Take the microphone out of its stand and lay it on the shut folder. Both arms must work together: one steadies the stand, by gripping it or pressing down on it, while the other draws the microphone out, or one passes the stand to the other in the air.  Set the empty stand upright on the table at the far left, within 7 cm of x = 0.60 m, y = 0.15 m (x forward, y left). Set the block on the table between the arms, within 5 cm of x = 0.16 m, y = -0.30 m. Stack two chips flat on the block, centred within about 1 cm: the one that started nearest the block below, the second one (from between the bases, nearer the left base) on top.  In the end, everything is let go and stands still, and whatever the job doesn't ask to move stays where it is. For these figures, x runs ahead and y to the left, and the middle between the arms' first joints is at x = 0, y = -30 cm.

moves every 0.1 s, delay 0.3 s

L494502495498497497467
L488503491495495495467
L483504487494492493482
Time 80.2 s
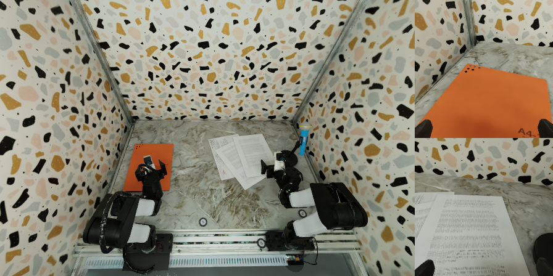C551 R591696374489524596599496512095 L434692364463519591593508536095

L480505485493491491500
L480511485490490490500
L479512484489490490500
L479511483488490489500
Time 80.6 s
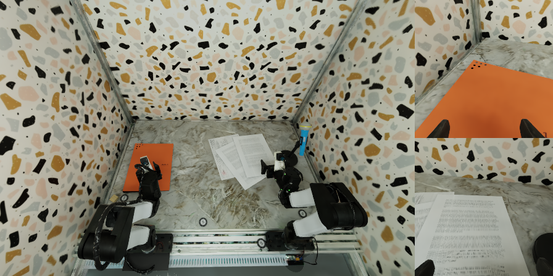C551 R591696374489524596599496512095 L430691361459523588591505541062

L479512482488489488500
L477513480487488487500
L476514478486488486500
L473515474485487485500
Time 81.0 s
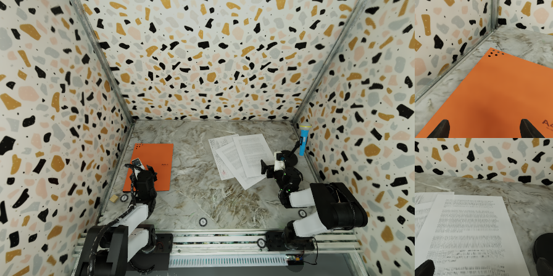C551 R591696374489524596599496512095 L424693357453533582587501549062

L473514472485486483500
L473514472484486483500
L474514471484486482500
L474514471484486482500
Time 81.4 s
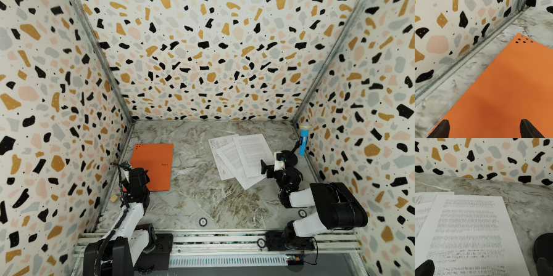C551 R591696374489524596599496512095 L414696349446550568577497563062

L475515470484487481500
L476514471485487481500
L479512473486488483500
L488509481490492487500
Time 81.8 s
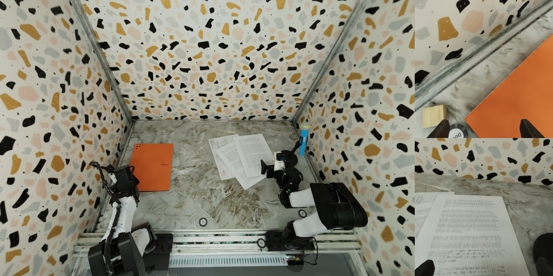C551 R591696374489524596599496512095 L403699341445567550564495577062

L491510484491493488500
L492510486492493489500
L490509487492492490500
L493506490494494493500
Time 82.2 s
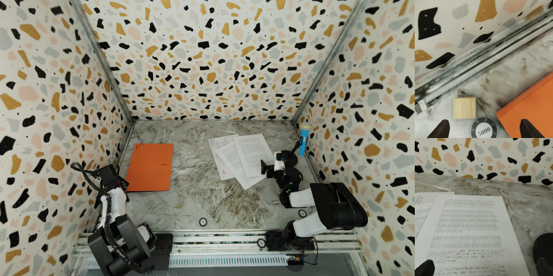C551 R591696374489524596599496512095 L395702333451580534552496585062

L496506493496496496500
L498506495498498498500
L498507496
L498509497
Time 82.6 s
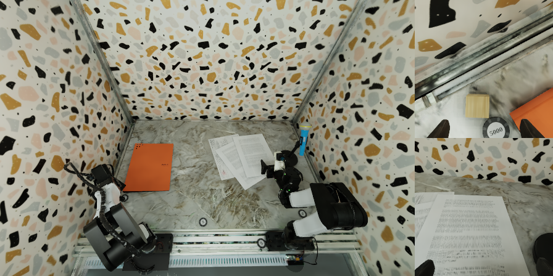C551 R591696374489524596599496512095 L392705330456586525547498588062

L498511497
L499513496
L499510497
L499506498
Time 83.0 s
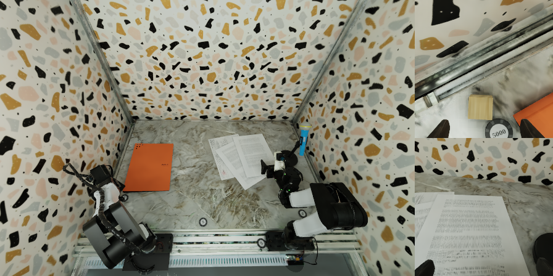C551 R591696374489524596599496512095 L391707329457587524545498589062

L499504499
L500504498
L500504497
L501505497
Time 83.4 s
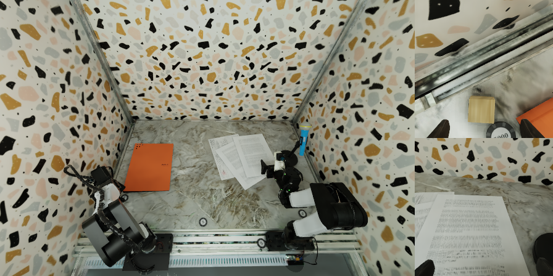C551 R591696374489524596599496512095 L391709329457587523545498589062

L501504497
L501503498
hold
hold
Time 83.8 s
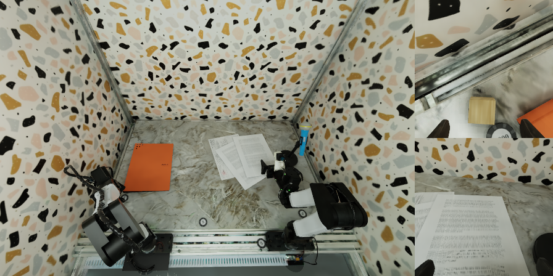C551 R591696374489524596599496512095 L391709329457587523545498589062

hold
L500507499500504500500
L500515497500507499500
L500520498500507499500
L500520502500505500500
L499517506502504501500
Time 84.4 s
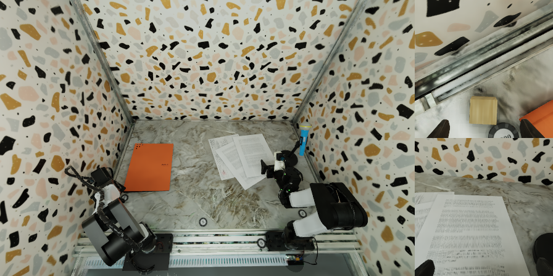C551 R591696374489524596599496512095 L391711328457587523546499589062

L497516507503502502500
L497509507503501502460
L496502507503501502460
L498499504502501501460
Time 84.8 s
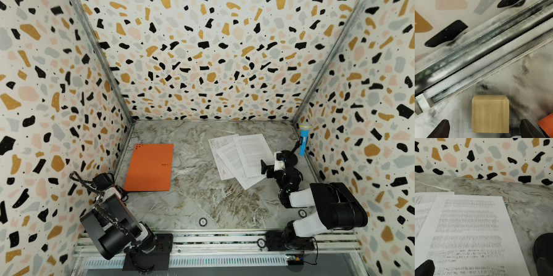C551 R591696374489524596599496512095 L392718326460589523549500587062

L500500502501501501470
L500500502500500500470
L500500501500500500470
L501487501
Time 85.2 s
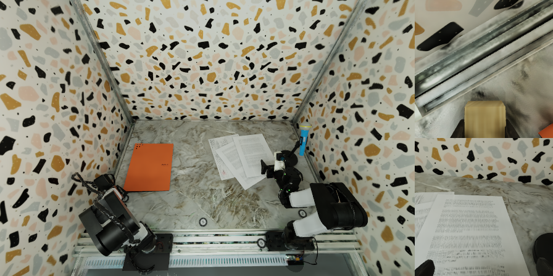C551 R591696374489524596599496512095 L391720327459588525550499586031

L501474500
L511463500500504500490
L519456501501507501490
L519469500500507500490
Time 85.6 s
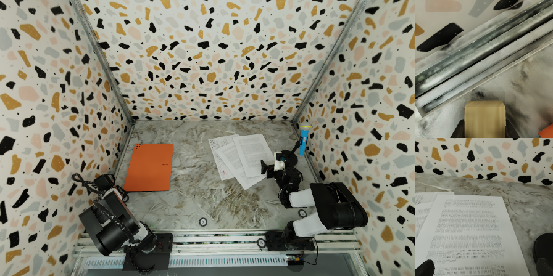C551 R591696374489524596599496512095 L391720327459588525550499586031

L531485497498511498490
L539495495497515497490
L544497496497517498490
L547499494498518498490
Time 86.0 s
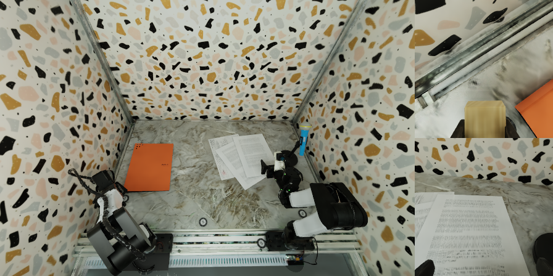C551 R591696374489524596599496512095 L395709328458586530555498584031

L548502493497519498490
L548503492497518498490
L548503492497518498490
L548503491497518498490
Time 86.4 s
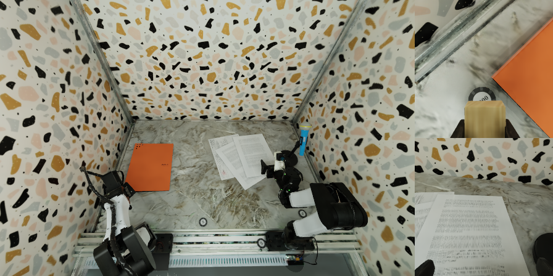C551 R591696374489524596599496512095 L407707328464586536568498573031

L541504490496514498490
L540504489496513499490
L539503489496512500490
L528504489496508500490
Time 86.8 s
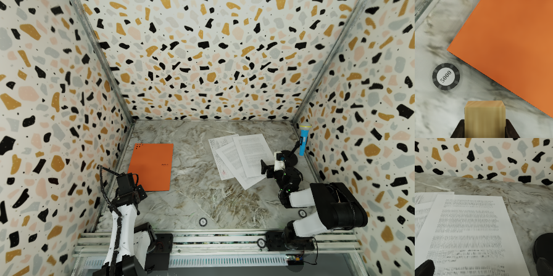C551 R591696374489524596599496512095 L421707328472586543582497557031

L525503489497507501490
L526503489498507501490
L535502490498511502490
L536501491499511502490
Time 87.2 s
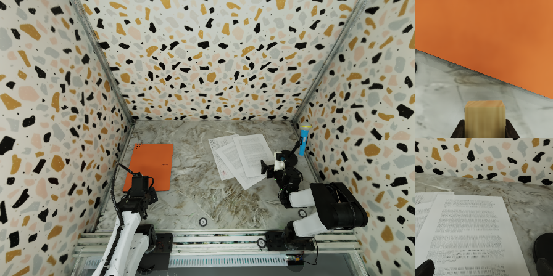C551 R591696374489524596599496512095 L436706328484586548592496538031

R506501502501507500465 L534501491499510502490
R512503505502515500465 L533500493499509502490
R512502505503514500481 L520498495500504502490
R515497506505517500500 L522496498501504502490
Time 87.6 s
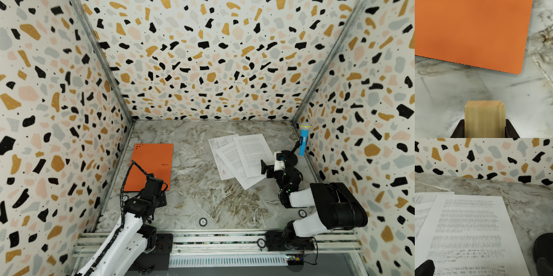C551 R591696374489525596599496512087 L450707326493587549598496520031

R519490508508520500500 L528492501503507501490
R517489508509519500500 L531491502503509501490
R518488509509520501500 L536489505504510499490
R520486510510521501500 L539488507506510498490
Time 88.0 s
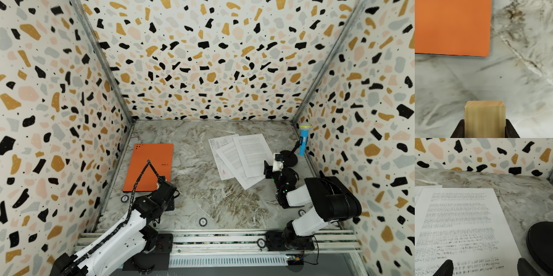C551 R593700374498528596600494503061 L458709323498588547600498509031

R519485510511521501500 L542488507506512498490
R520487509510522501500 L545488506506513498490
R520488507510522501500 L546487507505513498490
R520488507510522501500 L547487507505514497490
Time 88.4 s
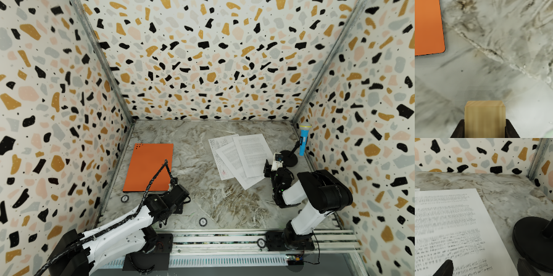C551 R597702376516525596599492485061 L471710321505589544599499490031

R520490506510522501500 L548488506505515497490
R520491505509522501500 L550488505505516496490
R519492504509522501500 L550489503504517497490
R518492503509522501500 L551489502503518497490
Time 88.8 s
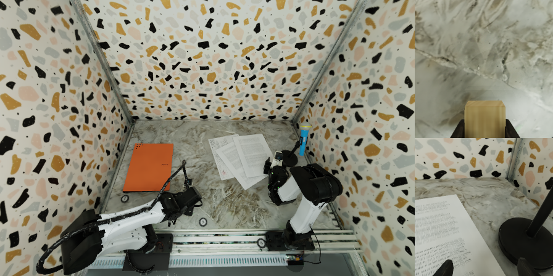C551 R601702378533520592594491468061 L484710321511590543596500474031

R518494502508522501500 L553489501503519496490
R518496501507521501500 L552490500502519496490
R519496501508524500500 L551496499502520497490
R519499501507524500500 L547500499502519497490
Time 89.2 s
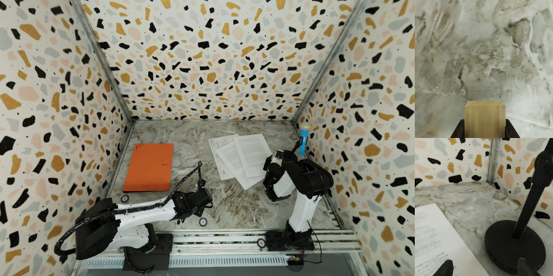C551 R605702381549515586587492451061 L497710321519589542590501457031

R516499500506521500500 L537501498502516497490
R516499498506521501500 L528504499502511496490
R516500497505520500500 L522505500502506496490
R515503498504520500500 L519507501501504496490
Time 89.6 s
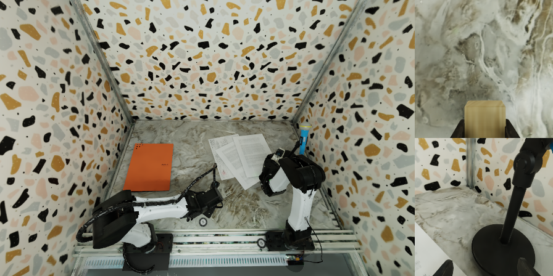C551 R610702383565511575576494435061 L510712321526589537581501442031

R512505496502515500500 L514505500501502497490
R511504495502514500500 L510505500501502497490
R510504495501512500500 L507505499
R510505497500512500500 L504508498
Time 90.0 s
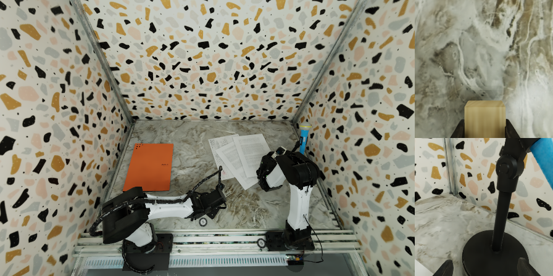C551 R613701385575507565566497425061 L514715321529589536578500437031

R509506497500512500500 L503509498
R509507497500512499500 L503508498
R510508497499512499500 L504508498
R509507496498510499500 L504505498
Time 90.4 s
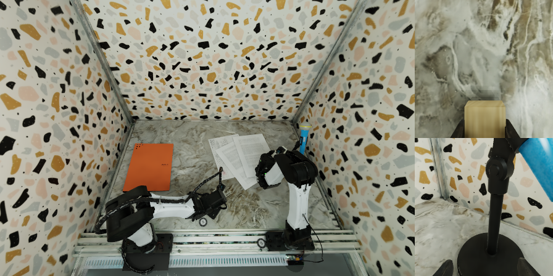C551 R615700385582505557558500418061 L516718321531588536577499437031

R507504495499508500500 L503502498
R505504495499506500500 L503500498
R504504495498504500500 L503500498
R504503496498504499500 L502500498
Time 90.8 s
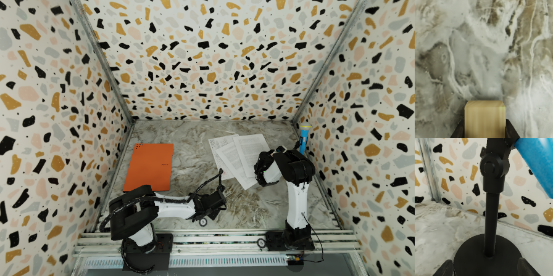C551 R616701385586504551551501414061 L516721321531588536577499437031

R503503497498503499500 L502500497
R503503497499503499500 L501500497
R502503498
R502503499
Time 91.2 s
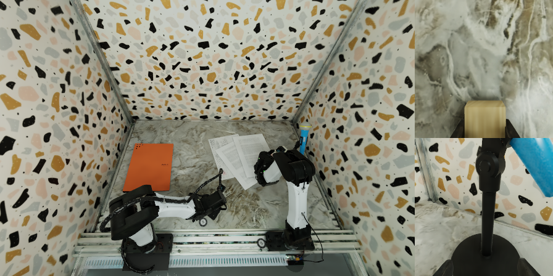C551 R617702385587504550550501413061 L517720321532587537577498436031

hold
hold
hold
hold
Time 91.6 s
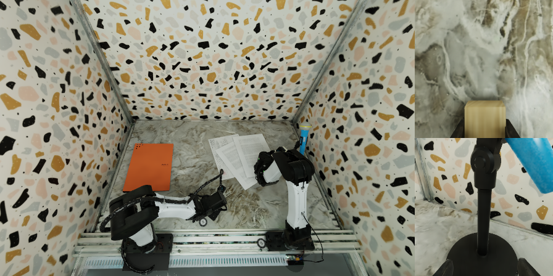C551 R618703384588504548548500412061 L517720321532587536577498436031

L500500500500500501537
L500500500500500501537
L499500501500499501532
hold
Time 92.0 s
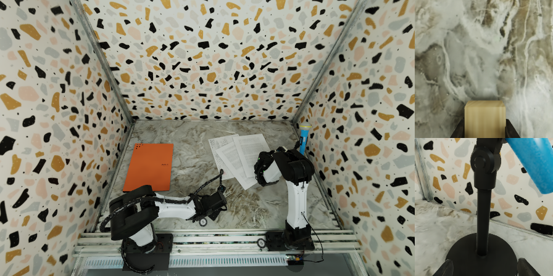C551 R618703384588504547547499412061 L517720321532587536577498436033

hold
hold
hold
L500487501
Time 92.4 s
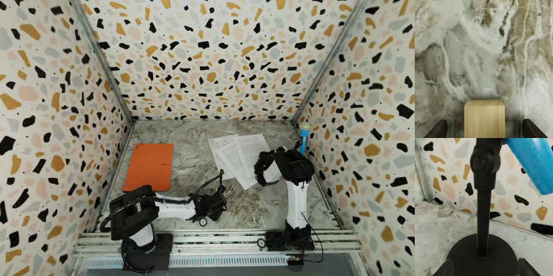C551 R618702384588504547547500412061 L517721320532588536576498435067

L500475501
L491464502499497499500
L482456503499495498500
L482467503499495499500
L472483503496492500500
L463496502494490502500
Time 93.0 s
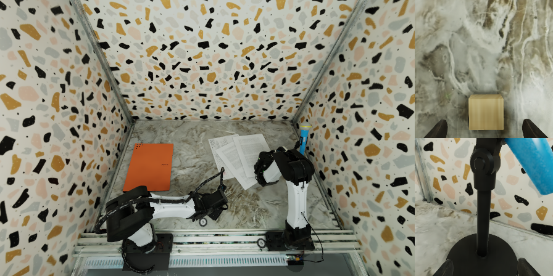C551 R618702384588504547547500412061 L516715320531588536577499436067

L453499502492487501500
L462500499493490500500
L462502497493491500500
L460503497492491500500
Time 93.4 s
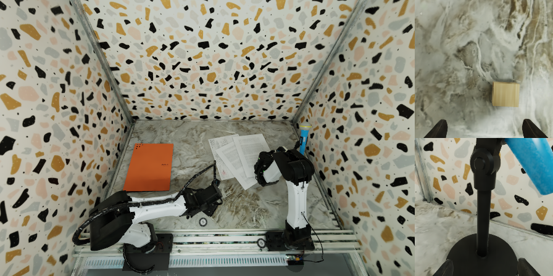C551 R618702384588504547547500412061 L508708322528589536581498442067

L453504497491489501500
L463502497493491500500
L465504495493493501500
L461505495492493501500
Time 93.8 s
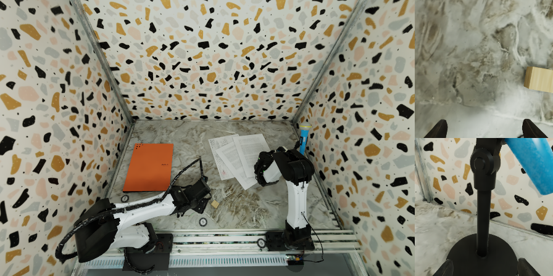C551 R618702384588504547547500412061 L496708323523591535588495453067

L455505496491491501500
L453504495491491501500
L455505493491492501500
L464506492492495501500
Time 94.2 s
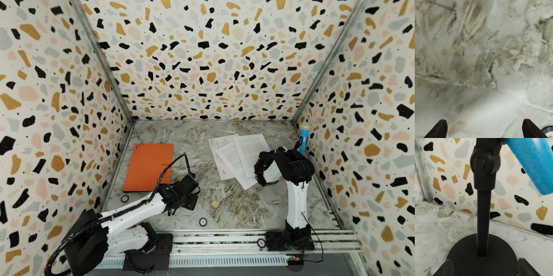C551 R618702384588504547547500412061 L485708325520593533592494462067

L465506491492495500500
L463505492491495500500
L471505493493497499500
L471504493493497499500
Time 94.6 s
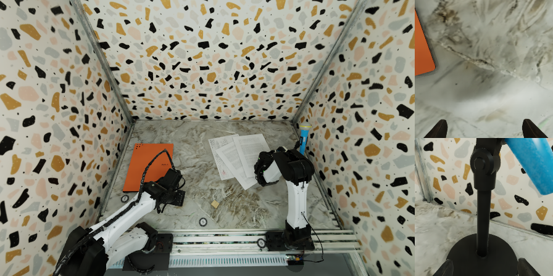C551 R618702384588504547547500412061 L469708326514595529597493478067

L470503494493497499500
L476502495495497499500
L474501497495497499500
L472499499495497499500
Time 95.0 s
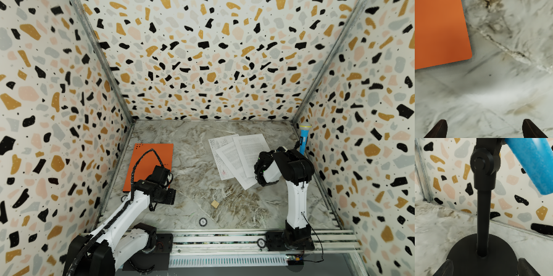C551 R618702384588504547547500412061 L458709326510597524599493488067

L475498501496496498500
L473497502496496499500
L471497503496496498500
L471497503496495498500
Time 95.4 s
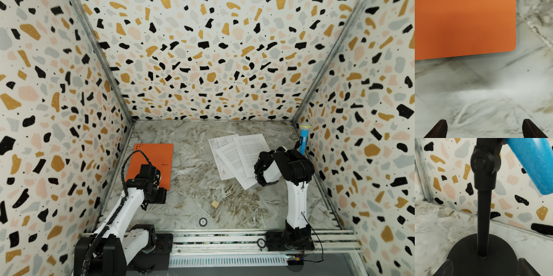C551 R618702384588504547547500412061 L447710325507598518600493499067

L467497503496494499500
L466497503496495499500
L461497503496493499500
L473498502497496499500
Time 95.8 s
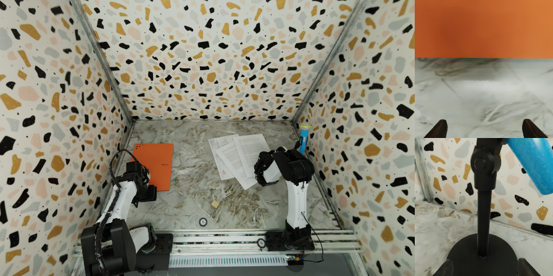C551 R618702384588504547547500412061 L436710326505599513599494509067

R504501502 L473498502497496500500
R508501505 L469498502496494500500
R511502507 L459498503495491500500
R510501506 L467498501496493500500
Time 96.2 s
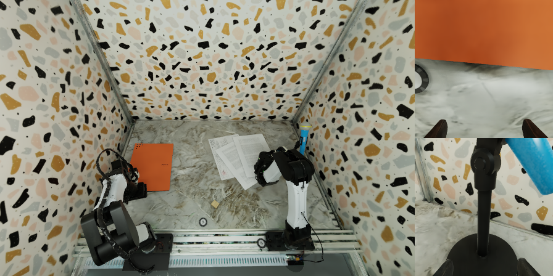C551 R618702384588504547548500412061 L424710327504600509598494518067

R510501507 L468499500496493501500
R511501508 L468501499495492501500
R512500508 L468502500494492500500
R513500508 L477510498496494500500
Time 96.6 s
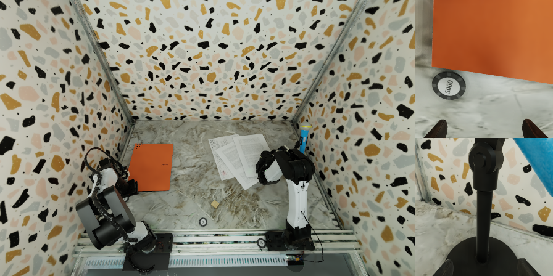C551 R621703386588504547547500412061 L413710329503600505596495528067

R512499508 L489516497498498500500
R509498507 L496516496
R509498506 L499518496
R507498505 L500517495
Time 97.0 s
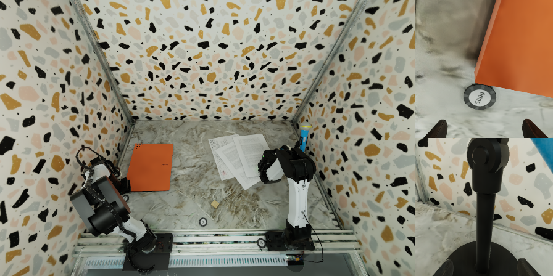C551 R625704388588505547547499412061 L404712330502600501594497535067

R507498505 L500516496
R506498504 L500513496
R506497504 L500512496
R506498504 L501512495
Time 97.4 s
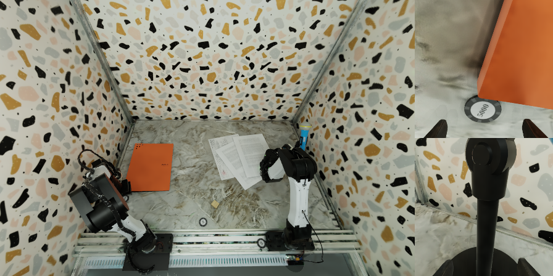C551 R627705390588505547547499412061 L403716330502600501594498535067

R507498504 L501513494
R507498504 L502513494
R505498503 L501510495
R503498502 L502507495
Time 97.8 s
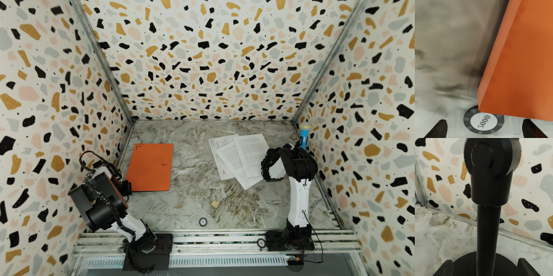C551 R629705391588505547547499412061 L403719330502600501594498535067

R501498501 L502505494
R501498501 L502505494
R501498501 L502505494
R501499501 L502505494
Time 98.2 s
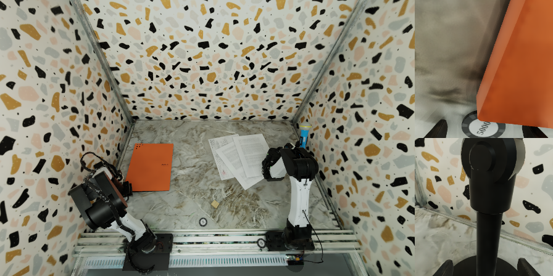C551 R630704391588505547547500412061 L403721330502600501594498535067

R501499500 L502505495
L502505495
L502505495
L502505495
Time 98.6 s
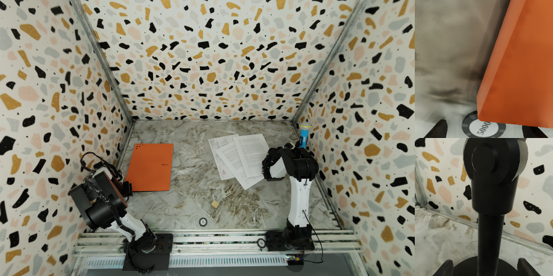C551 R630704392588505547548499412061 L403721330502600501594498534067

L502505495
L502505495
L502505495
L502505495
L502505495
L502498495
L502490495
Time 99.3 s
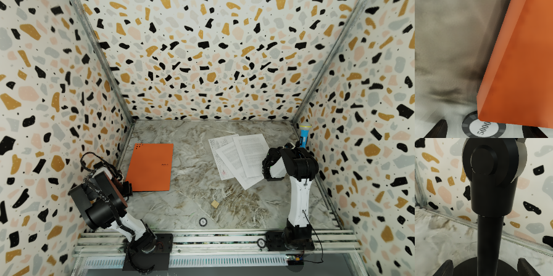C551 R631704392588504547547500412061 L403721330502600501594498534067

L503490491
L503489489
L503492491
L504497493
L504501495
L503503497
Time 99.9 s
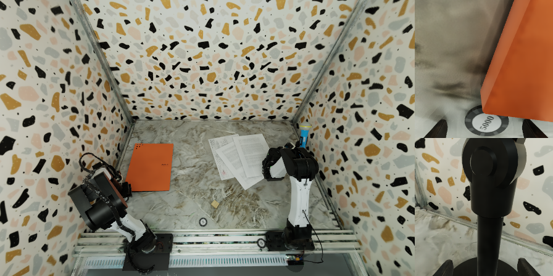C551 R631704392588504547547500412061 L403720328502600500594498535067

L501504499
L501504499
L502504499
L502504498
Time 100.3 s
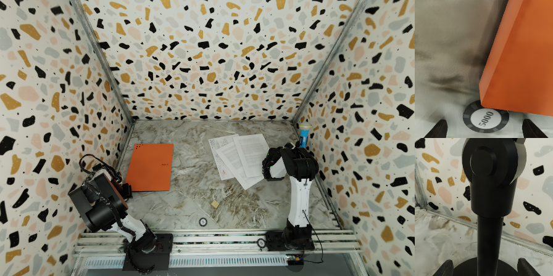C551 R631704392588504547547500412061 L404721327503600500594498535067

L502504498
L502504498
L502503498
L502504498
L502504498
L502504498
L502504498
L502504498
L502504498
L502504498
L502504498
L502504498499500499460
L502503498499500499460
L503503498499500499460
L503503497499500499463
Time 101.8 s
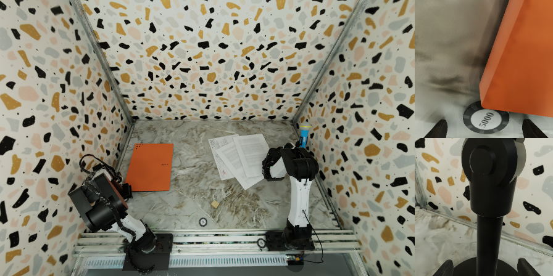C551 R631704392588504547547500412061 L403721327502600500594498535058

L503503497499500499463
L503503497499500499463
L503491497
L503479497
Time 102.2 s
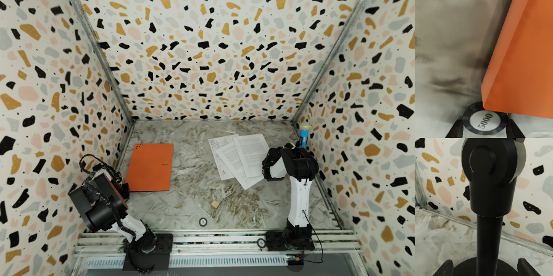C551 R631704392588504547547500412061 L403721327502600500594498535037

L504466498
L504452500
L515452502502505501490
L529459499502510501490
L534472496500511499490
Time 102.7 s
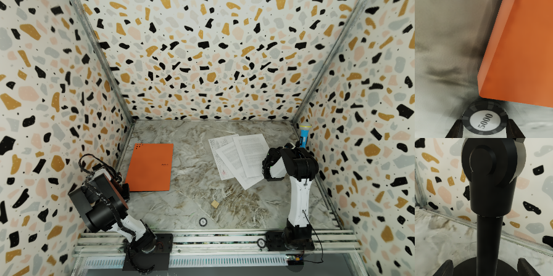C551 R631704392588504547547500412061 L404718326504600498594497535037

L539483493499512499490
L542490492498512498490
L548493492499515499490
L535491495500510500490
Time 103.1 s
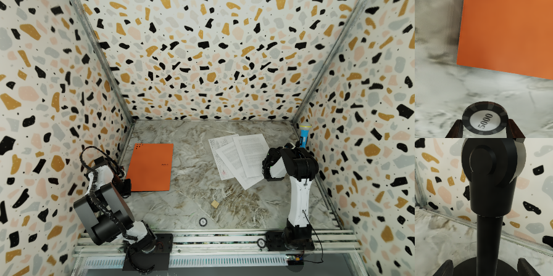C551 R631704392588504547547500412061 L410708328501600501597499526037

L533491496501509500490
L535492496501509500490
L540493495501511500490
L543492494501512500490
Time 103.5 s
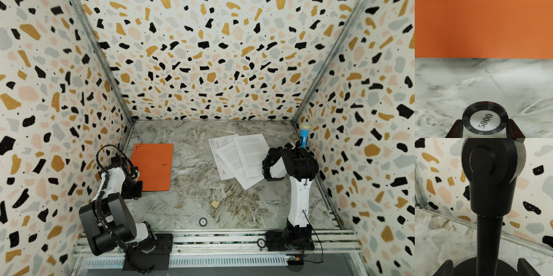C551 R631704392588504547547500412061 L422708326502600499599498510037

L543492495501511500490
L536493495500509500490
L536494494500508499490
L538494494500509499490
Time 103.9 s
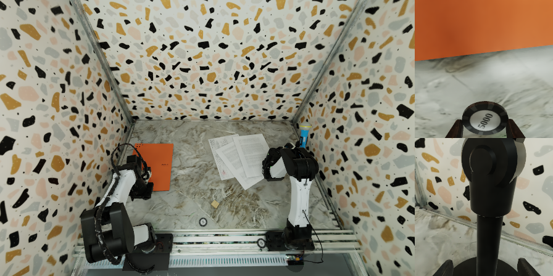C551 R631704392588504547547500412061 L436707326502600499600498493037

L534493495501508499490
R500500500500500501460 L535493495501508499490
R500500500500500501460 L537493495501508499490
R500500500500500501460 L535493496501508499490
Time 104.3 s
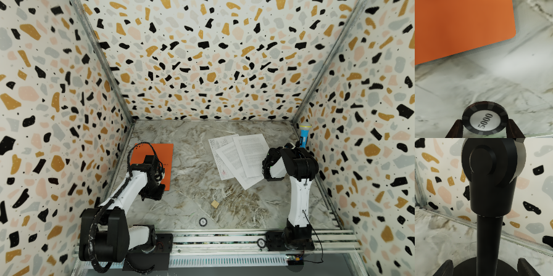C551 R631704392588504547547500412061 L448707325501600498597498477037

R500499500500500500479 L537493498501509499490
R500499500499500500483 L540492501501509499490
R500499500499500500483 L543490503502510499490
R500499500499500500483 L545489505503510498490
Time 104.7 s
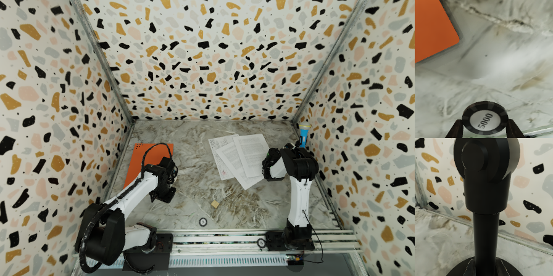C551 R631704392588505547547501412018 L459708323501600497593498464037

L546490505504510497490
L549490504503511497490
L537490504503507497490
L538490504503507496490
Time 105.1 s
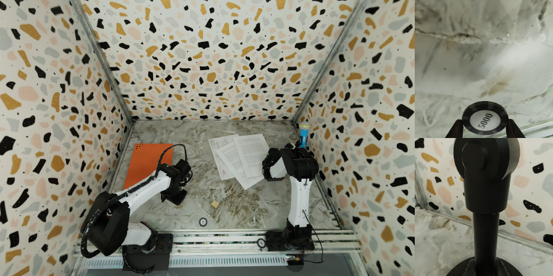C551 R631705392588505547547502412018 L470708322499600495588499452037

L540490503503509496490
L549489502502513497490
L540490503502510497490
R500493500 L539490503502509496490
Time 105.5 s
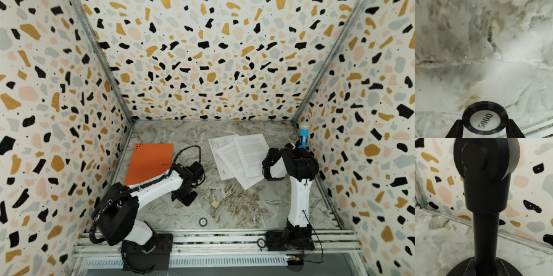C551 R631704392588505547547501412018 L483708322498600496580499440037

R500486500 L540490501501510497490
R500480500 L549489500501514497490
R500480501 L539489500501511497490
R500472502505500500490 L536491498501512497490
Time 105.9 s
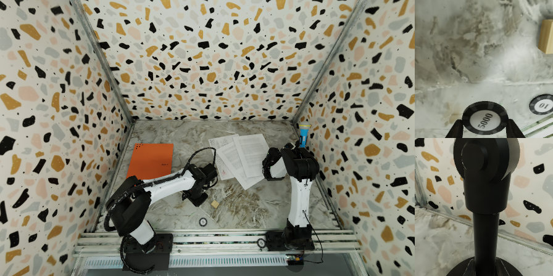C551 R631704392588506547548500412018 L495709322498600497571499430037

R500465503508500500490 L536492497500513498490
R500460503509500501490 L539492498500514498490
R500455504511500501490 L531497497500511498490
R500455504512500501490 L518500498500507498490
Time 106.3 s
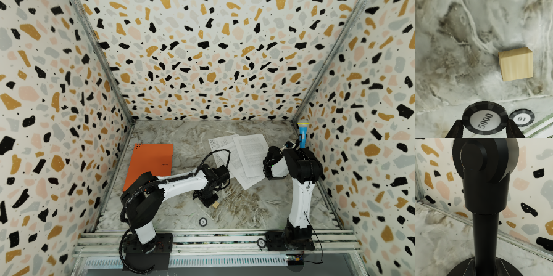C551 R631703391588509547548492413018 L507709322499600497562499422037

R500459503511501501490 L512502498500504498490
R500466503511501501490 L512500499500503497490
R500468504511501501490 L511501499500502497490
R500469504512501501490 L509500499501502497490
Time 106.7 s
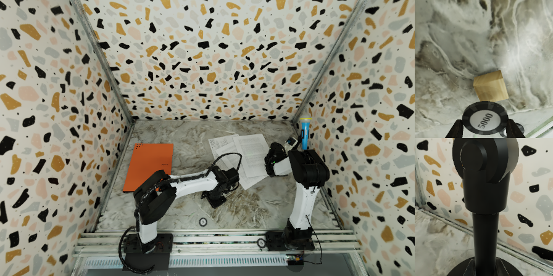C551 R631695391588509548548491413018 L515711321498600497554499416037

R500467504512501501490 L507501499
R500464505513501501490 L505502498
R500463505514501502490 L505503497
R500463506515501502490 L505503497
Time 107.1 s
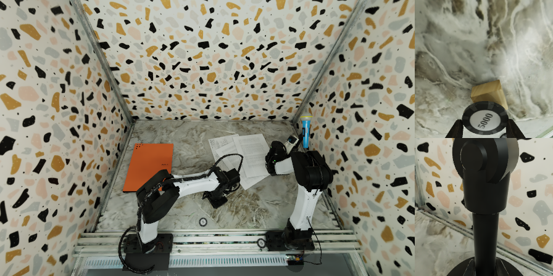C551 R631693391588510547548489413018 L516713322499600498553499415037

R500465506515501502490 L505502497
R500468507515501502490 L504499497
R500470507516501502490 L504497497
R500471507516501502490 L504496497
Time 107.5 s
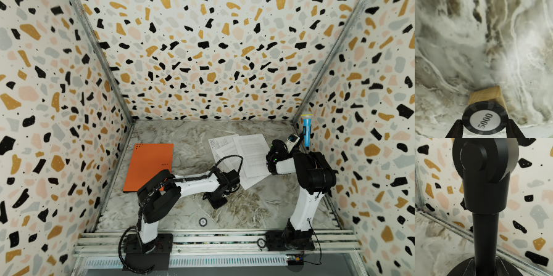C551 R631690390588510547548487413018 L516715322499600498552499415037

R500470507517501502490 L504496497
R500470507517501502490 L503496497
R500472506516501502490 L503496498
R500478504514501501490 L502496499
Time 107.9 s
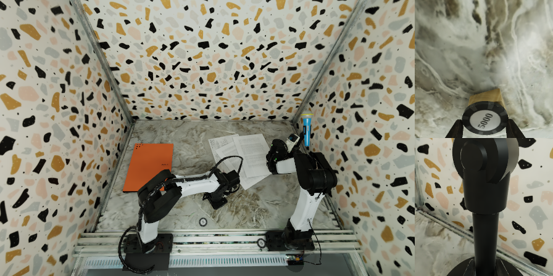C551 R631689390588510547548486413018 L517716322500600498552499415037

R500486502510501501490 L502496500
R501494500506501500490 L502496500
L501496500
L501496500
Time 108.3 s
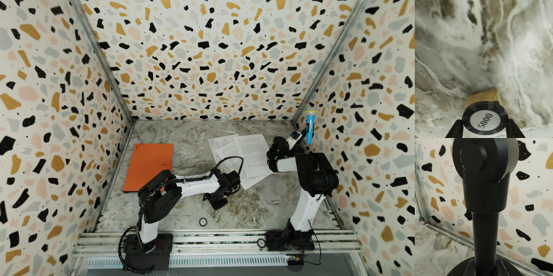C551 R630683392588507548548496412018 L517716321500600498552499414037

R500503499 L501496501
R500505499 L502496501
R500505500497500500490 L502496501
R500505500497499500490 L502497501
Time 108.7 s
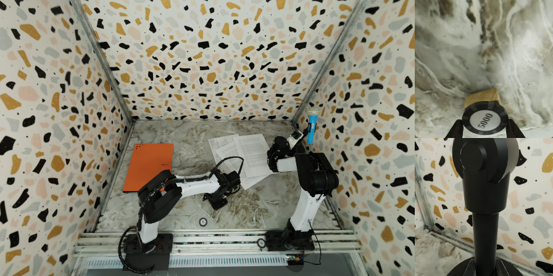C551 R631681392588504548548502412018 L517716321499600498551499414037

R500505500497499500490 L501498500
R500505500497499500490
R500505500497499500490
R500505500497499500490
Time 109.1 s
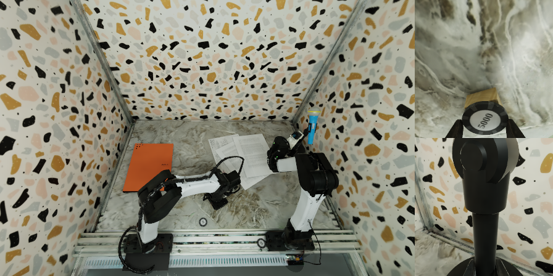C551 R631681392588504547547502412018 L517715321500600498551499414037

R500504501
R500503501
R500502501
hold
hold
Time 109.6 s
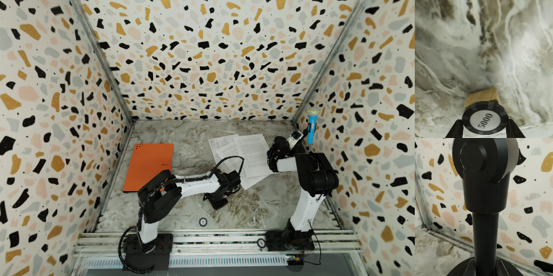C551 R631681392588505547547500412018 L517715321500600498551498414037

hold
hold
hold
L498503500
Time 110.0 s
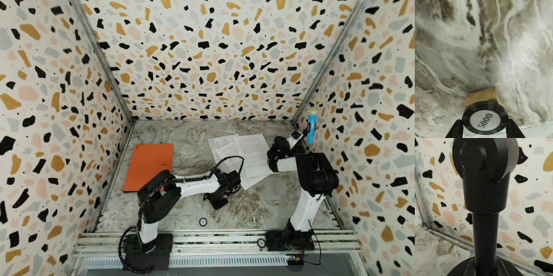C551 R631682392588505548548500412018 L517715321500600498551498414037

L497505498
L496506498
L495507498
L495507497
L495507498
L496507498
L496506498
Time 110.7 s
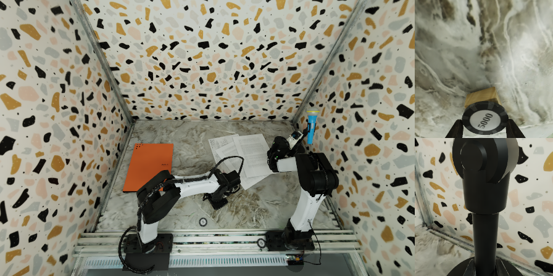C551 R631682392588505548548500412018 L517715321501600499551498414037

L496506498499500501527
L497505499499500501527
L499503500500500501524
L499503500
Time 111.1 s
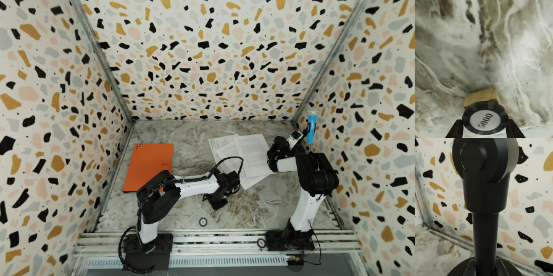C551 R631682392588505548548500412018 L517715321501600499551498414037

L498502500
L498502500
L499502500
L500490501
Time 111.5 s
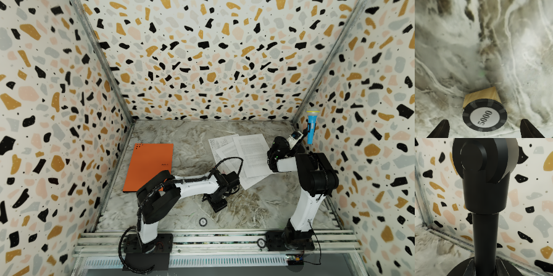C551 R631682392588505548548500412018 L517716321501600498551498414063

L501477501
L501464505500499500500
L501453509501497499500
L495450515505491497500
L487451519508485496500
L485465517507486498500
R487500501500498500490 L484467522509483498500
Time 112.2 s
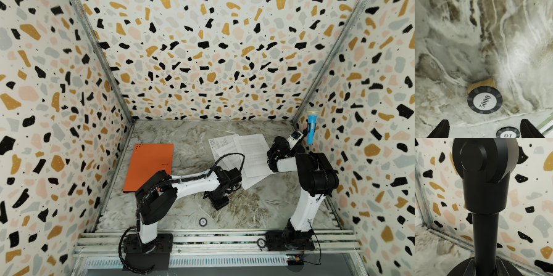C551 R631682392588505548548500412018 L518708322501600499552498414063

R474500502500496500490 L485467527511481497500
R475500502500497500490 L487471525510483497500
R465499502500495500490 L488468526511483496500
R462499502500496500490 L489467525512484496500
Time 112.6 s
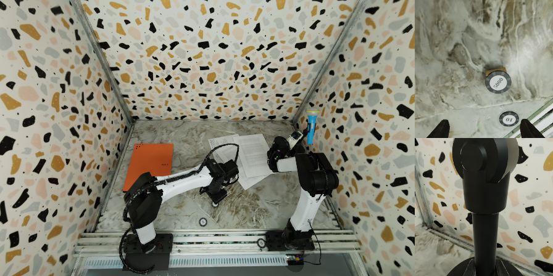C551 R631682392588505548548500412018 L515698325505600504560500420063

R458499501500495500490 L488467526512483496500
R455499502500495499490 L487465528513482496500
R455500502499495499490 L486464529513481496500
R456500503499496499490 L486465529513482496500
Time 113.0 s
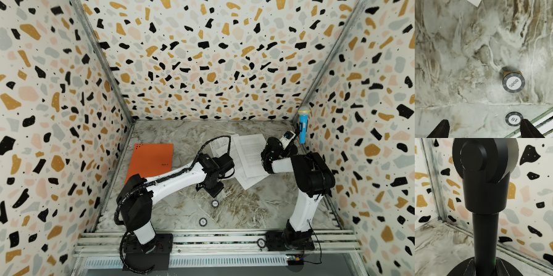C551 R619682394584505555555500416018 L511691332506599514573505432063

R455500504499496499490 L485465529513481496500
R455500505499496500490 L485464529513481495500
R455502505498496499490 L485464529513481495500
R455503504498496499490 L484463529513481495500
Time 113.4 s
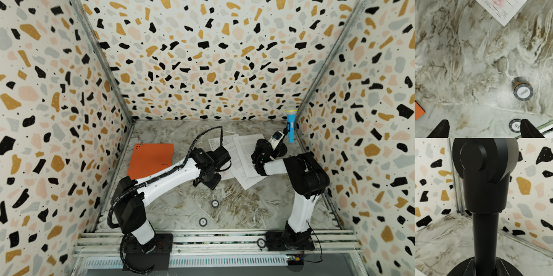C551 R604682394579504562562501421018 L507683338507597524583508444063

R455504504498495499490 L484463528513481495500
R455504504497495498490 L484463528514481495500
R455503504497495498490 L483462528514481496500
R454503504497495498490 L483462528514481496500
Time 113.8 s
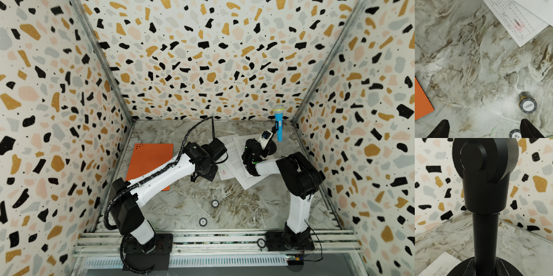C551 R592681396574504567567502426018 L504676344506594533590509457063

R454503504497495498490 L483461528514481495500
R454504503497495498490 L482464528514481496500
R454504503497496498490 L481465528513481496500
R455504503497496497490 L482465528513481496500
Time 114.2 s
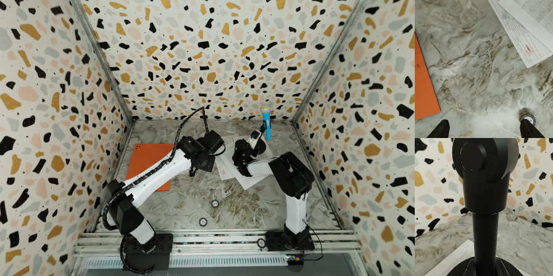C551 R575681398567504574574503432018 L501667352504590544596508475063

R454504503497495497490 L482466529513480496500
R454505503497495497490 L483469529513480497500
R454504502497495497490 L483472529512480498500
R453504502497495497490 L482472529512480498500
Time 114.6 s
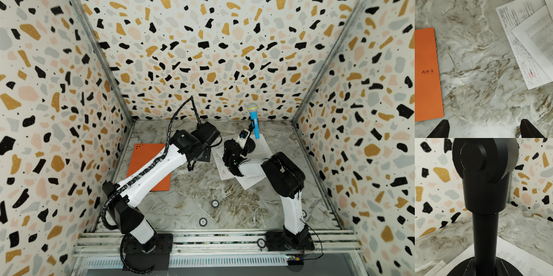C551 R562681399562504578578503438018 L497658357502585552599505489063

R453504502497495497490 L481470529512480497500
R454504502497495496490 L481470528512480497500
R454504502497495496490 L481469527512480497500
R454504502497495496490 L481470527512480498500
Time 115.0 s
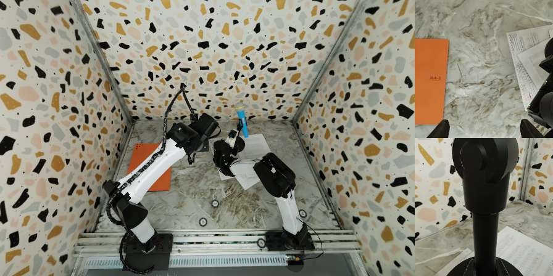C551 R548682401556504583583504444018 L494650364497580560600501505063

R453504502497494496490 L480472526512480498500
R452504501497494495490 L481475525512480498500
R452504501497494495490 L482477523511480498500
R451504502496493495490 L484478523511480498500
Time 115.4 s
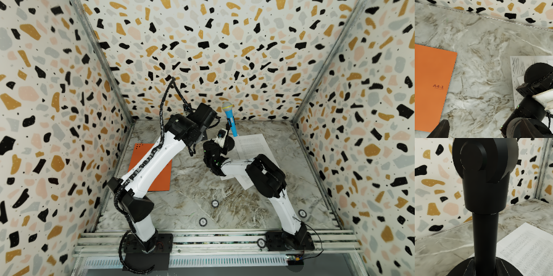C551 R533682402550504587587505450018 L490641371490574567598494521063

R451504502496493494490 L490487520510483499500
R450504502496492494490 L496496517508486500500
R452505502497492494490 L500502514506488501500
R452512502496491494490 L510510512505491501500
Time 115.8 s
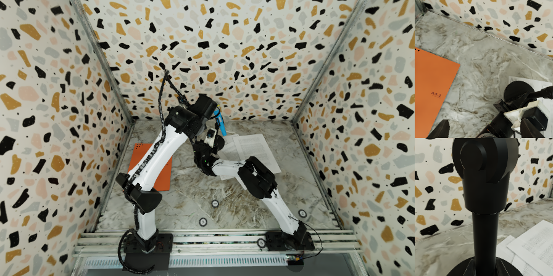C551 R517682404543503590590505457018 L488634378482567572592486537063

R454518501496491494490 L518518509505493502500
R464525501496493494490 L526525506504495502500
R473530499496495494490 L530528508505496501500
R484533498497497494490 L529527510506496500500
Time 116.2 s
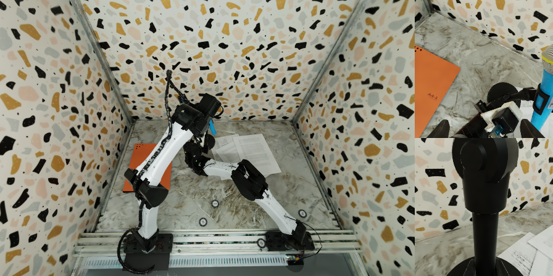C551 R504683405537503593593506463018 L489636381476566571588485544063

R490530499497498495490 L525524511506495500500
R492519498499498497490 L518514511506495500500
R492514498 L509506510506495500500
R492512498 L502499509506496500500
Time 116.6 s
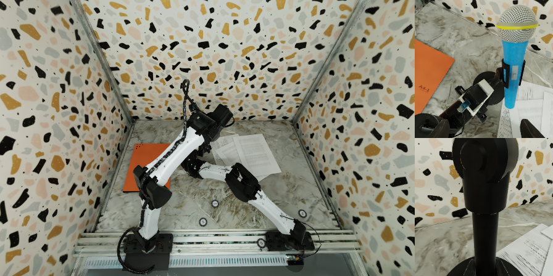C551 R497693405534504594594501466018 L498646380475566570589487544063

R492514498 L499495508506496500500
R493512498 L498495507505497501500
R493511498 L498495506505497502500
R492506498 L498496506505497502500
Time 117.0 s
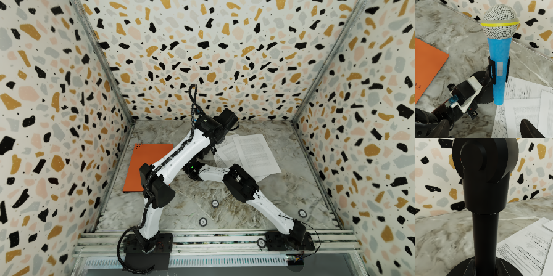C551 R497699405533504594594500466018 L502650381475566571588485545063

R492506498 L498496505504497502500
R492507498 L500498504503498501500
R492508498 L501500503
R492508498 L501500502
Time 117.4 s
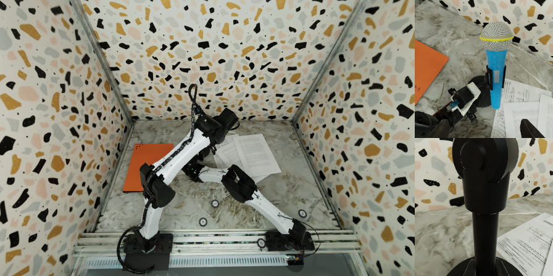C551 R497703405533504594594500467018 L501649382473564572587484546063

R492507498
R493507498499498498490
R493507498498498497490
R493507497498498497490
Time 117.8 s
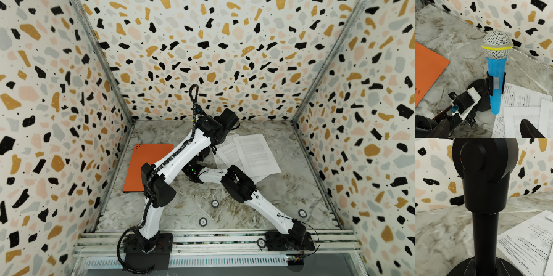C551 R497705405533504594594502466018 L501649383471562573587485547063

R493507497498498497490
R493507498498498497490
R493507498498498497490
R494506497498498497490
R496506497498499497490
R497506498498499497490
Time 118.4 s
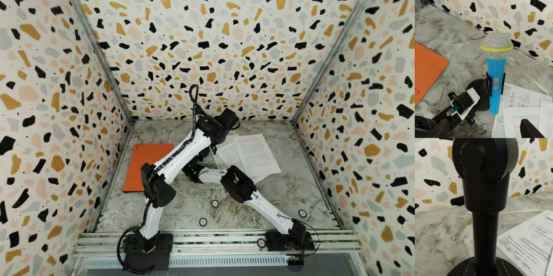C551 R497705405533504594594503467018 L501649383471562573587484547063

R498506498498499497490
R500506499498500497490
R500506499498500497490
R500506499
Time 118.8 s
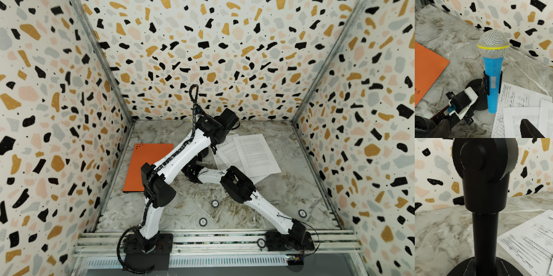C551 R496705405532504595595502468018 L501649383471562573587484547063

R500506499
R501506499
R501506499
R501506499
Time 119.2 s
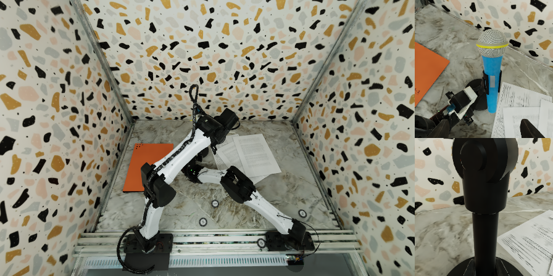C551 R495705405532504595595502468018 L501649383471562573587484547063

R501506499
R501505499
R501505499
R501505499 L499506510
R501505499 L497512520
R501505499 L494520532499499500500
R501505499 L492528539497498501500
R501505499 L492536541496498501500
R501505499 L495534538497500501500
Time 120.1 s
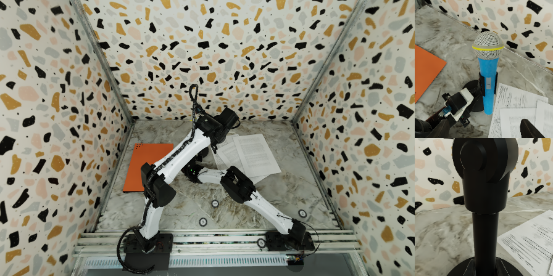C551 R495705405532504595595502468018 L501648385473561574587482547063

R501505499 L499522525
R501505499 L498517520
R500504499 L497520519
R500504499 L497521515497501501500
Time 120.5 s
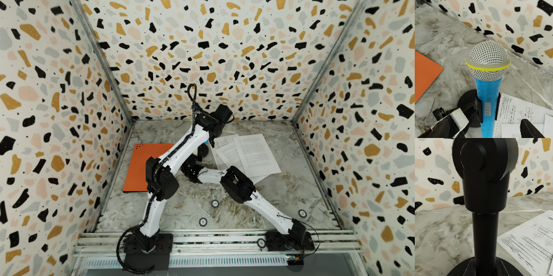C551 R495705405532504595595502468018 L498656396470562572585483550063

R500504499 L495524516496501501500
R500504499 L495525515496501502500
R500504499 L496523514497501501500
R500504499 L496521511497501501500
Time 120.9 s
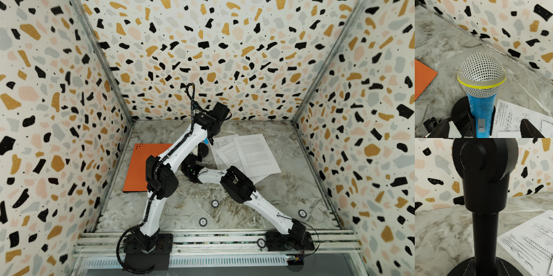C551 R496705405532504595595502468018 L498657400471561574585481549063

R500504499 L497521510497501501500
R500504499 L497521510497501502500
R500504499 L497522510496501502500
R500504499 L496523510496501502500
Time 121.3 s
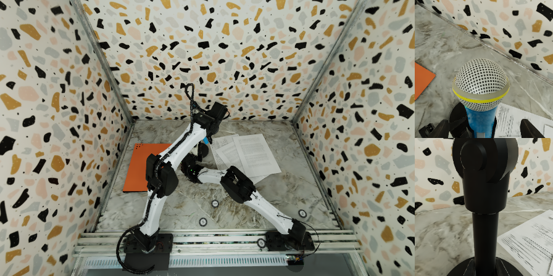C551 R496705405532504595595502468018 L496660404471561573585481549063

R500504499 L495523510496501502500
R500504499 L496520509497501501500
R500504499 L497518507497501501500
R500504499 L498517505497501501500
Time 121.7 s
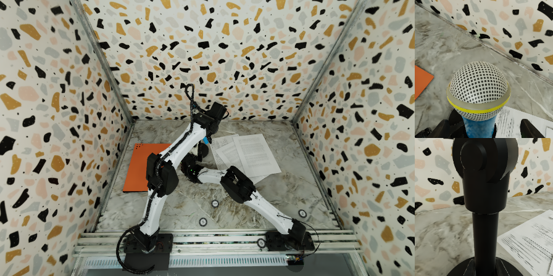C551 R496705405532504595595502468018 L496662406471562573585482549063

R500504499 L498517504497500501500
R500504499 L498517503496500502500
R500504499 L498516503496500502500
R500504499 L498515503497500501500
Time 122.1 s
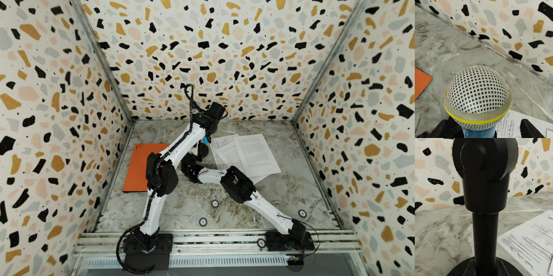C551 R496705405532504595595502468018 L495662407472561574585481549063

R500504499 L498509501
R500504499 L499502500
R500504499 L500497500
R501504500 L500496500
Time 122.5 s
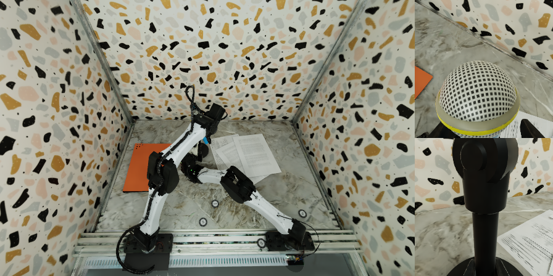C551 R496705405532504595595502468018 L495666408471563572586484549063

R500504499 L500496500
R500504499 L500496500
R500504500 L500497499
R500504500 L500497499
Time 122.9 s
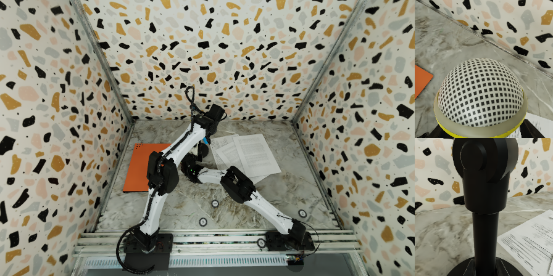C551 R496705405532504595595502468018 L495667408471564571586484549063

R500504499 L500497499
R500504499 L500497499
R500504500 L500497499
R500504499 L500497499500500500495
R500504499 L500497499500500500495
R500504500 L499497500500500500494
R500504500 L499497500500500500494
R500504500 L499497499500500500494
R500504499 L500497499500500500494
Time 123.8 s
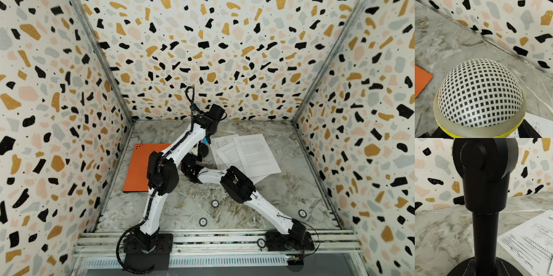C551 R496705405532504595595502468018 L495667408471563572586484549058

R500504499 L500497499500500500494
R500504499 L500497500500500500494
R500504499 L500498500500500500494
R500504500 L500500500500500500494
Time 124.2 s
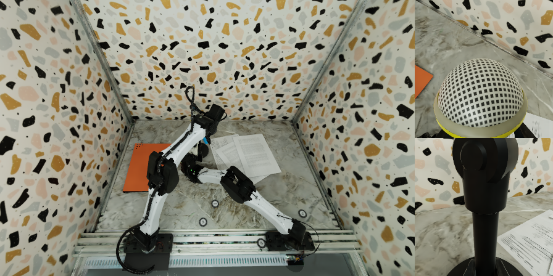C551 R496705405532504595595502468018 L495667408471564571586484549050

R500504500 L500502500500500500494
R500504500 L500502500500500500494
R500504499 L500502500500500500494
R500503499 L500502500500500500494
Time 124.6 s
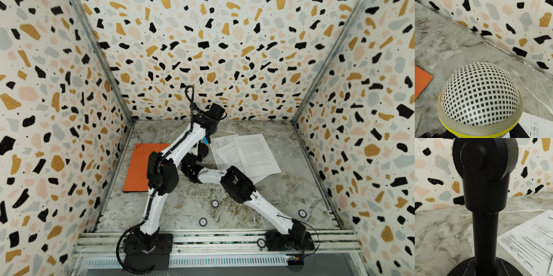C551 R496705405532504595595502468018 L495666408471563572586484549042

R500504500 L500502500500500500494
R500504500 L500502500500500500494
R500503500 L500501501500500500494
R500503500 L500501501500500500494
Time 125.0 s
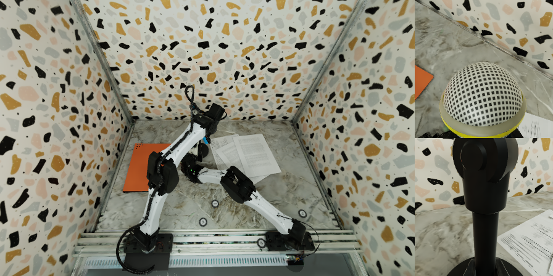C551 R496705405532504595595503468018 L495666408471563571586484549034

R500503500 L500501501500500500495
R500503500 L501501500500500500507
R500503500 L501500501502504497500
R500503500 L500499502504509494500
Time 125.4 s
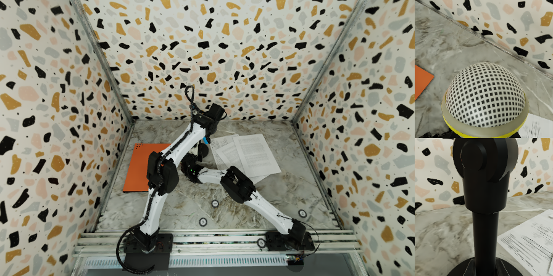C551 R496705405532504595595503468018 L495666408471564571586484549032

R500503500 L501498503507513490500
R500503500 L501497504507516488500
R500503500 L501496506508518487500
R501504501 L502495507508520486500
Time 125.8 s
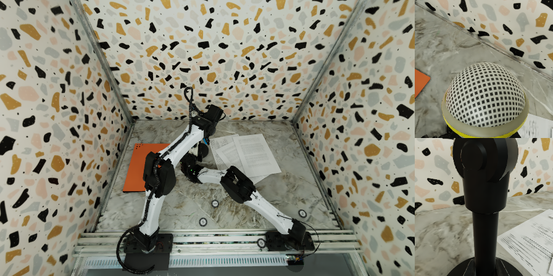C551 R496705405532504595595502468018 L495666407475562575587480545032

R501504501 L502493508509521485500
R501504501 L502492508510521484500
R501504501 L500489510510519486500
R501504501 L498486512509516488500
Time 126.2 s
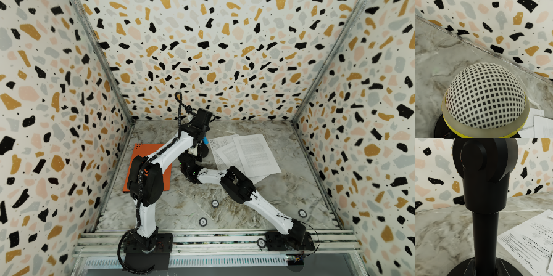C551 R495705405532504595595502468018 L494666407493558581590468530032

R502504501 L493477518507511491500
R501504501 L488469522506506494500
R502504501 L482460527506502496500
R502504501 L479453531506499498500
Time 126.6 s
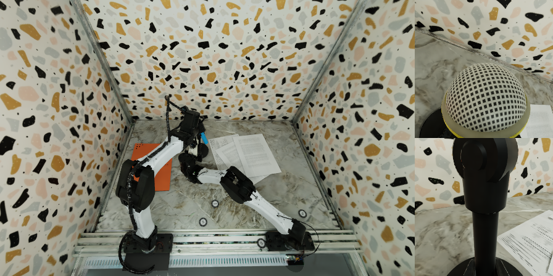C551 R495705405532504595595501468018 L494666408519552583588454509032

R501504501 L483459527503500499500
R501504501 L490470522
R501503501 L491476520498503500500
R501503501 L491478519498504500500
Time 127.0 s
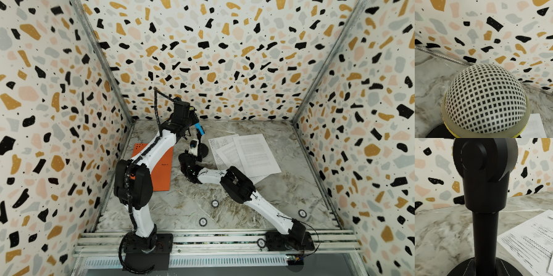C551 R495705405532504595595502468018 L487654415521546586586449506032

R501503501 L488478518499503500500
R501503501 L484479516
R501503501 L481496505494507505500
R501503501 L479512495489512509500
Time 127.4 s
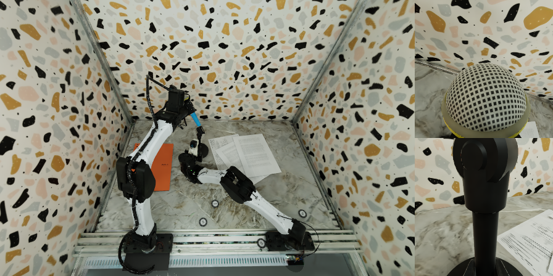C551 R495705405532504595595502468018 L484646421522546586586449506032

R501503501 L479528486485515511500
R501503501 L480536481484517511500
R501503501 L486535482486516510500
R501503501 L487535481487516510500
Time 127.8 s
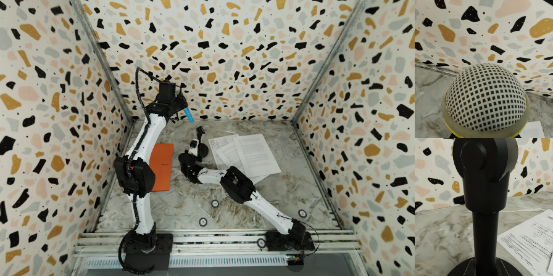C551 R495705405532504595595502468018 L474642422522551583588453505032

R501503501 L486537478486516510500
R501503501 L487533479487515509500
R501503501 L484531478487515509500
R501503501 L483532478487516509500
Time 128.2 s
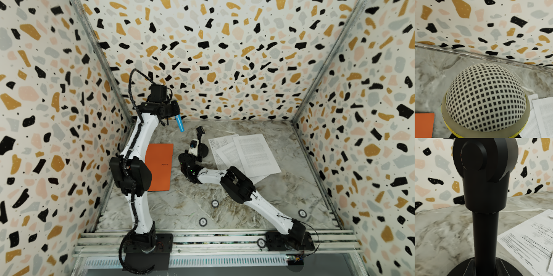C551 R495705405532504595595502468018 L467650418525564573593462502032

R501503501 L485532479487515508500
R501503501 L484537478486515509500
R501503501 L483541477485516509500
R501503501 L485541479485515508500
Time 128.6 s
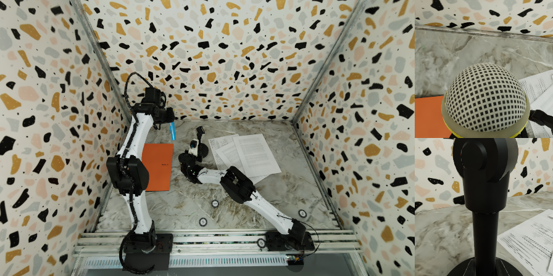C551 R495705405532504595595502468018 L460659411525576560596473494032

R501503501 L483542478484515508500
R501503501 L482542477484515509500
R501503501 L484539477484514508500
R501503501 L481541476484514509500
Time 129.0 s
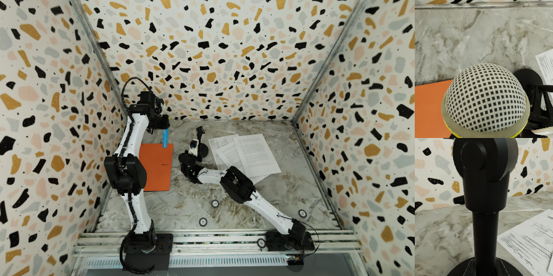C551 R495705405532504595595502468018 L454667405524584550597481486032

R501503501 L478542475483514510500
R501503501 L479540476484512509500
R501503501 L477541475483513510500
R501503501 L477542473482513510500
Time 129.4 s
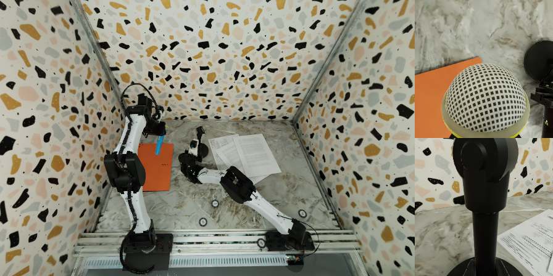C551 R495705405532504595595502468018 L447677399521591535596488475032

R501503501 L478539474483512510500
R501503501 L478541473482512510500
R501503501 L477543473482513511500
R501503501 L480539476483512510500
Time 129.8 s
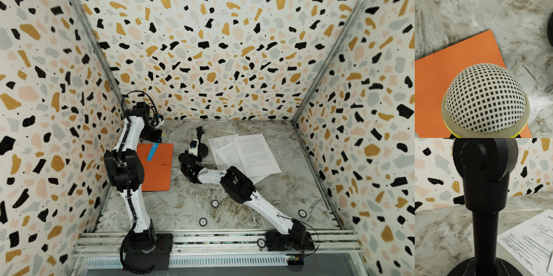C551 R495705405532504595595502468018 L441685394515596523594493466032

R501503501 L483539479485510507500
R501503501 L487537483488507505500
R501503501 L491529486491504503500
R501503501 L494528491493502502500
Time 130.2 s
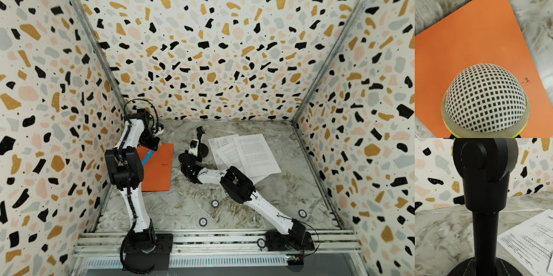C551 R495705405532504595595502468018 L434696388506600508589499455032

R501503501 L496527494495501501500
R501503501 L497528495495501500500
R501503501 L497524494495500500500
R501503501 L498521496496500499500
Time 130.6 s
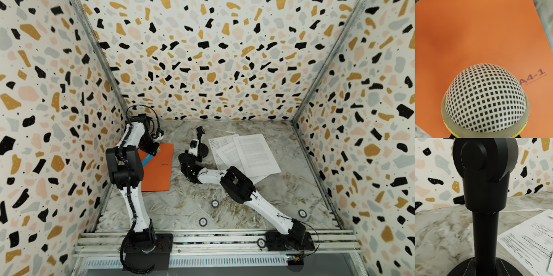C551 R495705405532504595595502468018 L431702385502600503587499451032

R501503501 L499519495496500499500
R501503501 L499519495495500499500
R501503501 L499519494495500499500
R501503501 L499519494495499499500
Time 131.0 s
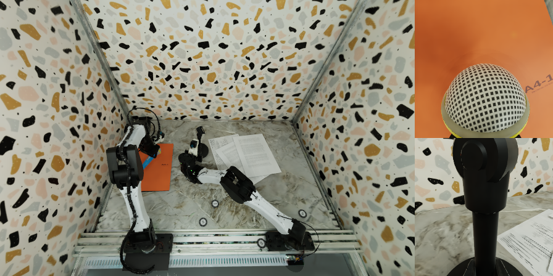C551 R495705405532504595595502468018 L431708385502600503587500450032

R501503501 L500520493494499499500
R501503501 L500518493494499499500
R501503501 L500515493495499500500
R501503501 L500513492495499500500
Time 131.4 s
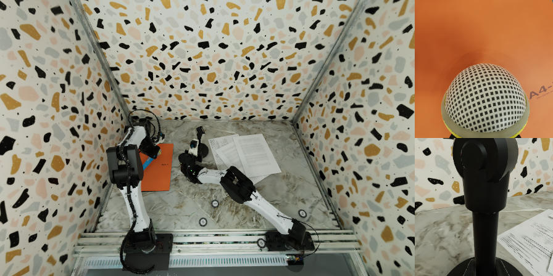C551 R495705405532504595595502468018 L431710385502600503587500450032

R501503501 L500511492494499499500
R501503501 L500508493495499499500
R501503501 L500508494495499499500
R501503501 L500507495496499499500
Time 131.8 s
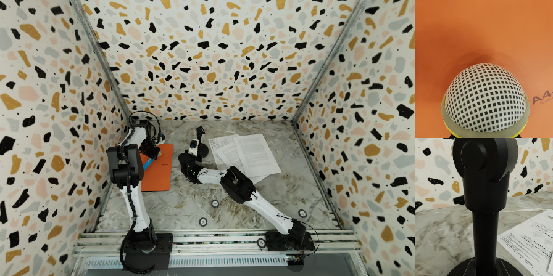C551 R495705405532504595595502468018 L431712385502600503587500450032

R501503501 L500504496496500500500
R501503501 L500501497
R501503501 L500500497
R501503501 L500500497
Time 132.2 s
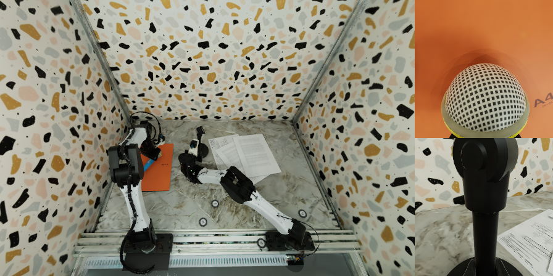C551 R495705405532504595595502468018 L431714384502600501587499450032

R501503501 L500500497
R501503501
R501503501
R501503501
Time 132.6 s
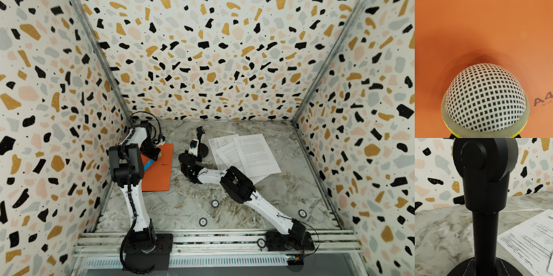C551 R495705405532504595595502468018 L431714384502600500587498450032

R501503501
R501503501
R501503501499500499540 L500501501501500500490
R501503501499500499540
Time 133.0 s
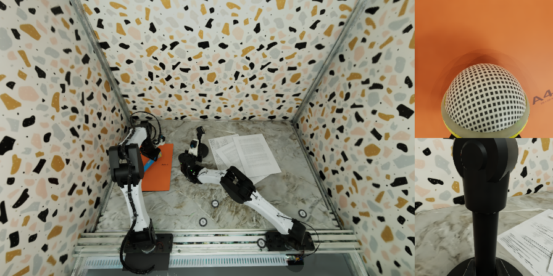C551 R495705405532504595595502468018 L431714383502600499587497450032

R501500501501500501540
R500500500500500500510 L500500500
R500500500500500500505
hold
R502499502
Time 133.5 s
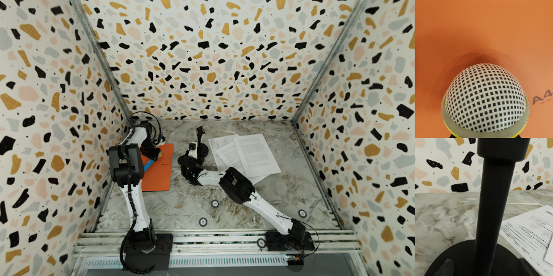C551 R495711403532507595595491469062 L431714383502600499587497450032

R503498502
R503498503
R503498503
R503498503
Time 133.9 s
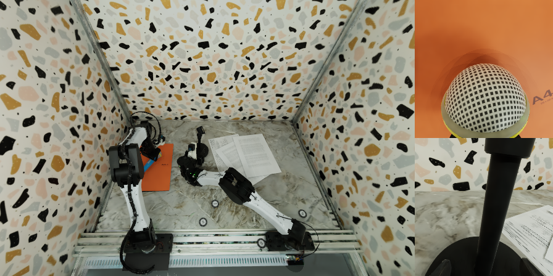C551 R495711402531507595595490470065 L431714383502600499587497450032

R504498503
R504498503
R502493497500501504500 L500500500499500500529
R501488491498500506500 L500500500499500500529
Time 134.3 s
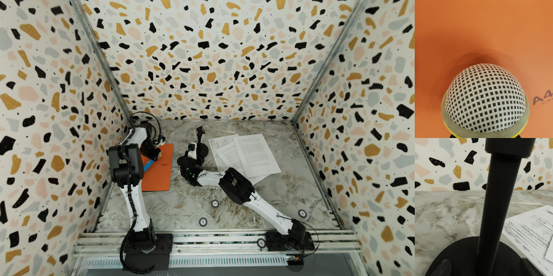C551 R495712402531507595595490470065 L431714383502600499587498450032

R499483485496500507500 L500499500499500500520
R499476484496500509500
R498470484497500512500 L500487500
R499463485498501515500 L500474501
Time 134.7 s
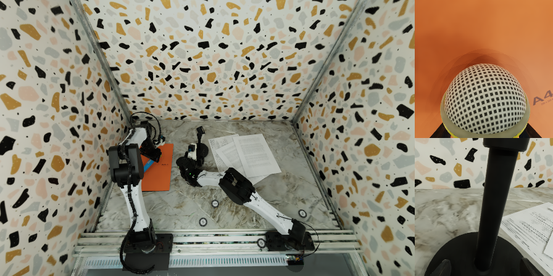C551 R494712401530509595595491470065 L431714383502600499587498450058

R498459484499501517500 L503461502
R497455484499501519500 L506454501
R497453484498501520500 L514460498507499497500
R497451485498501521500 L519466496513498493500
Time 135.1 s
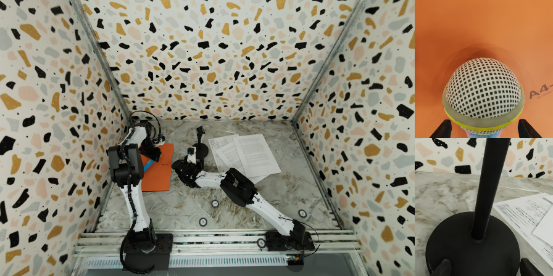C551 R494714393529519594595485474065 L431711383502600498587497450059

R497447482496501522500 L529471496520498490500
R496445480495501523500 L537472505526499488500
R496443472492502524500 L542475514531499487500
R495441468490502526500 L543477520533499486500
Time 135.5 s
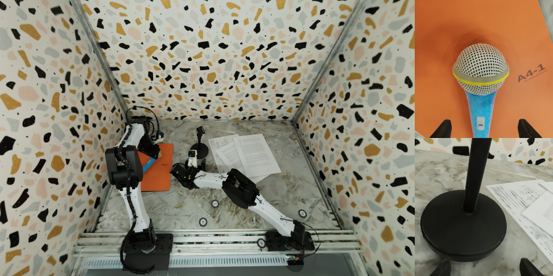C551 R496716386529529591595481476065 L431704382503600500588497452059

R493442480496503526500 L532480522526499489500
R493444479495503526500 L530478525526499489500
R492448477493503526500 L532476525528499489500
R490450483495504524500 L528479518523499490500
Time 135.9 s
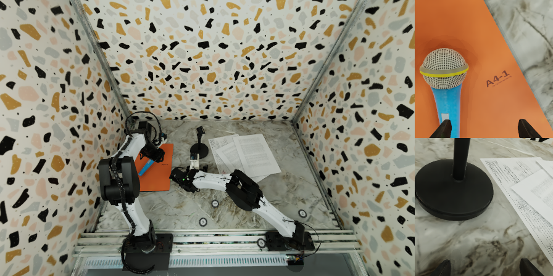C551 R499716375528546584595476481065 L441701377512598518588498453059

R487449478494503525500 L531474518525500489500
R487449475492503526500 L531470523528499489500
R486450482495503525500 L527474519524500490500
R485449479493503525500 L529472519525500490500
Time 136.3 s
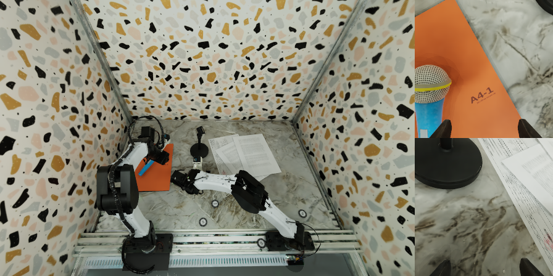C551 R502714363527562573596476485065 L448701378519592535589499455059

R484452476491503525500 L529469522527500489500
R485456482494503524500 L526472518524500491500
R484456478492503524500 L528469519525500490500
R484457474490503524500 L529466521527500489500
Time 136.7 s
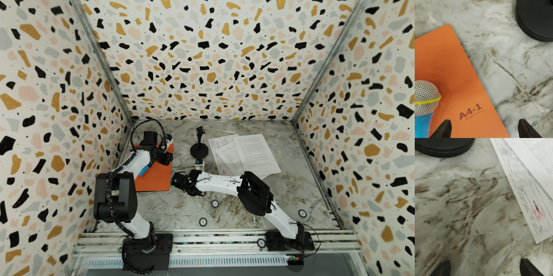C551 R505712352525574562597477488065 L455700379524584549590499457059

R482458481493503523500 L524468518524500491500
R482458477491503523500 L525466518525500491500
R482459474489503524500 L526463519527500490500
R482461481492503523500 L523465517524500491500
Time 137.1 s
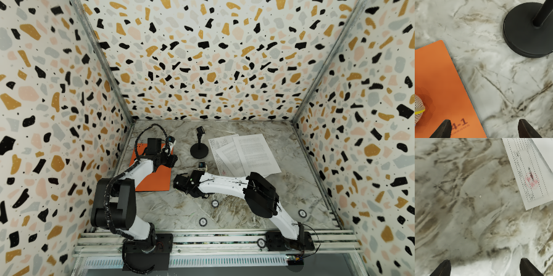C551 R507711343524584549597477491065 L460700379527576558591499458059

R482460477491503523500 L523463517525500491500
R480461473489503523500 L523460519527499491500
R479463479492503522500 L520462516525499492500
R480463476490502522500 L521462515525499492500
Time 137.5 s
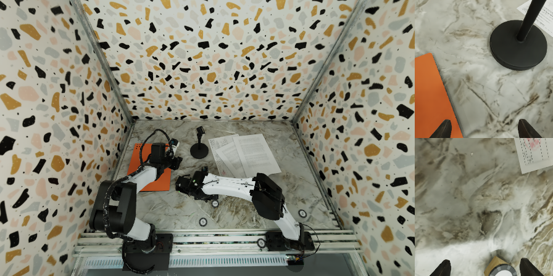C551 R510710331521592532598479495065 L467700379532566568591498458059

R480464474488502522500 L520459516526498491500
R480465479491503521500 L518461515524498492500
R478465480491502522500 L519464514524498492500
R478466482492502521500 L518466514523498492500
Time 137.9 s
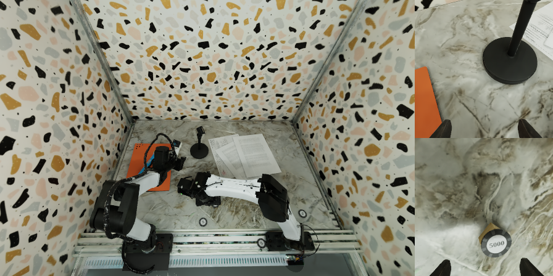C551 R511709322519597518598481498065 L471699380534557574591499459059

R478467484493502521500 L517469511521499492500
R476466493498502520500 L518468510522499491500
R474467501502502520500 L518465511523499491500
R473468507504502519500 L518465510522499491500
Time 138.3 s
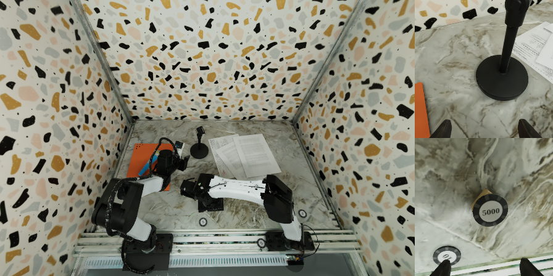C551 R514708311516599500599484500065 L477696381536545582592500460059

R474469510506502519500 L513465509519499493500
R474469511506502518500 L511464508519499493500
R474469511507502518500 L511466507518499493500
R474471511507502518500 L513470505518499493500
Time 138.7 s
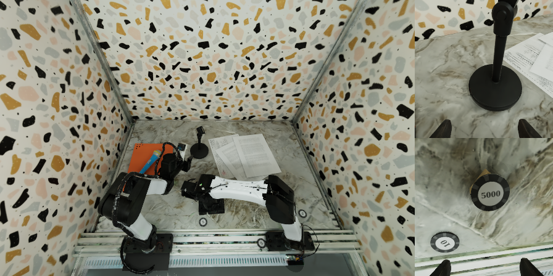C551 R514707308515599494599485500065 L481696381537535586592500460059

R476476511506502516500 L514471504517499493500
R481484509504502511500 L512470504517499493500
R488493507503502506500 L509469505515499493500
R494501503 L505470505513500494500
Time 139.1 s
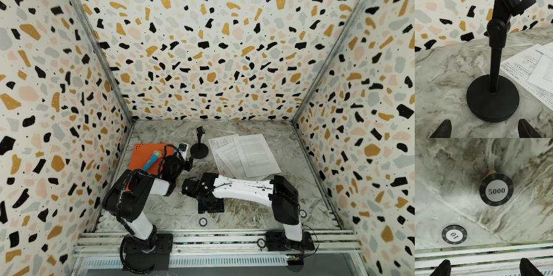C551 R511702309507600496600493500065 L483694382537528589592500461059

R499503501 L504471504512500495500
R501503501 L505473503511501496500
R503503502 L505475503510501496500
R503503501 L504477502509501496500
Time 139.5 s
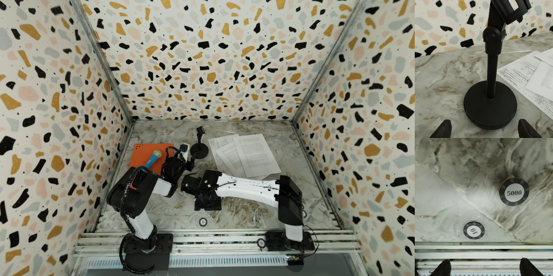C551 R507699310498600499600502499065 L485693382537523590593500462059

R503503501 L504481502508500497500
R502503500 L503485501506500498500
R502503500 L502490501504500499500
R502503500 L500495501
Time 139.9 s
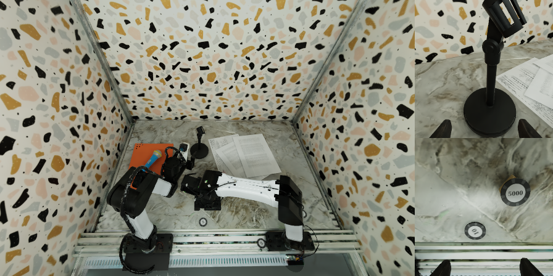C551 R507699310498600500600502499065 L486690383537517591592500462059

R502503500 L499498501
R502503500
R502503499
R502503499
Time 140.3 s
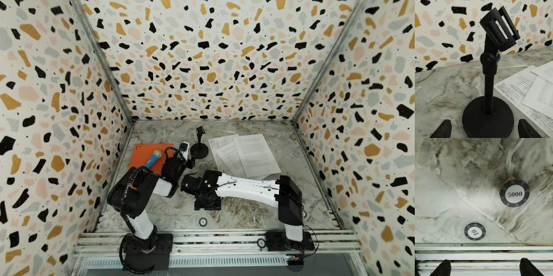C551 R507699310498600500600502499065 L486687383538513592592500462059

R502503499 L504502509
R501502500 L509503518
L514505527
L517507530
L516508528
L515509526
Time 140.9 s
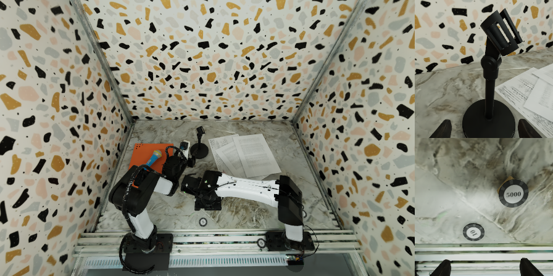C551 R507699310499600500600501499065 L487687386538512592593500462059

L512510523497500501500
L511512520496500501500
L510513517496501501500
L510513517496501502500
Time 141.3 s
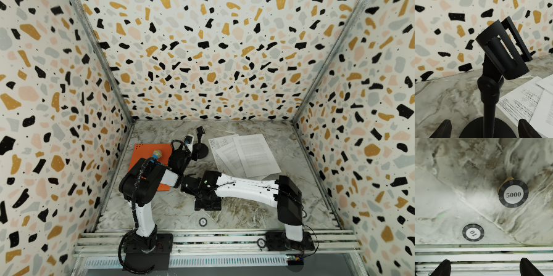C551 R507699310499600500600501499065 L492686396538509592593500462059

R498504496500493500500 L510513517495501502500
R497508493500485500500 L510512517495501502500
R495512491500478500500 L507512511496501502500
R493514488500474500500 L505514506495501502500
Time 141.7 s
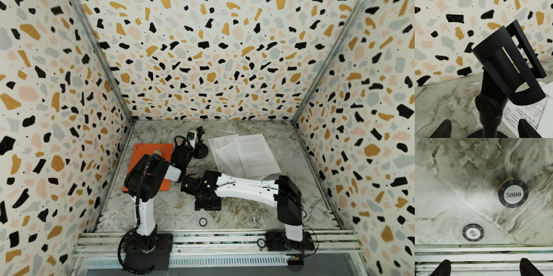C551 R507699310499600500600501499065 L494686402537509592593501462059

R490515487500472501500 L503515501495501502460
R490514488500471501500 L503513501496501501460
R490514489500471502500 L503512501496501501460
R490514489500471502500 L502511501496501501479
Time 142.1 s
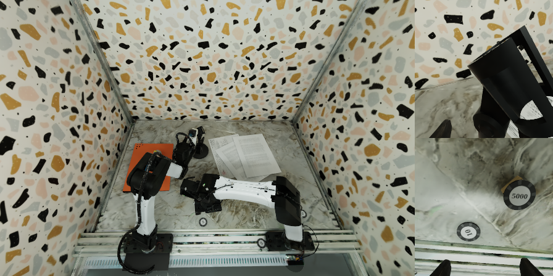C551 R507703308501600499599499516065 L496686405537509592593501462051

R490514488500471502500 L502511501496500501483
R489514488500470502500 L502511500497500501483
R489515489500471502500 L501500500497500501483
R490516490500472502500 L501490499497500501490
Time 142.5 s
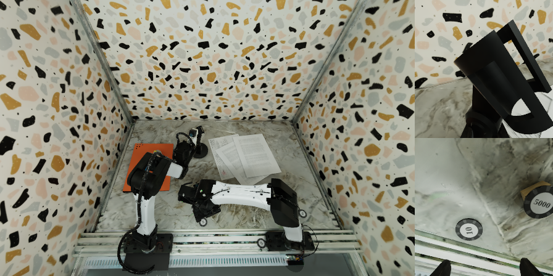C551 R506707305502600499591499541065 L496687405538510592593501462017

R492521492500480502500 L500478498497500501490
R493525494500487502500 L500467497
R493520496500493503500 L500468496
R493516498500495503500 L500461498
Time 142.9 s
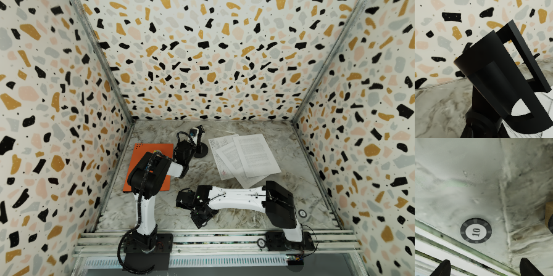C551 R504711302503600499579499561065 L496687406537511592593501462017

R492512498500496504500 L501454499505500498490
R492511498500497504500 L501449499506500497490
R494510498500498503500 L501448499508500496490
R494509498500498502500 L501445500510500495490
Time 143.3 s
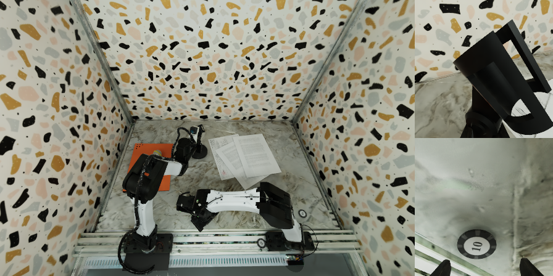C551 R505717301504600499574498568065 L496686406537519591593501462017

R494507498500498502500 L501442501511500495490
R495507498500498502500 L501439502512500495490
R496506497500498502500 L501437502514500494490
R496506497 L501435502514500494490
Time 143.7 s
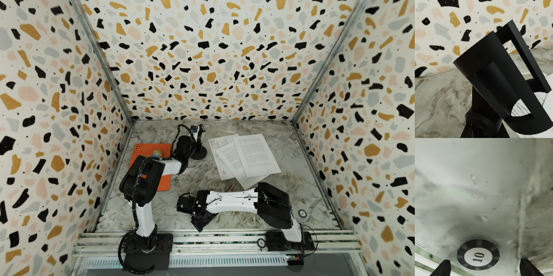C551 R504720301503600499573499568065 L496685405537526589592500462017

R496507497 L501436501515500494490
R496507497 L501437501514500494490
R497507497 L501439501515500494490
R497507497 L501441502515500494490
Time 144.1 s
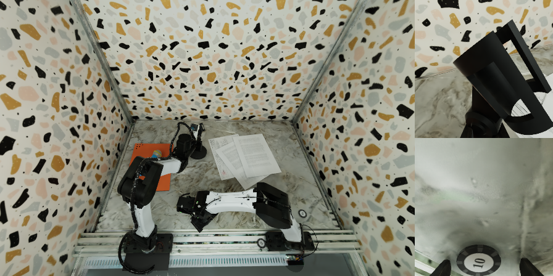C551 R504721301502600499573499568065 L496683405537527589592500462017

R497507497 L501443502515500494490
R497507497 L501443502515500494490
R498507497 L501443502515500494490
R498507497 L501443502515500494490
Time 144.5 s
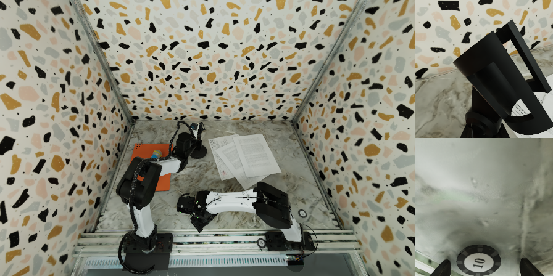C551 R504721301502600499573499568065 L496682405537528589592500462017

R498507497 L501446501514500494490
R498507497 L501457501512500495490
R498507497 L501474501508500496490
R498507497 L501492501504500498490
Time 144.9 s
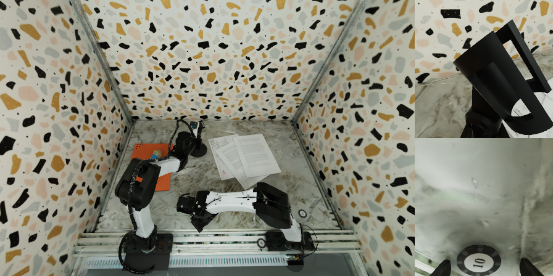C551 R504721301502600499573499568065 L496676405537523590592500462017

R498507497 L501503500
R498507497 L500505500
R498507497 L500507500
R498507497 L500508500
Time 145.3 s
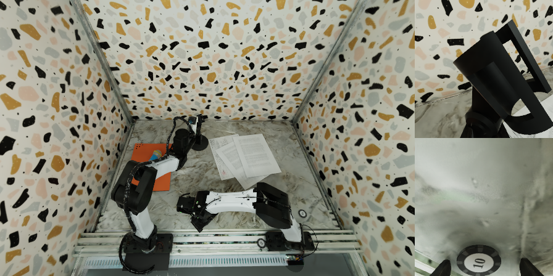C551 R504721301502600499573499568065 L496666406538513592592500462017

R498507497 L500508500
R498507497 L500508500
R498507497 L500508500
R498507497 L500508500
R498507497 L500508500
R498507497 L488508504498498501490
R498507497 L476507509498495501490
R498507497 L463506513499492501490
R498507497 L454505516499491501490
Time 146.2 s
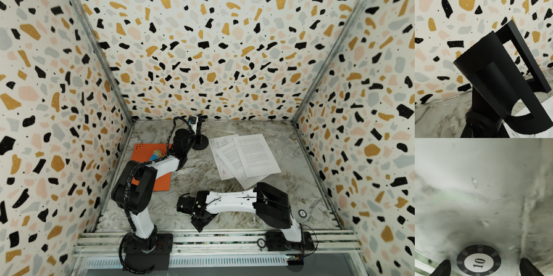C551 R504721301502600499573499568065 L497666406538512592592500462017

R498507497 L454505516499491501490
R498507497 L456505515499491501490
R498507497 L458504515499492501490
R498507497 L460503514499492501490
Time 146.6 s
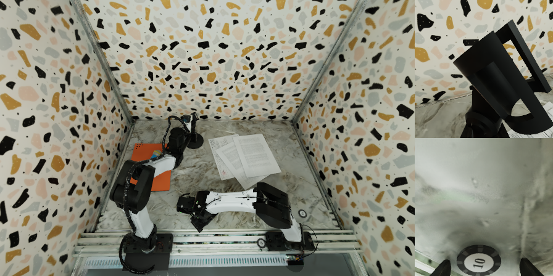C551 R504721301502600499573499568065 L487666409531513594595500469017

R498507497 L458500516500492500490
R498507497 L458497517501492500490
R498507497 L460494518501493500490
R498507497499498501460 L460491519502493500490
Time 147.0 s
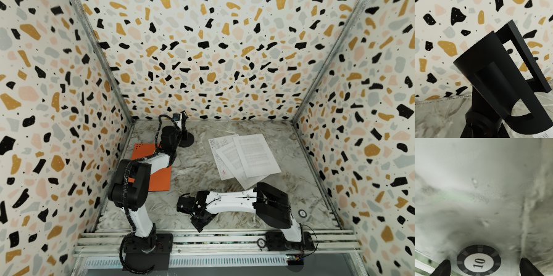C551 R504721301502600499573499568065 L475668413522514597598500478017

R498507497499498501460 L459488519502493500490
R500506498500499500460 L461490518502493500490
R502504498500499500462 L460493518501493501490
R502504499500499499462 L459495518500493501490
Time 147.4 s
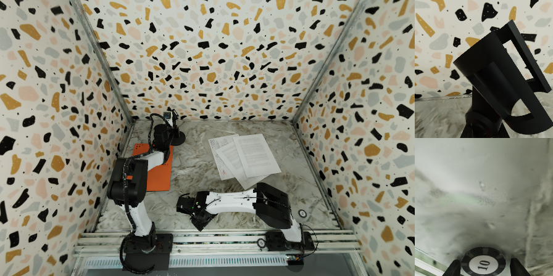C551 R503722301500600499573501569047 L461670417512515598599500488017

R502504498499499499462 L460496517500493501490
R502504498 L458495517499493500490
R502504498 L458497517499492500490
R502504499 L460497516499493500490
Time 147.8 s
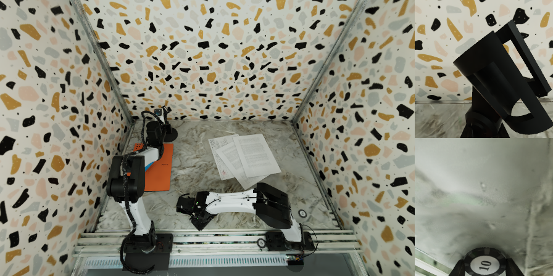C551 R502722301500600499572501569038 L449668422503513599600500497017

R502496499 L458499516498492501490
R502488498 L456500517498492500490
R502482499 L457499516498492500490
R502473499 L456499516498491500490
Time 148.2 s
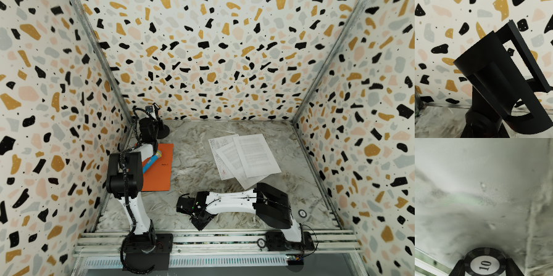C551 R502722301500600499572501569038 L434668427493512599600500507017

R500463499 L455501515498490500490
R496458500 L457501515498491500490
R502455508500498503490 L461508512497491500490
R510452516500496503490 L465515510497492500490
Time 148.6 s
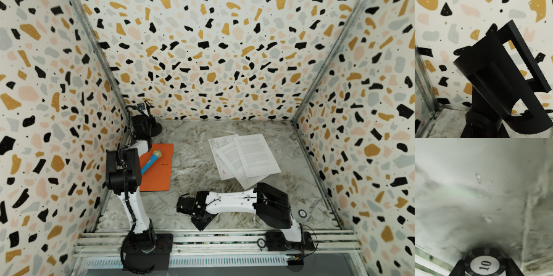C551 R504720300503600498572499569038 L422668432485512598599500515017

R518458527500493504490 L475519507497495500490
R522464536501492505490 L483521505498497500490
R522472537501490505490 L488516503
R524482534500488503490 L491511502
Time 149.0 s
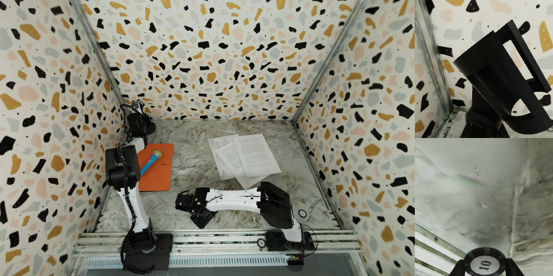C551 R505714302505600498570498571038 L411671436477513597597500523017

R520487530500487503490 L492510501503499501490
R516488525501489503490 L493510500
R509490517501491505490 L493516499
R502492511502494506490 L493520498
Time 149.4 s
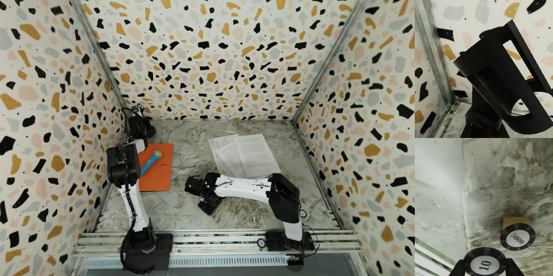C551 R512710313504600498566499575038 L410679437476516596597500524017

R499493508502496507490 L493520498
R496490506503498507490 L493514498
R494490506503499507490 L493510498
R493489506503500507490 L493507498
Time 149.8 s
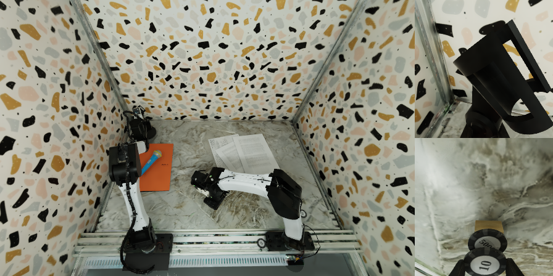C551 R518713319506600496560499580038 L409682438476514596597500524017

R494490505502500506490 L493509498
R495491505502500505490 L493513498
R495492505502500505490 L493515497
R496494504502501505490 L493516497
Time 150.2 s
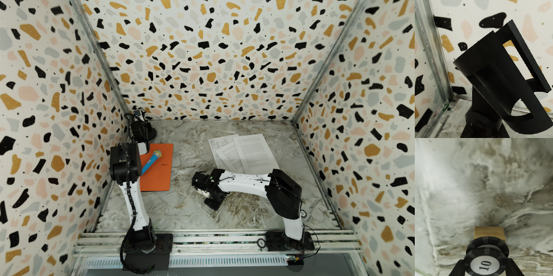C551 R518716319505600496558500581038 L409686438476513596597500524017

R496493504502501505490 L493516497
R496493504501501504490 L494515497497499499490
R496493504501501504490 L494515497496499499490
R496493504501501504490 L494516497496499499490
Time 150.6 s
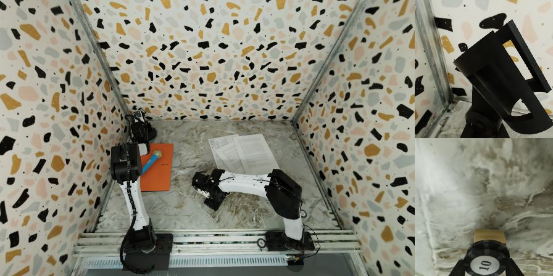C551 R518716319504600497558500582038 L409686438476511596597500524017

R497493504501501504490 L494516497496499499490
R497493504501501503490 L494516497496499499490
R497493503501501503490 L494516497495499499490
R497493503 L495515497495499499490
R498493501 L496515497495499499490
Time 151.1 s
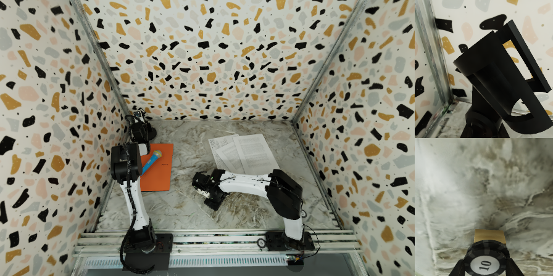C551 R517716319504600497558500582038 L409686438476509597597500524017

R499493499 L498515497495500499490
R499494499 L499515498495500499490
R499495499 L499515498495500499490
R500498499 L499514498495500499490
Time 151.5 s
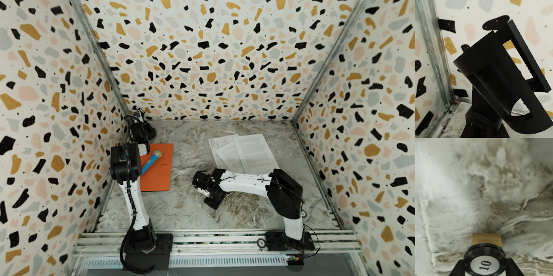C551 R517716320502600498559501581038 L408686438475509596597500525017

L499514498495500499490
L499514498495500499490
L499514498495500500490
L499513498495500500490
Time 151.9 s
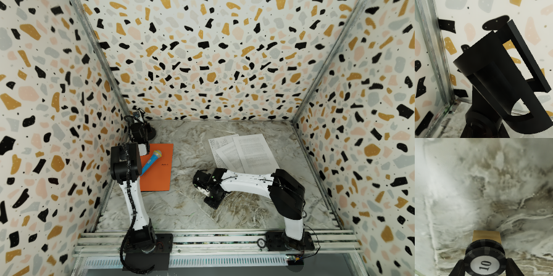C551 R517714320500600499559501581038 L408686438476509597597500525017

L499513498495500499490
L499513498496499499490
L499513498496499499490
L499512498496499499490
L499512498496499499490
L499512498496499499490
L499512498496499499490
L499512498496499499490
L499512498496499499490
L499512498496499499490
L499512498496499499490
L499512498496499499490
L499512498496499499490
R501502500 L499512498496499499540
R502504500 L499512498496499499540
R503505499 L499507499498499500535
R503506499 L503472507509501502505
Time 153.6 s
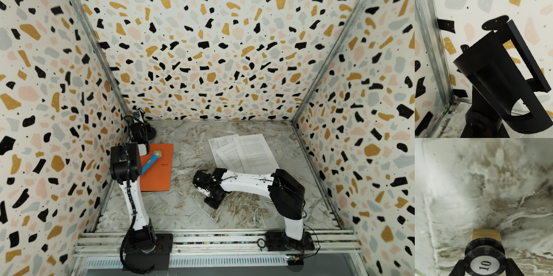C551 R517714320501600498559501581038 L408687437476510597597500524021

R503506499 L508441505517502504500
R503505499 L510433497518502504500
R503504500 L512431487517502504500
R503504500 L514429481517502504500
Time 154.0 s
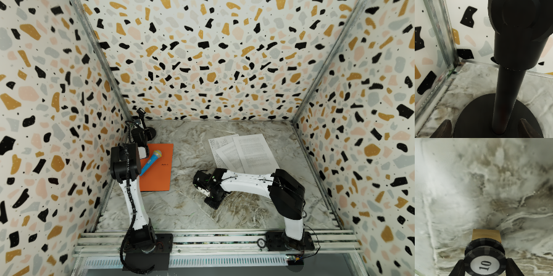C551 R517715320501600498559501581038 L405705433474529592596501527059

R502502500500500500524 L515428480518502504500
R500500501500500501524 L515432480518502504500
R499499501500500501522 L515437480517502504500
L514440481516502504500
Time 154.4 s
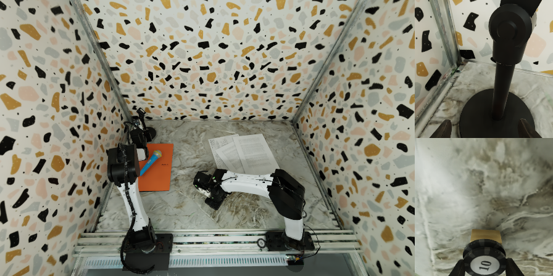C551 R518716320502600498559501581039 L407700427474529592596501527059

R500487500 L511444490516501504500
R501476500 L508447499516501504500
R501467499 L506452505515501503500
R500464500 L506457505514502503500
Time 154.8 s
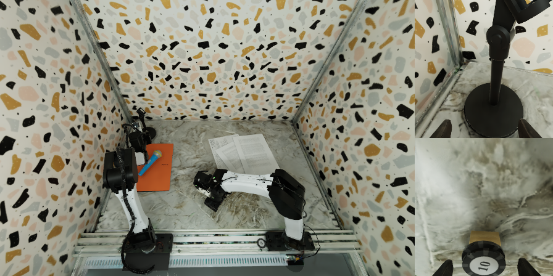C551 R518716320501600498559501581061 L410694418474527593596501527059

R501468499 L506457505514502503500
R504478497 L506457505514502503500
R505483497499500497500 L506459505514502503500
R505485497499500497500 L504466504512501503500
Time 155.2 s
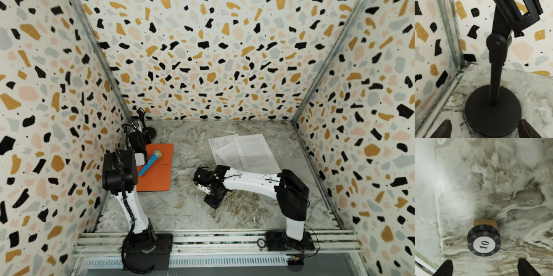C551 R517707321499600500559501581061 L410692417474526593596501527059

R503484498 L503478503508501502500
R501484499 L501490502504501501500
R501485499 L500497501
R501486499
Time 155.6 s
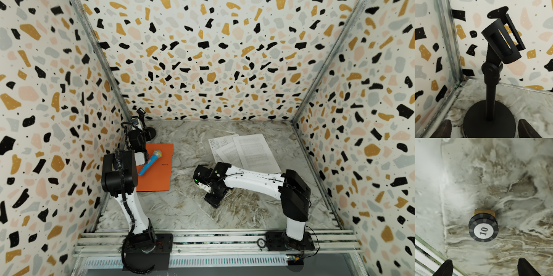C551 R517703320500600499559501581061 L412683418474516595597500526059

R501486499
R501488499
R501491499
R500493499
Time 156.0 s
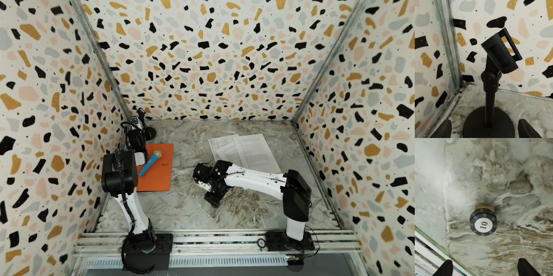C551 R517700320500600499559501581061 L412681419474513596597500526059

R500494499
R499494499
R499495499
R499496499
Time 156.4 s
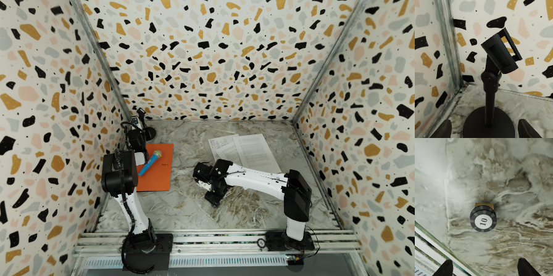C551 R518699320501600499559501581061 L412681419474513596597500526059

R500498499
hold
hold
hold
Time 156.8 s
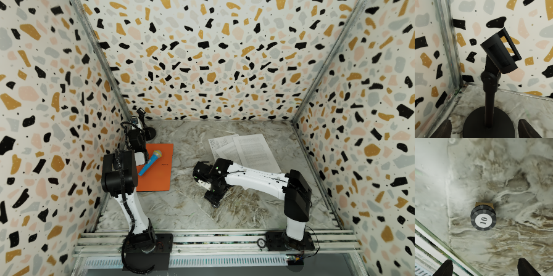C551 R517697320501600499559501581061 L412681419474513596597500526059

hold
hold
hold
hold
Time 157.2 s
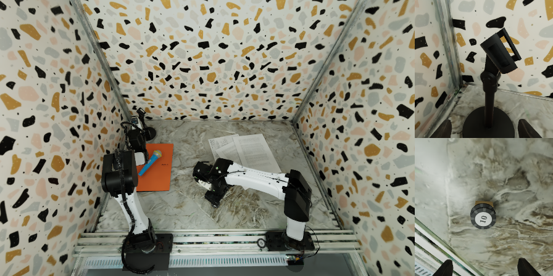C551 R518697320501600498559501581061 L412681419474513596597500526059

hold
hold
hold
hold
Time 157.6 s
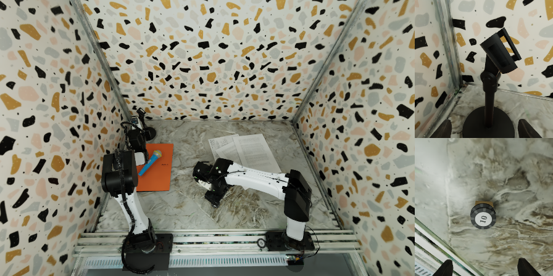C551 R518697320501600498559501581061 L412681419474513596597500526059

hold
hold
hold
hold
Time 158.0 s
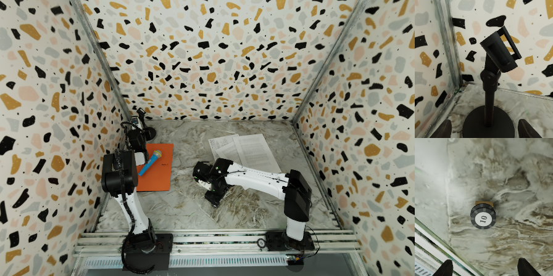C551 R518697320501600498559501581061 L412682419474514596597500526059

done
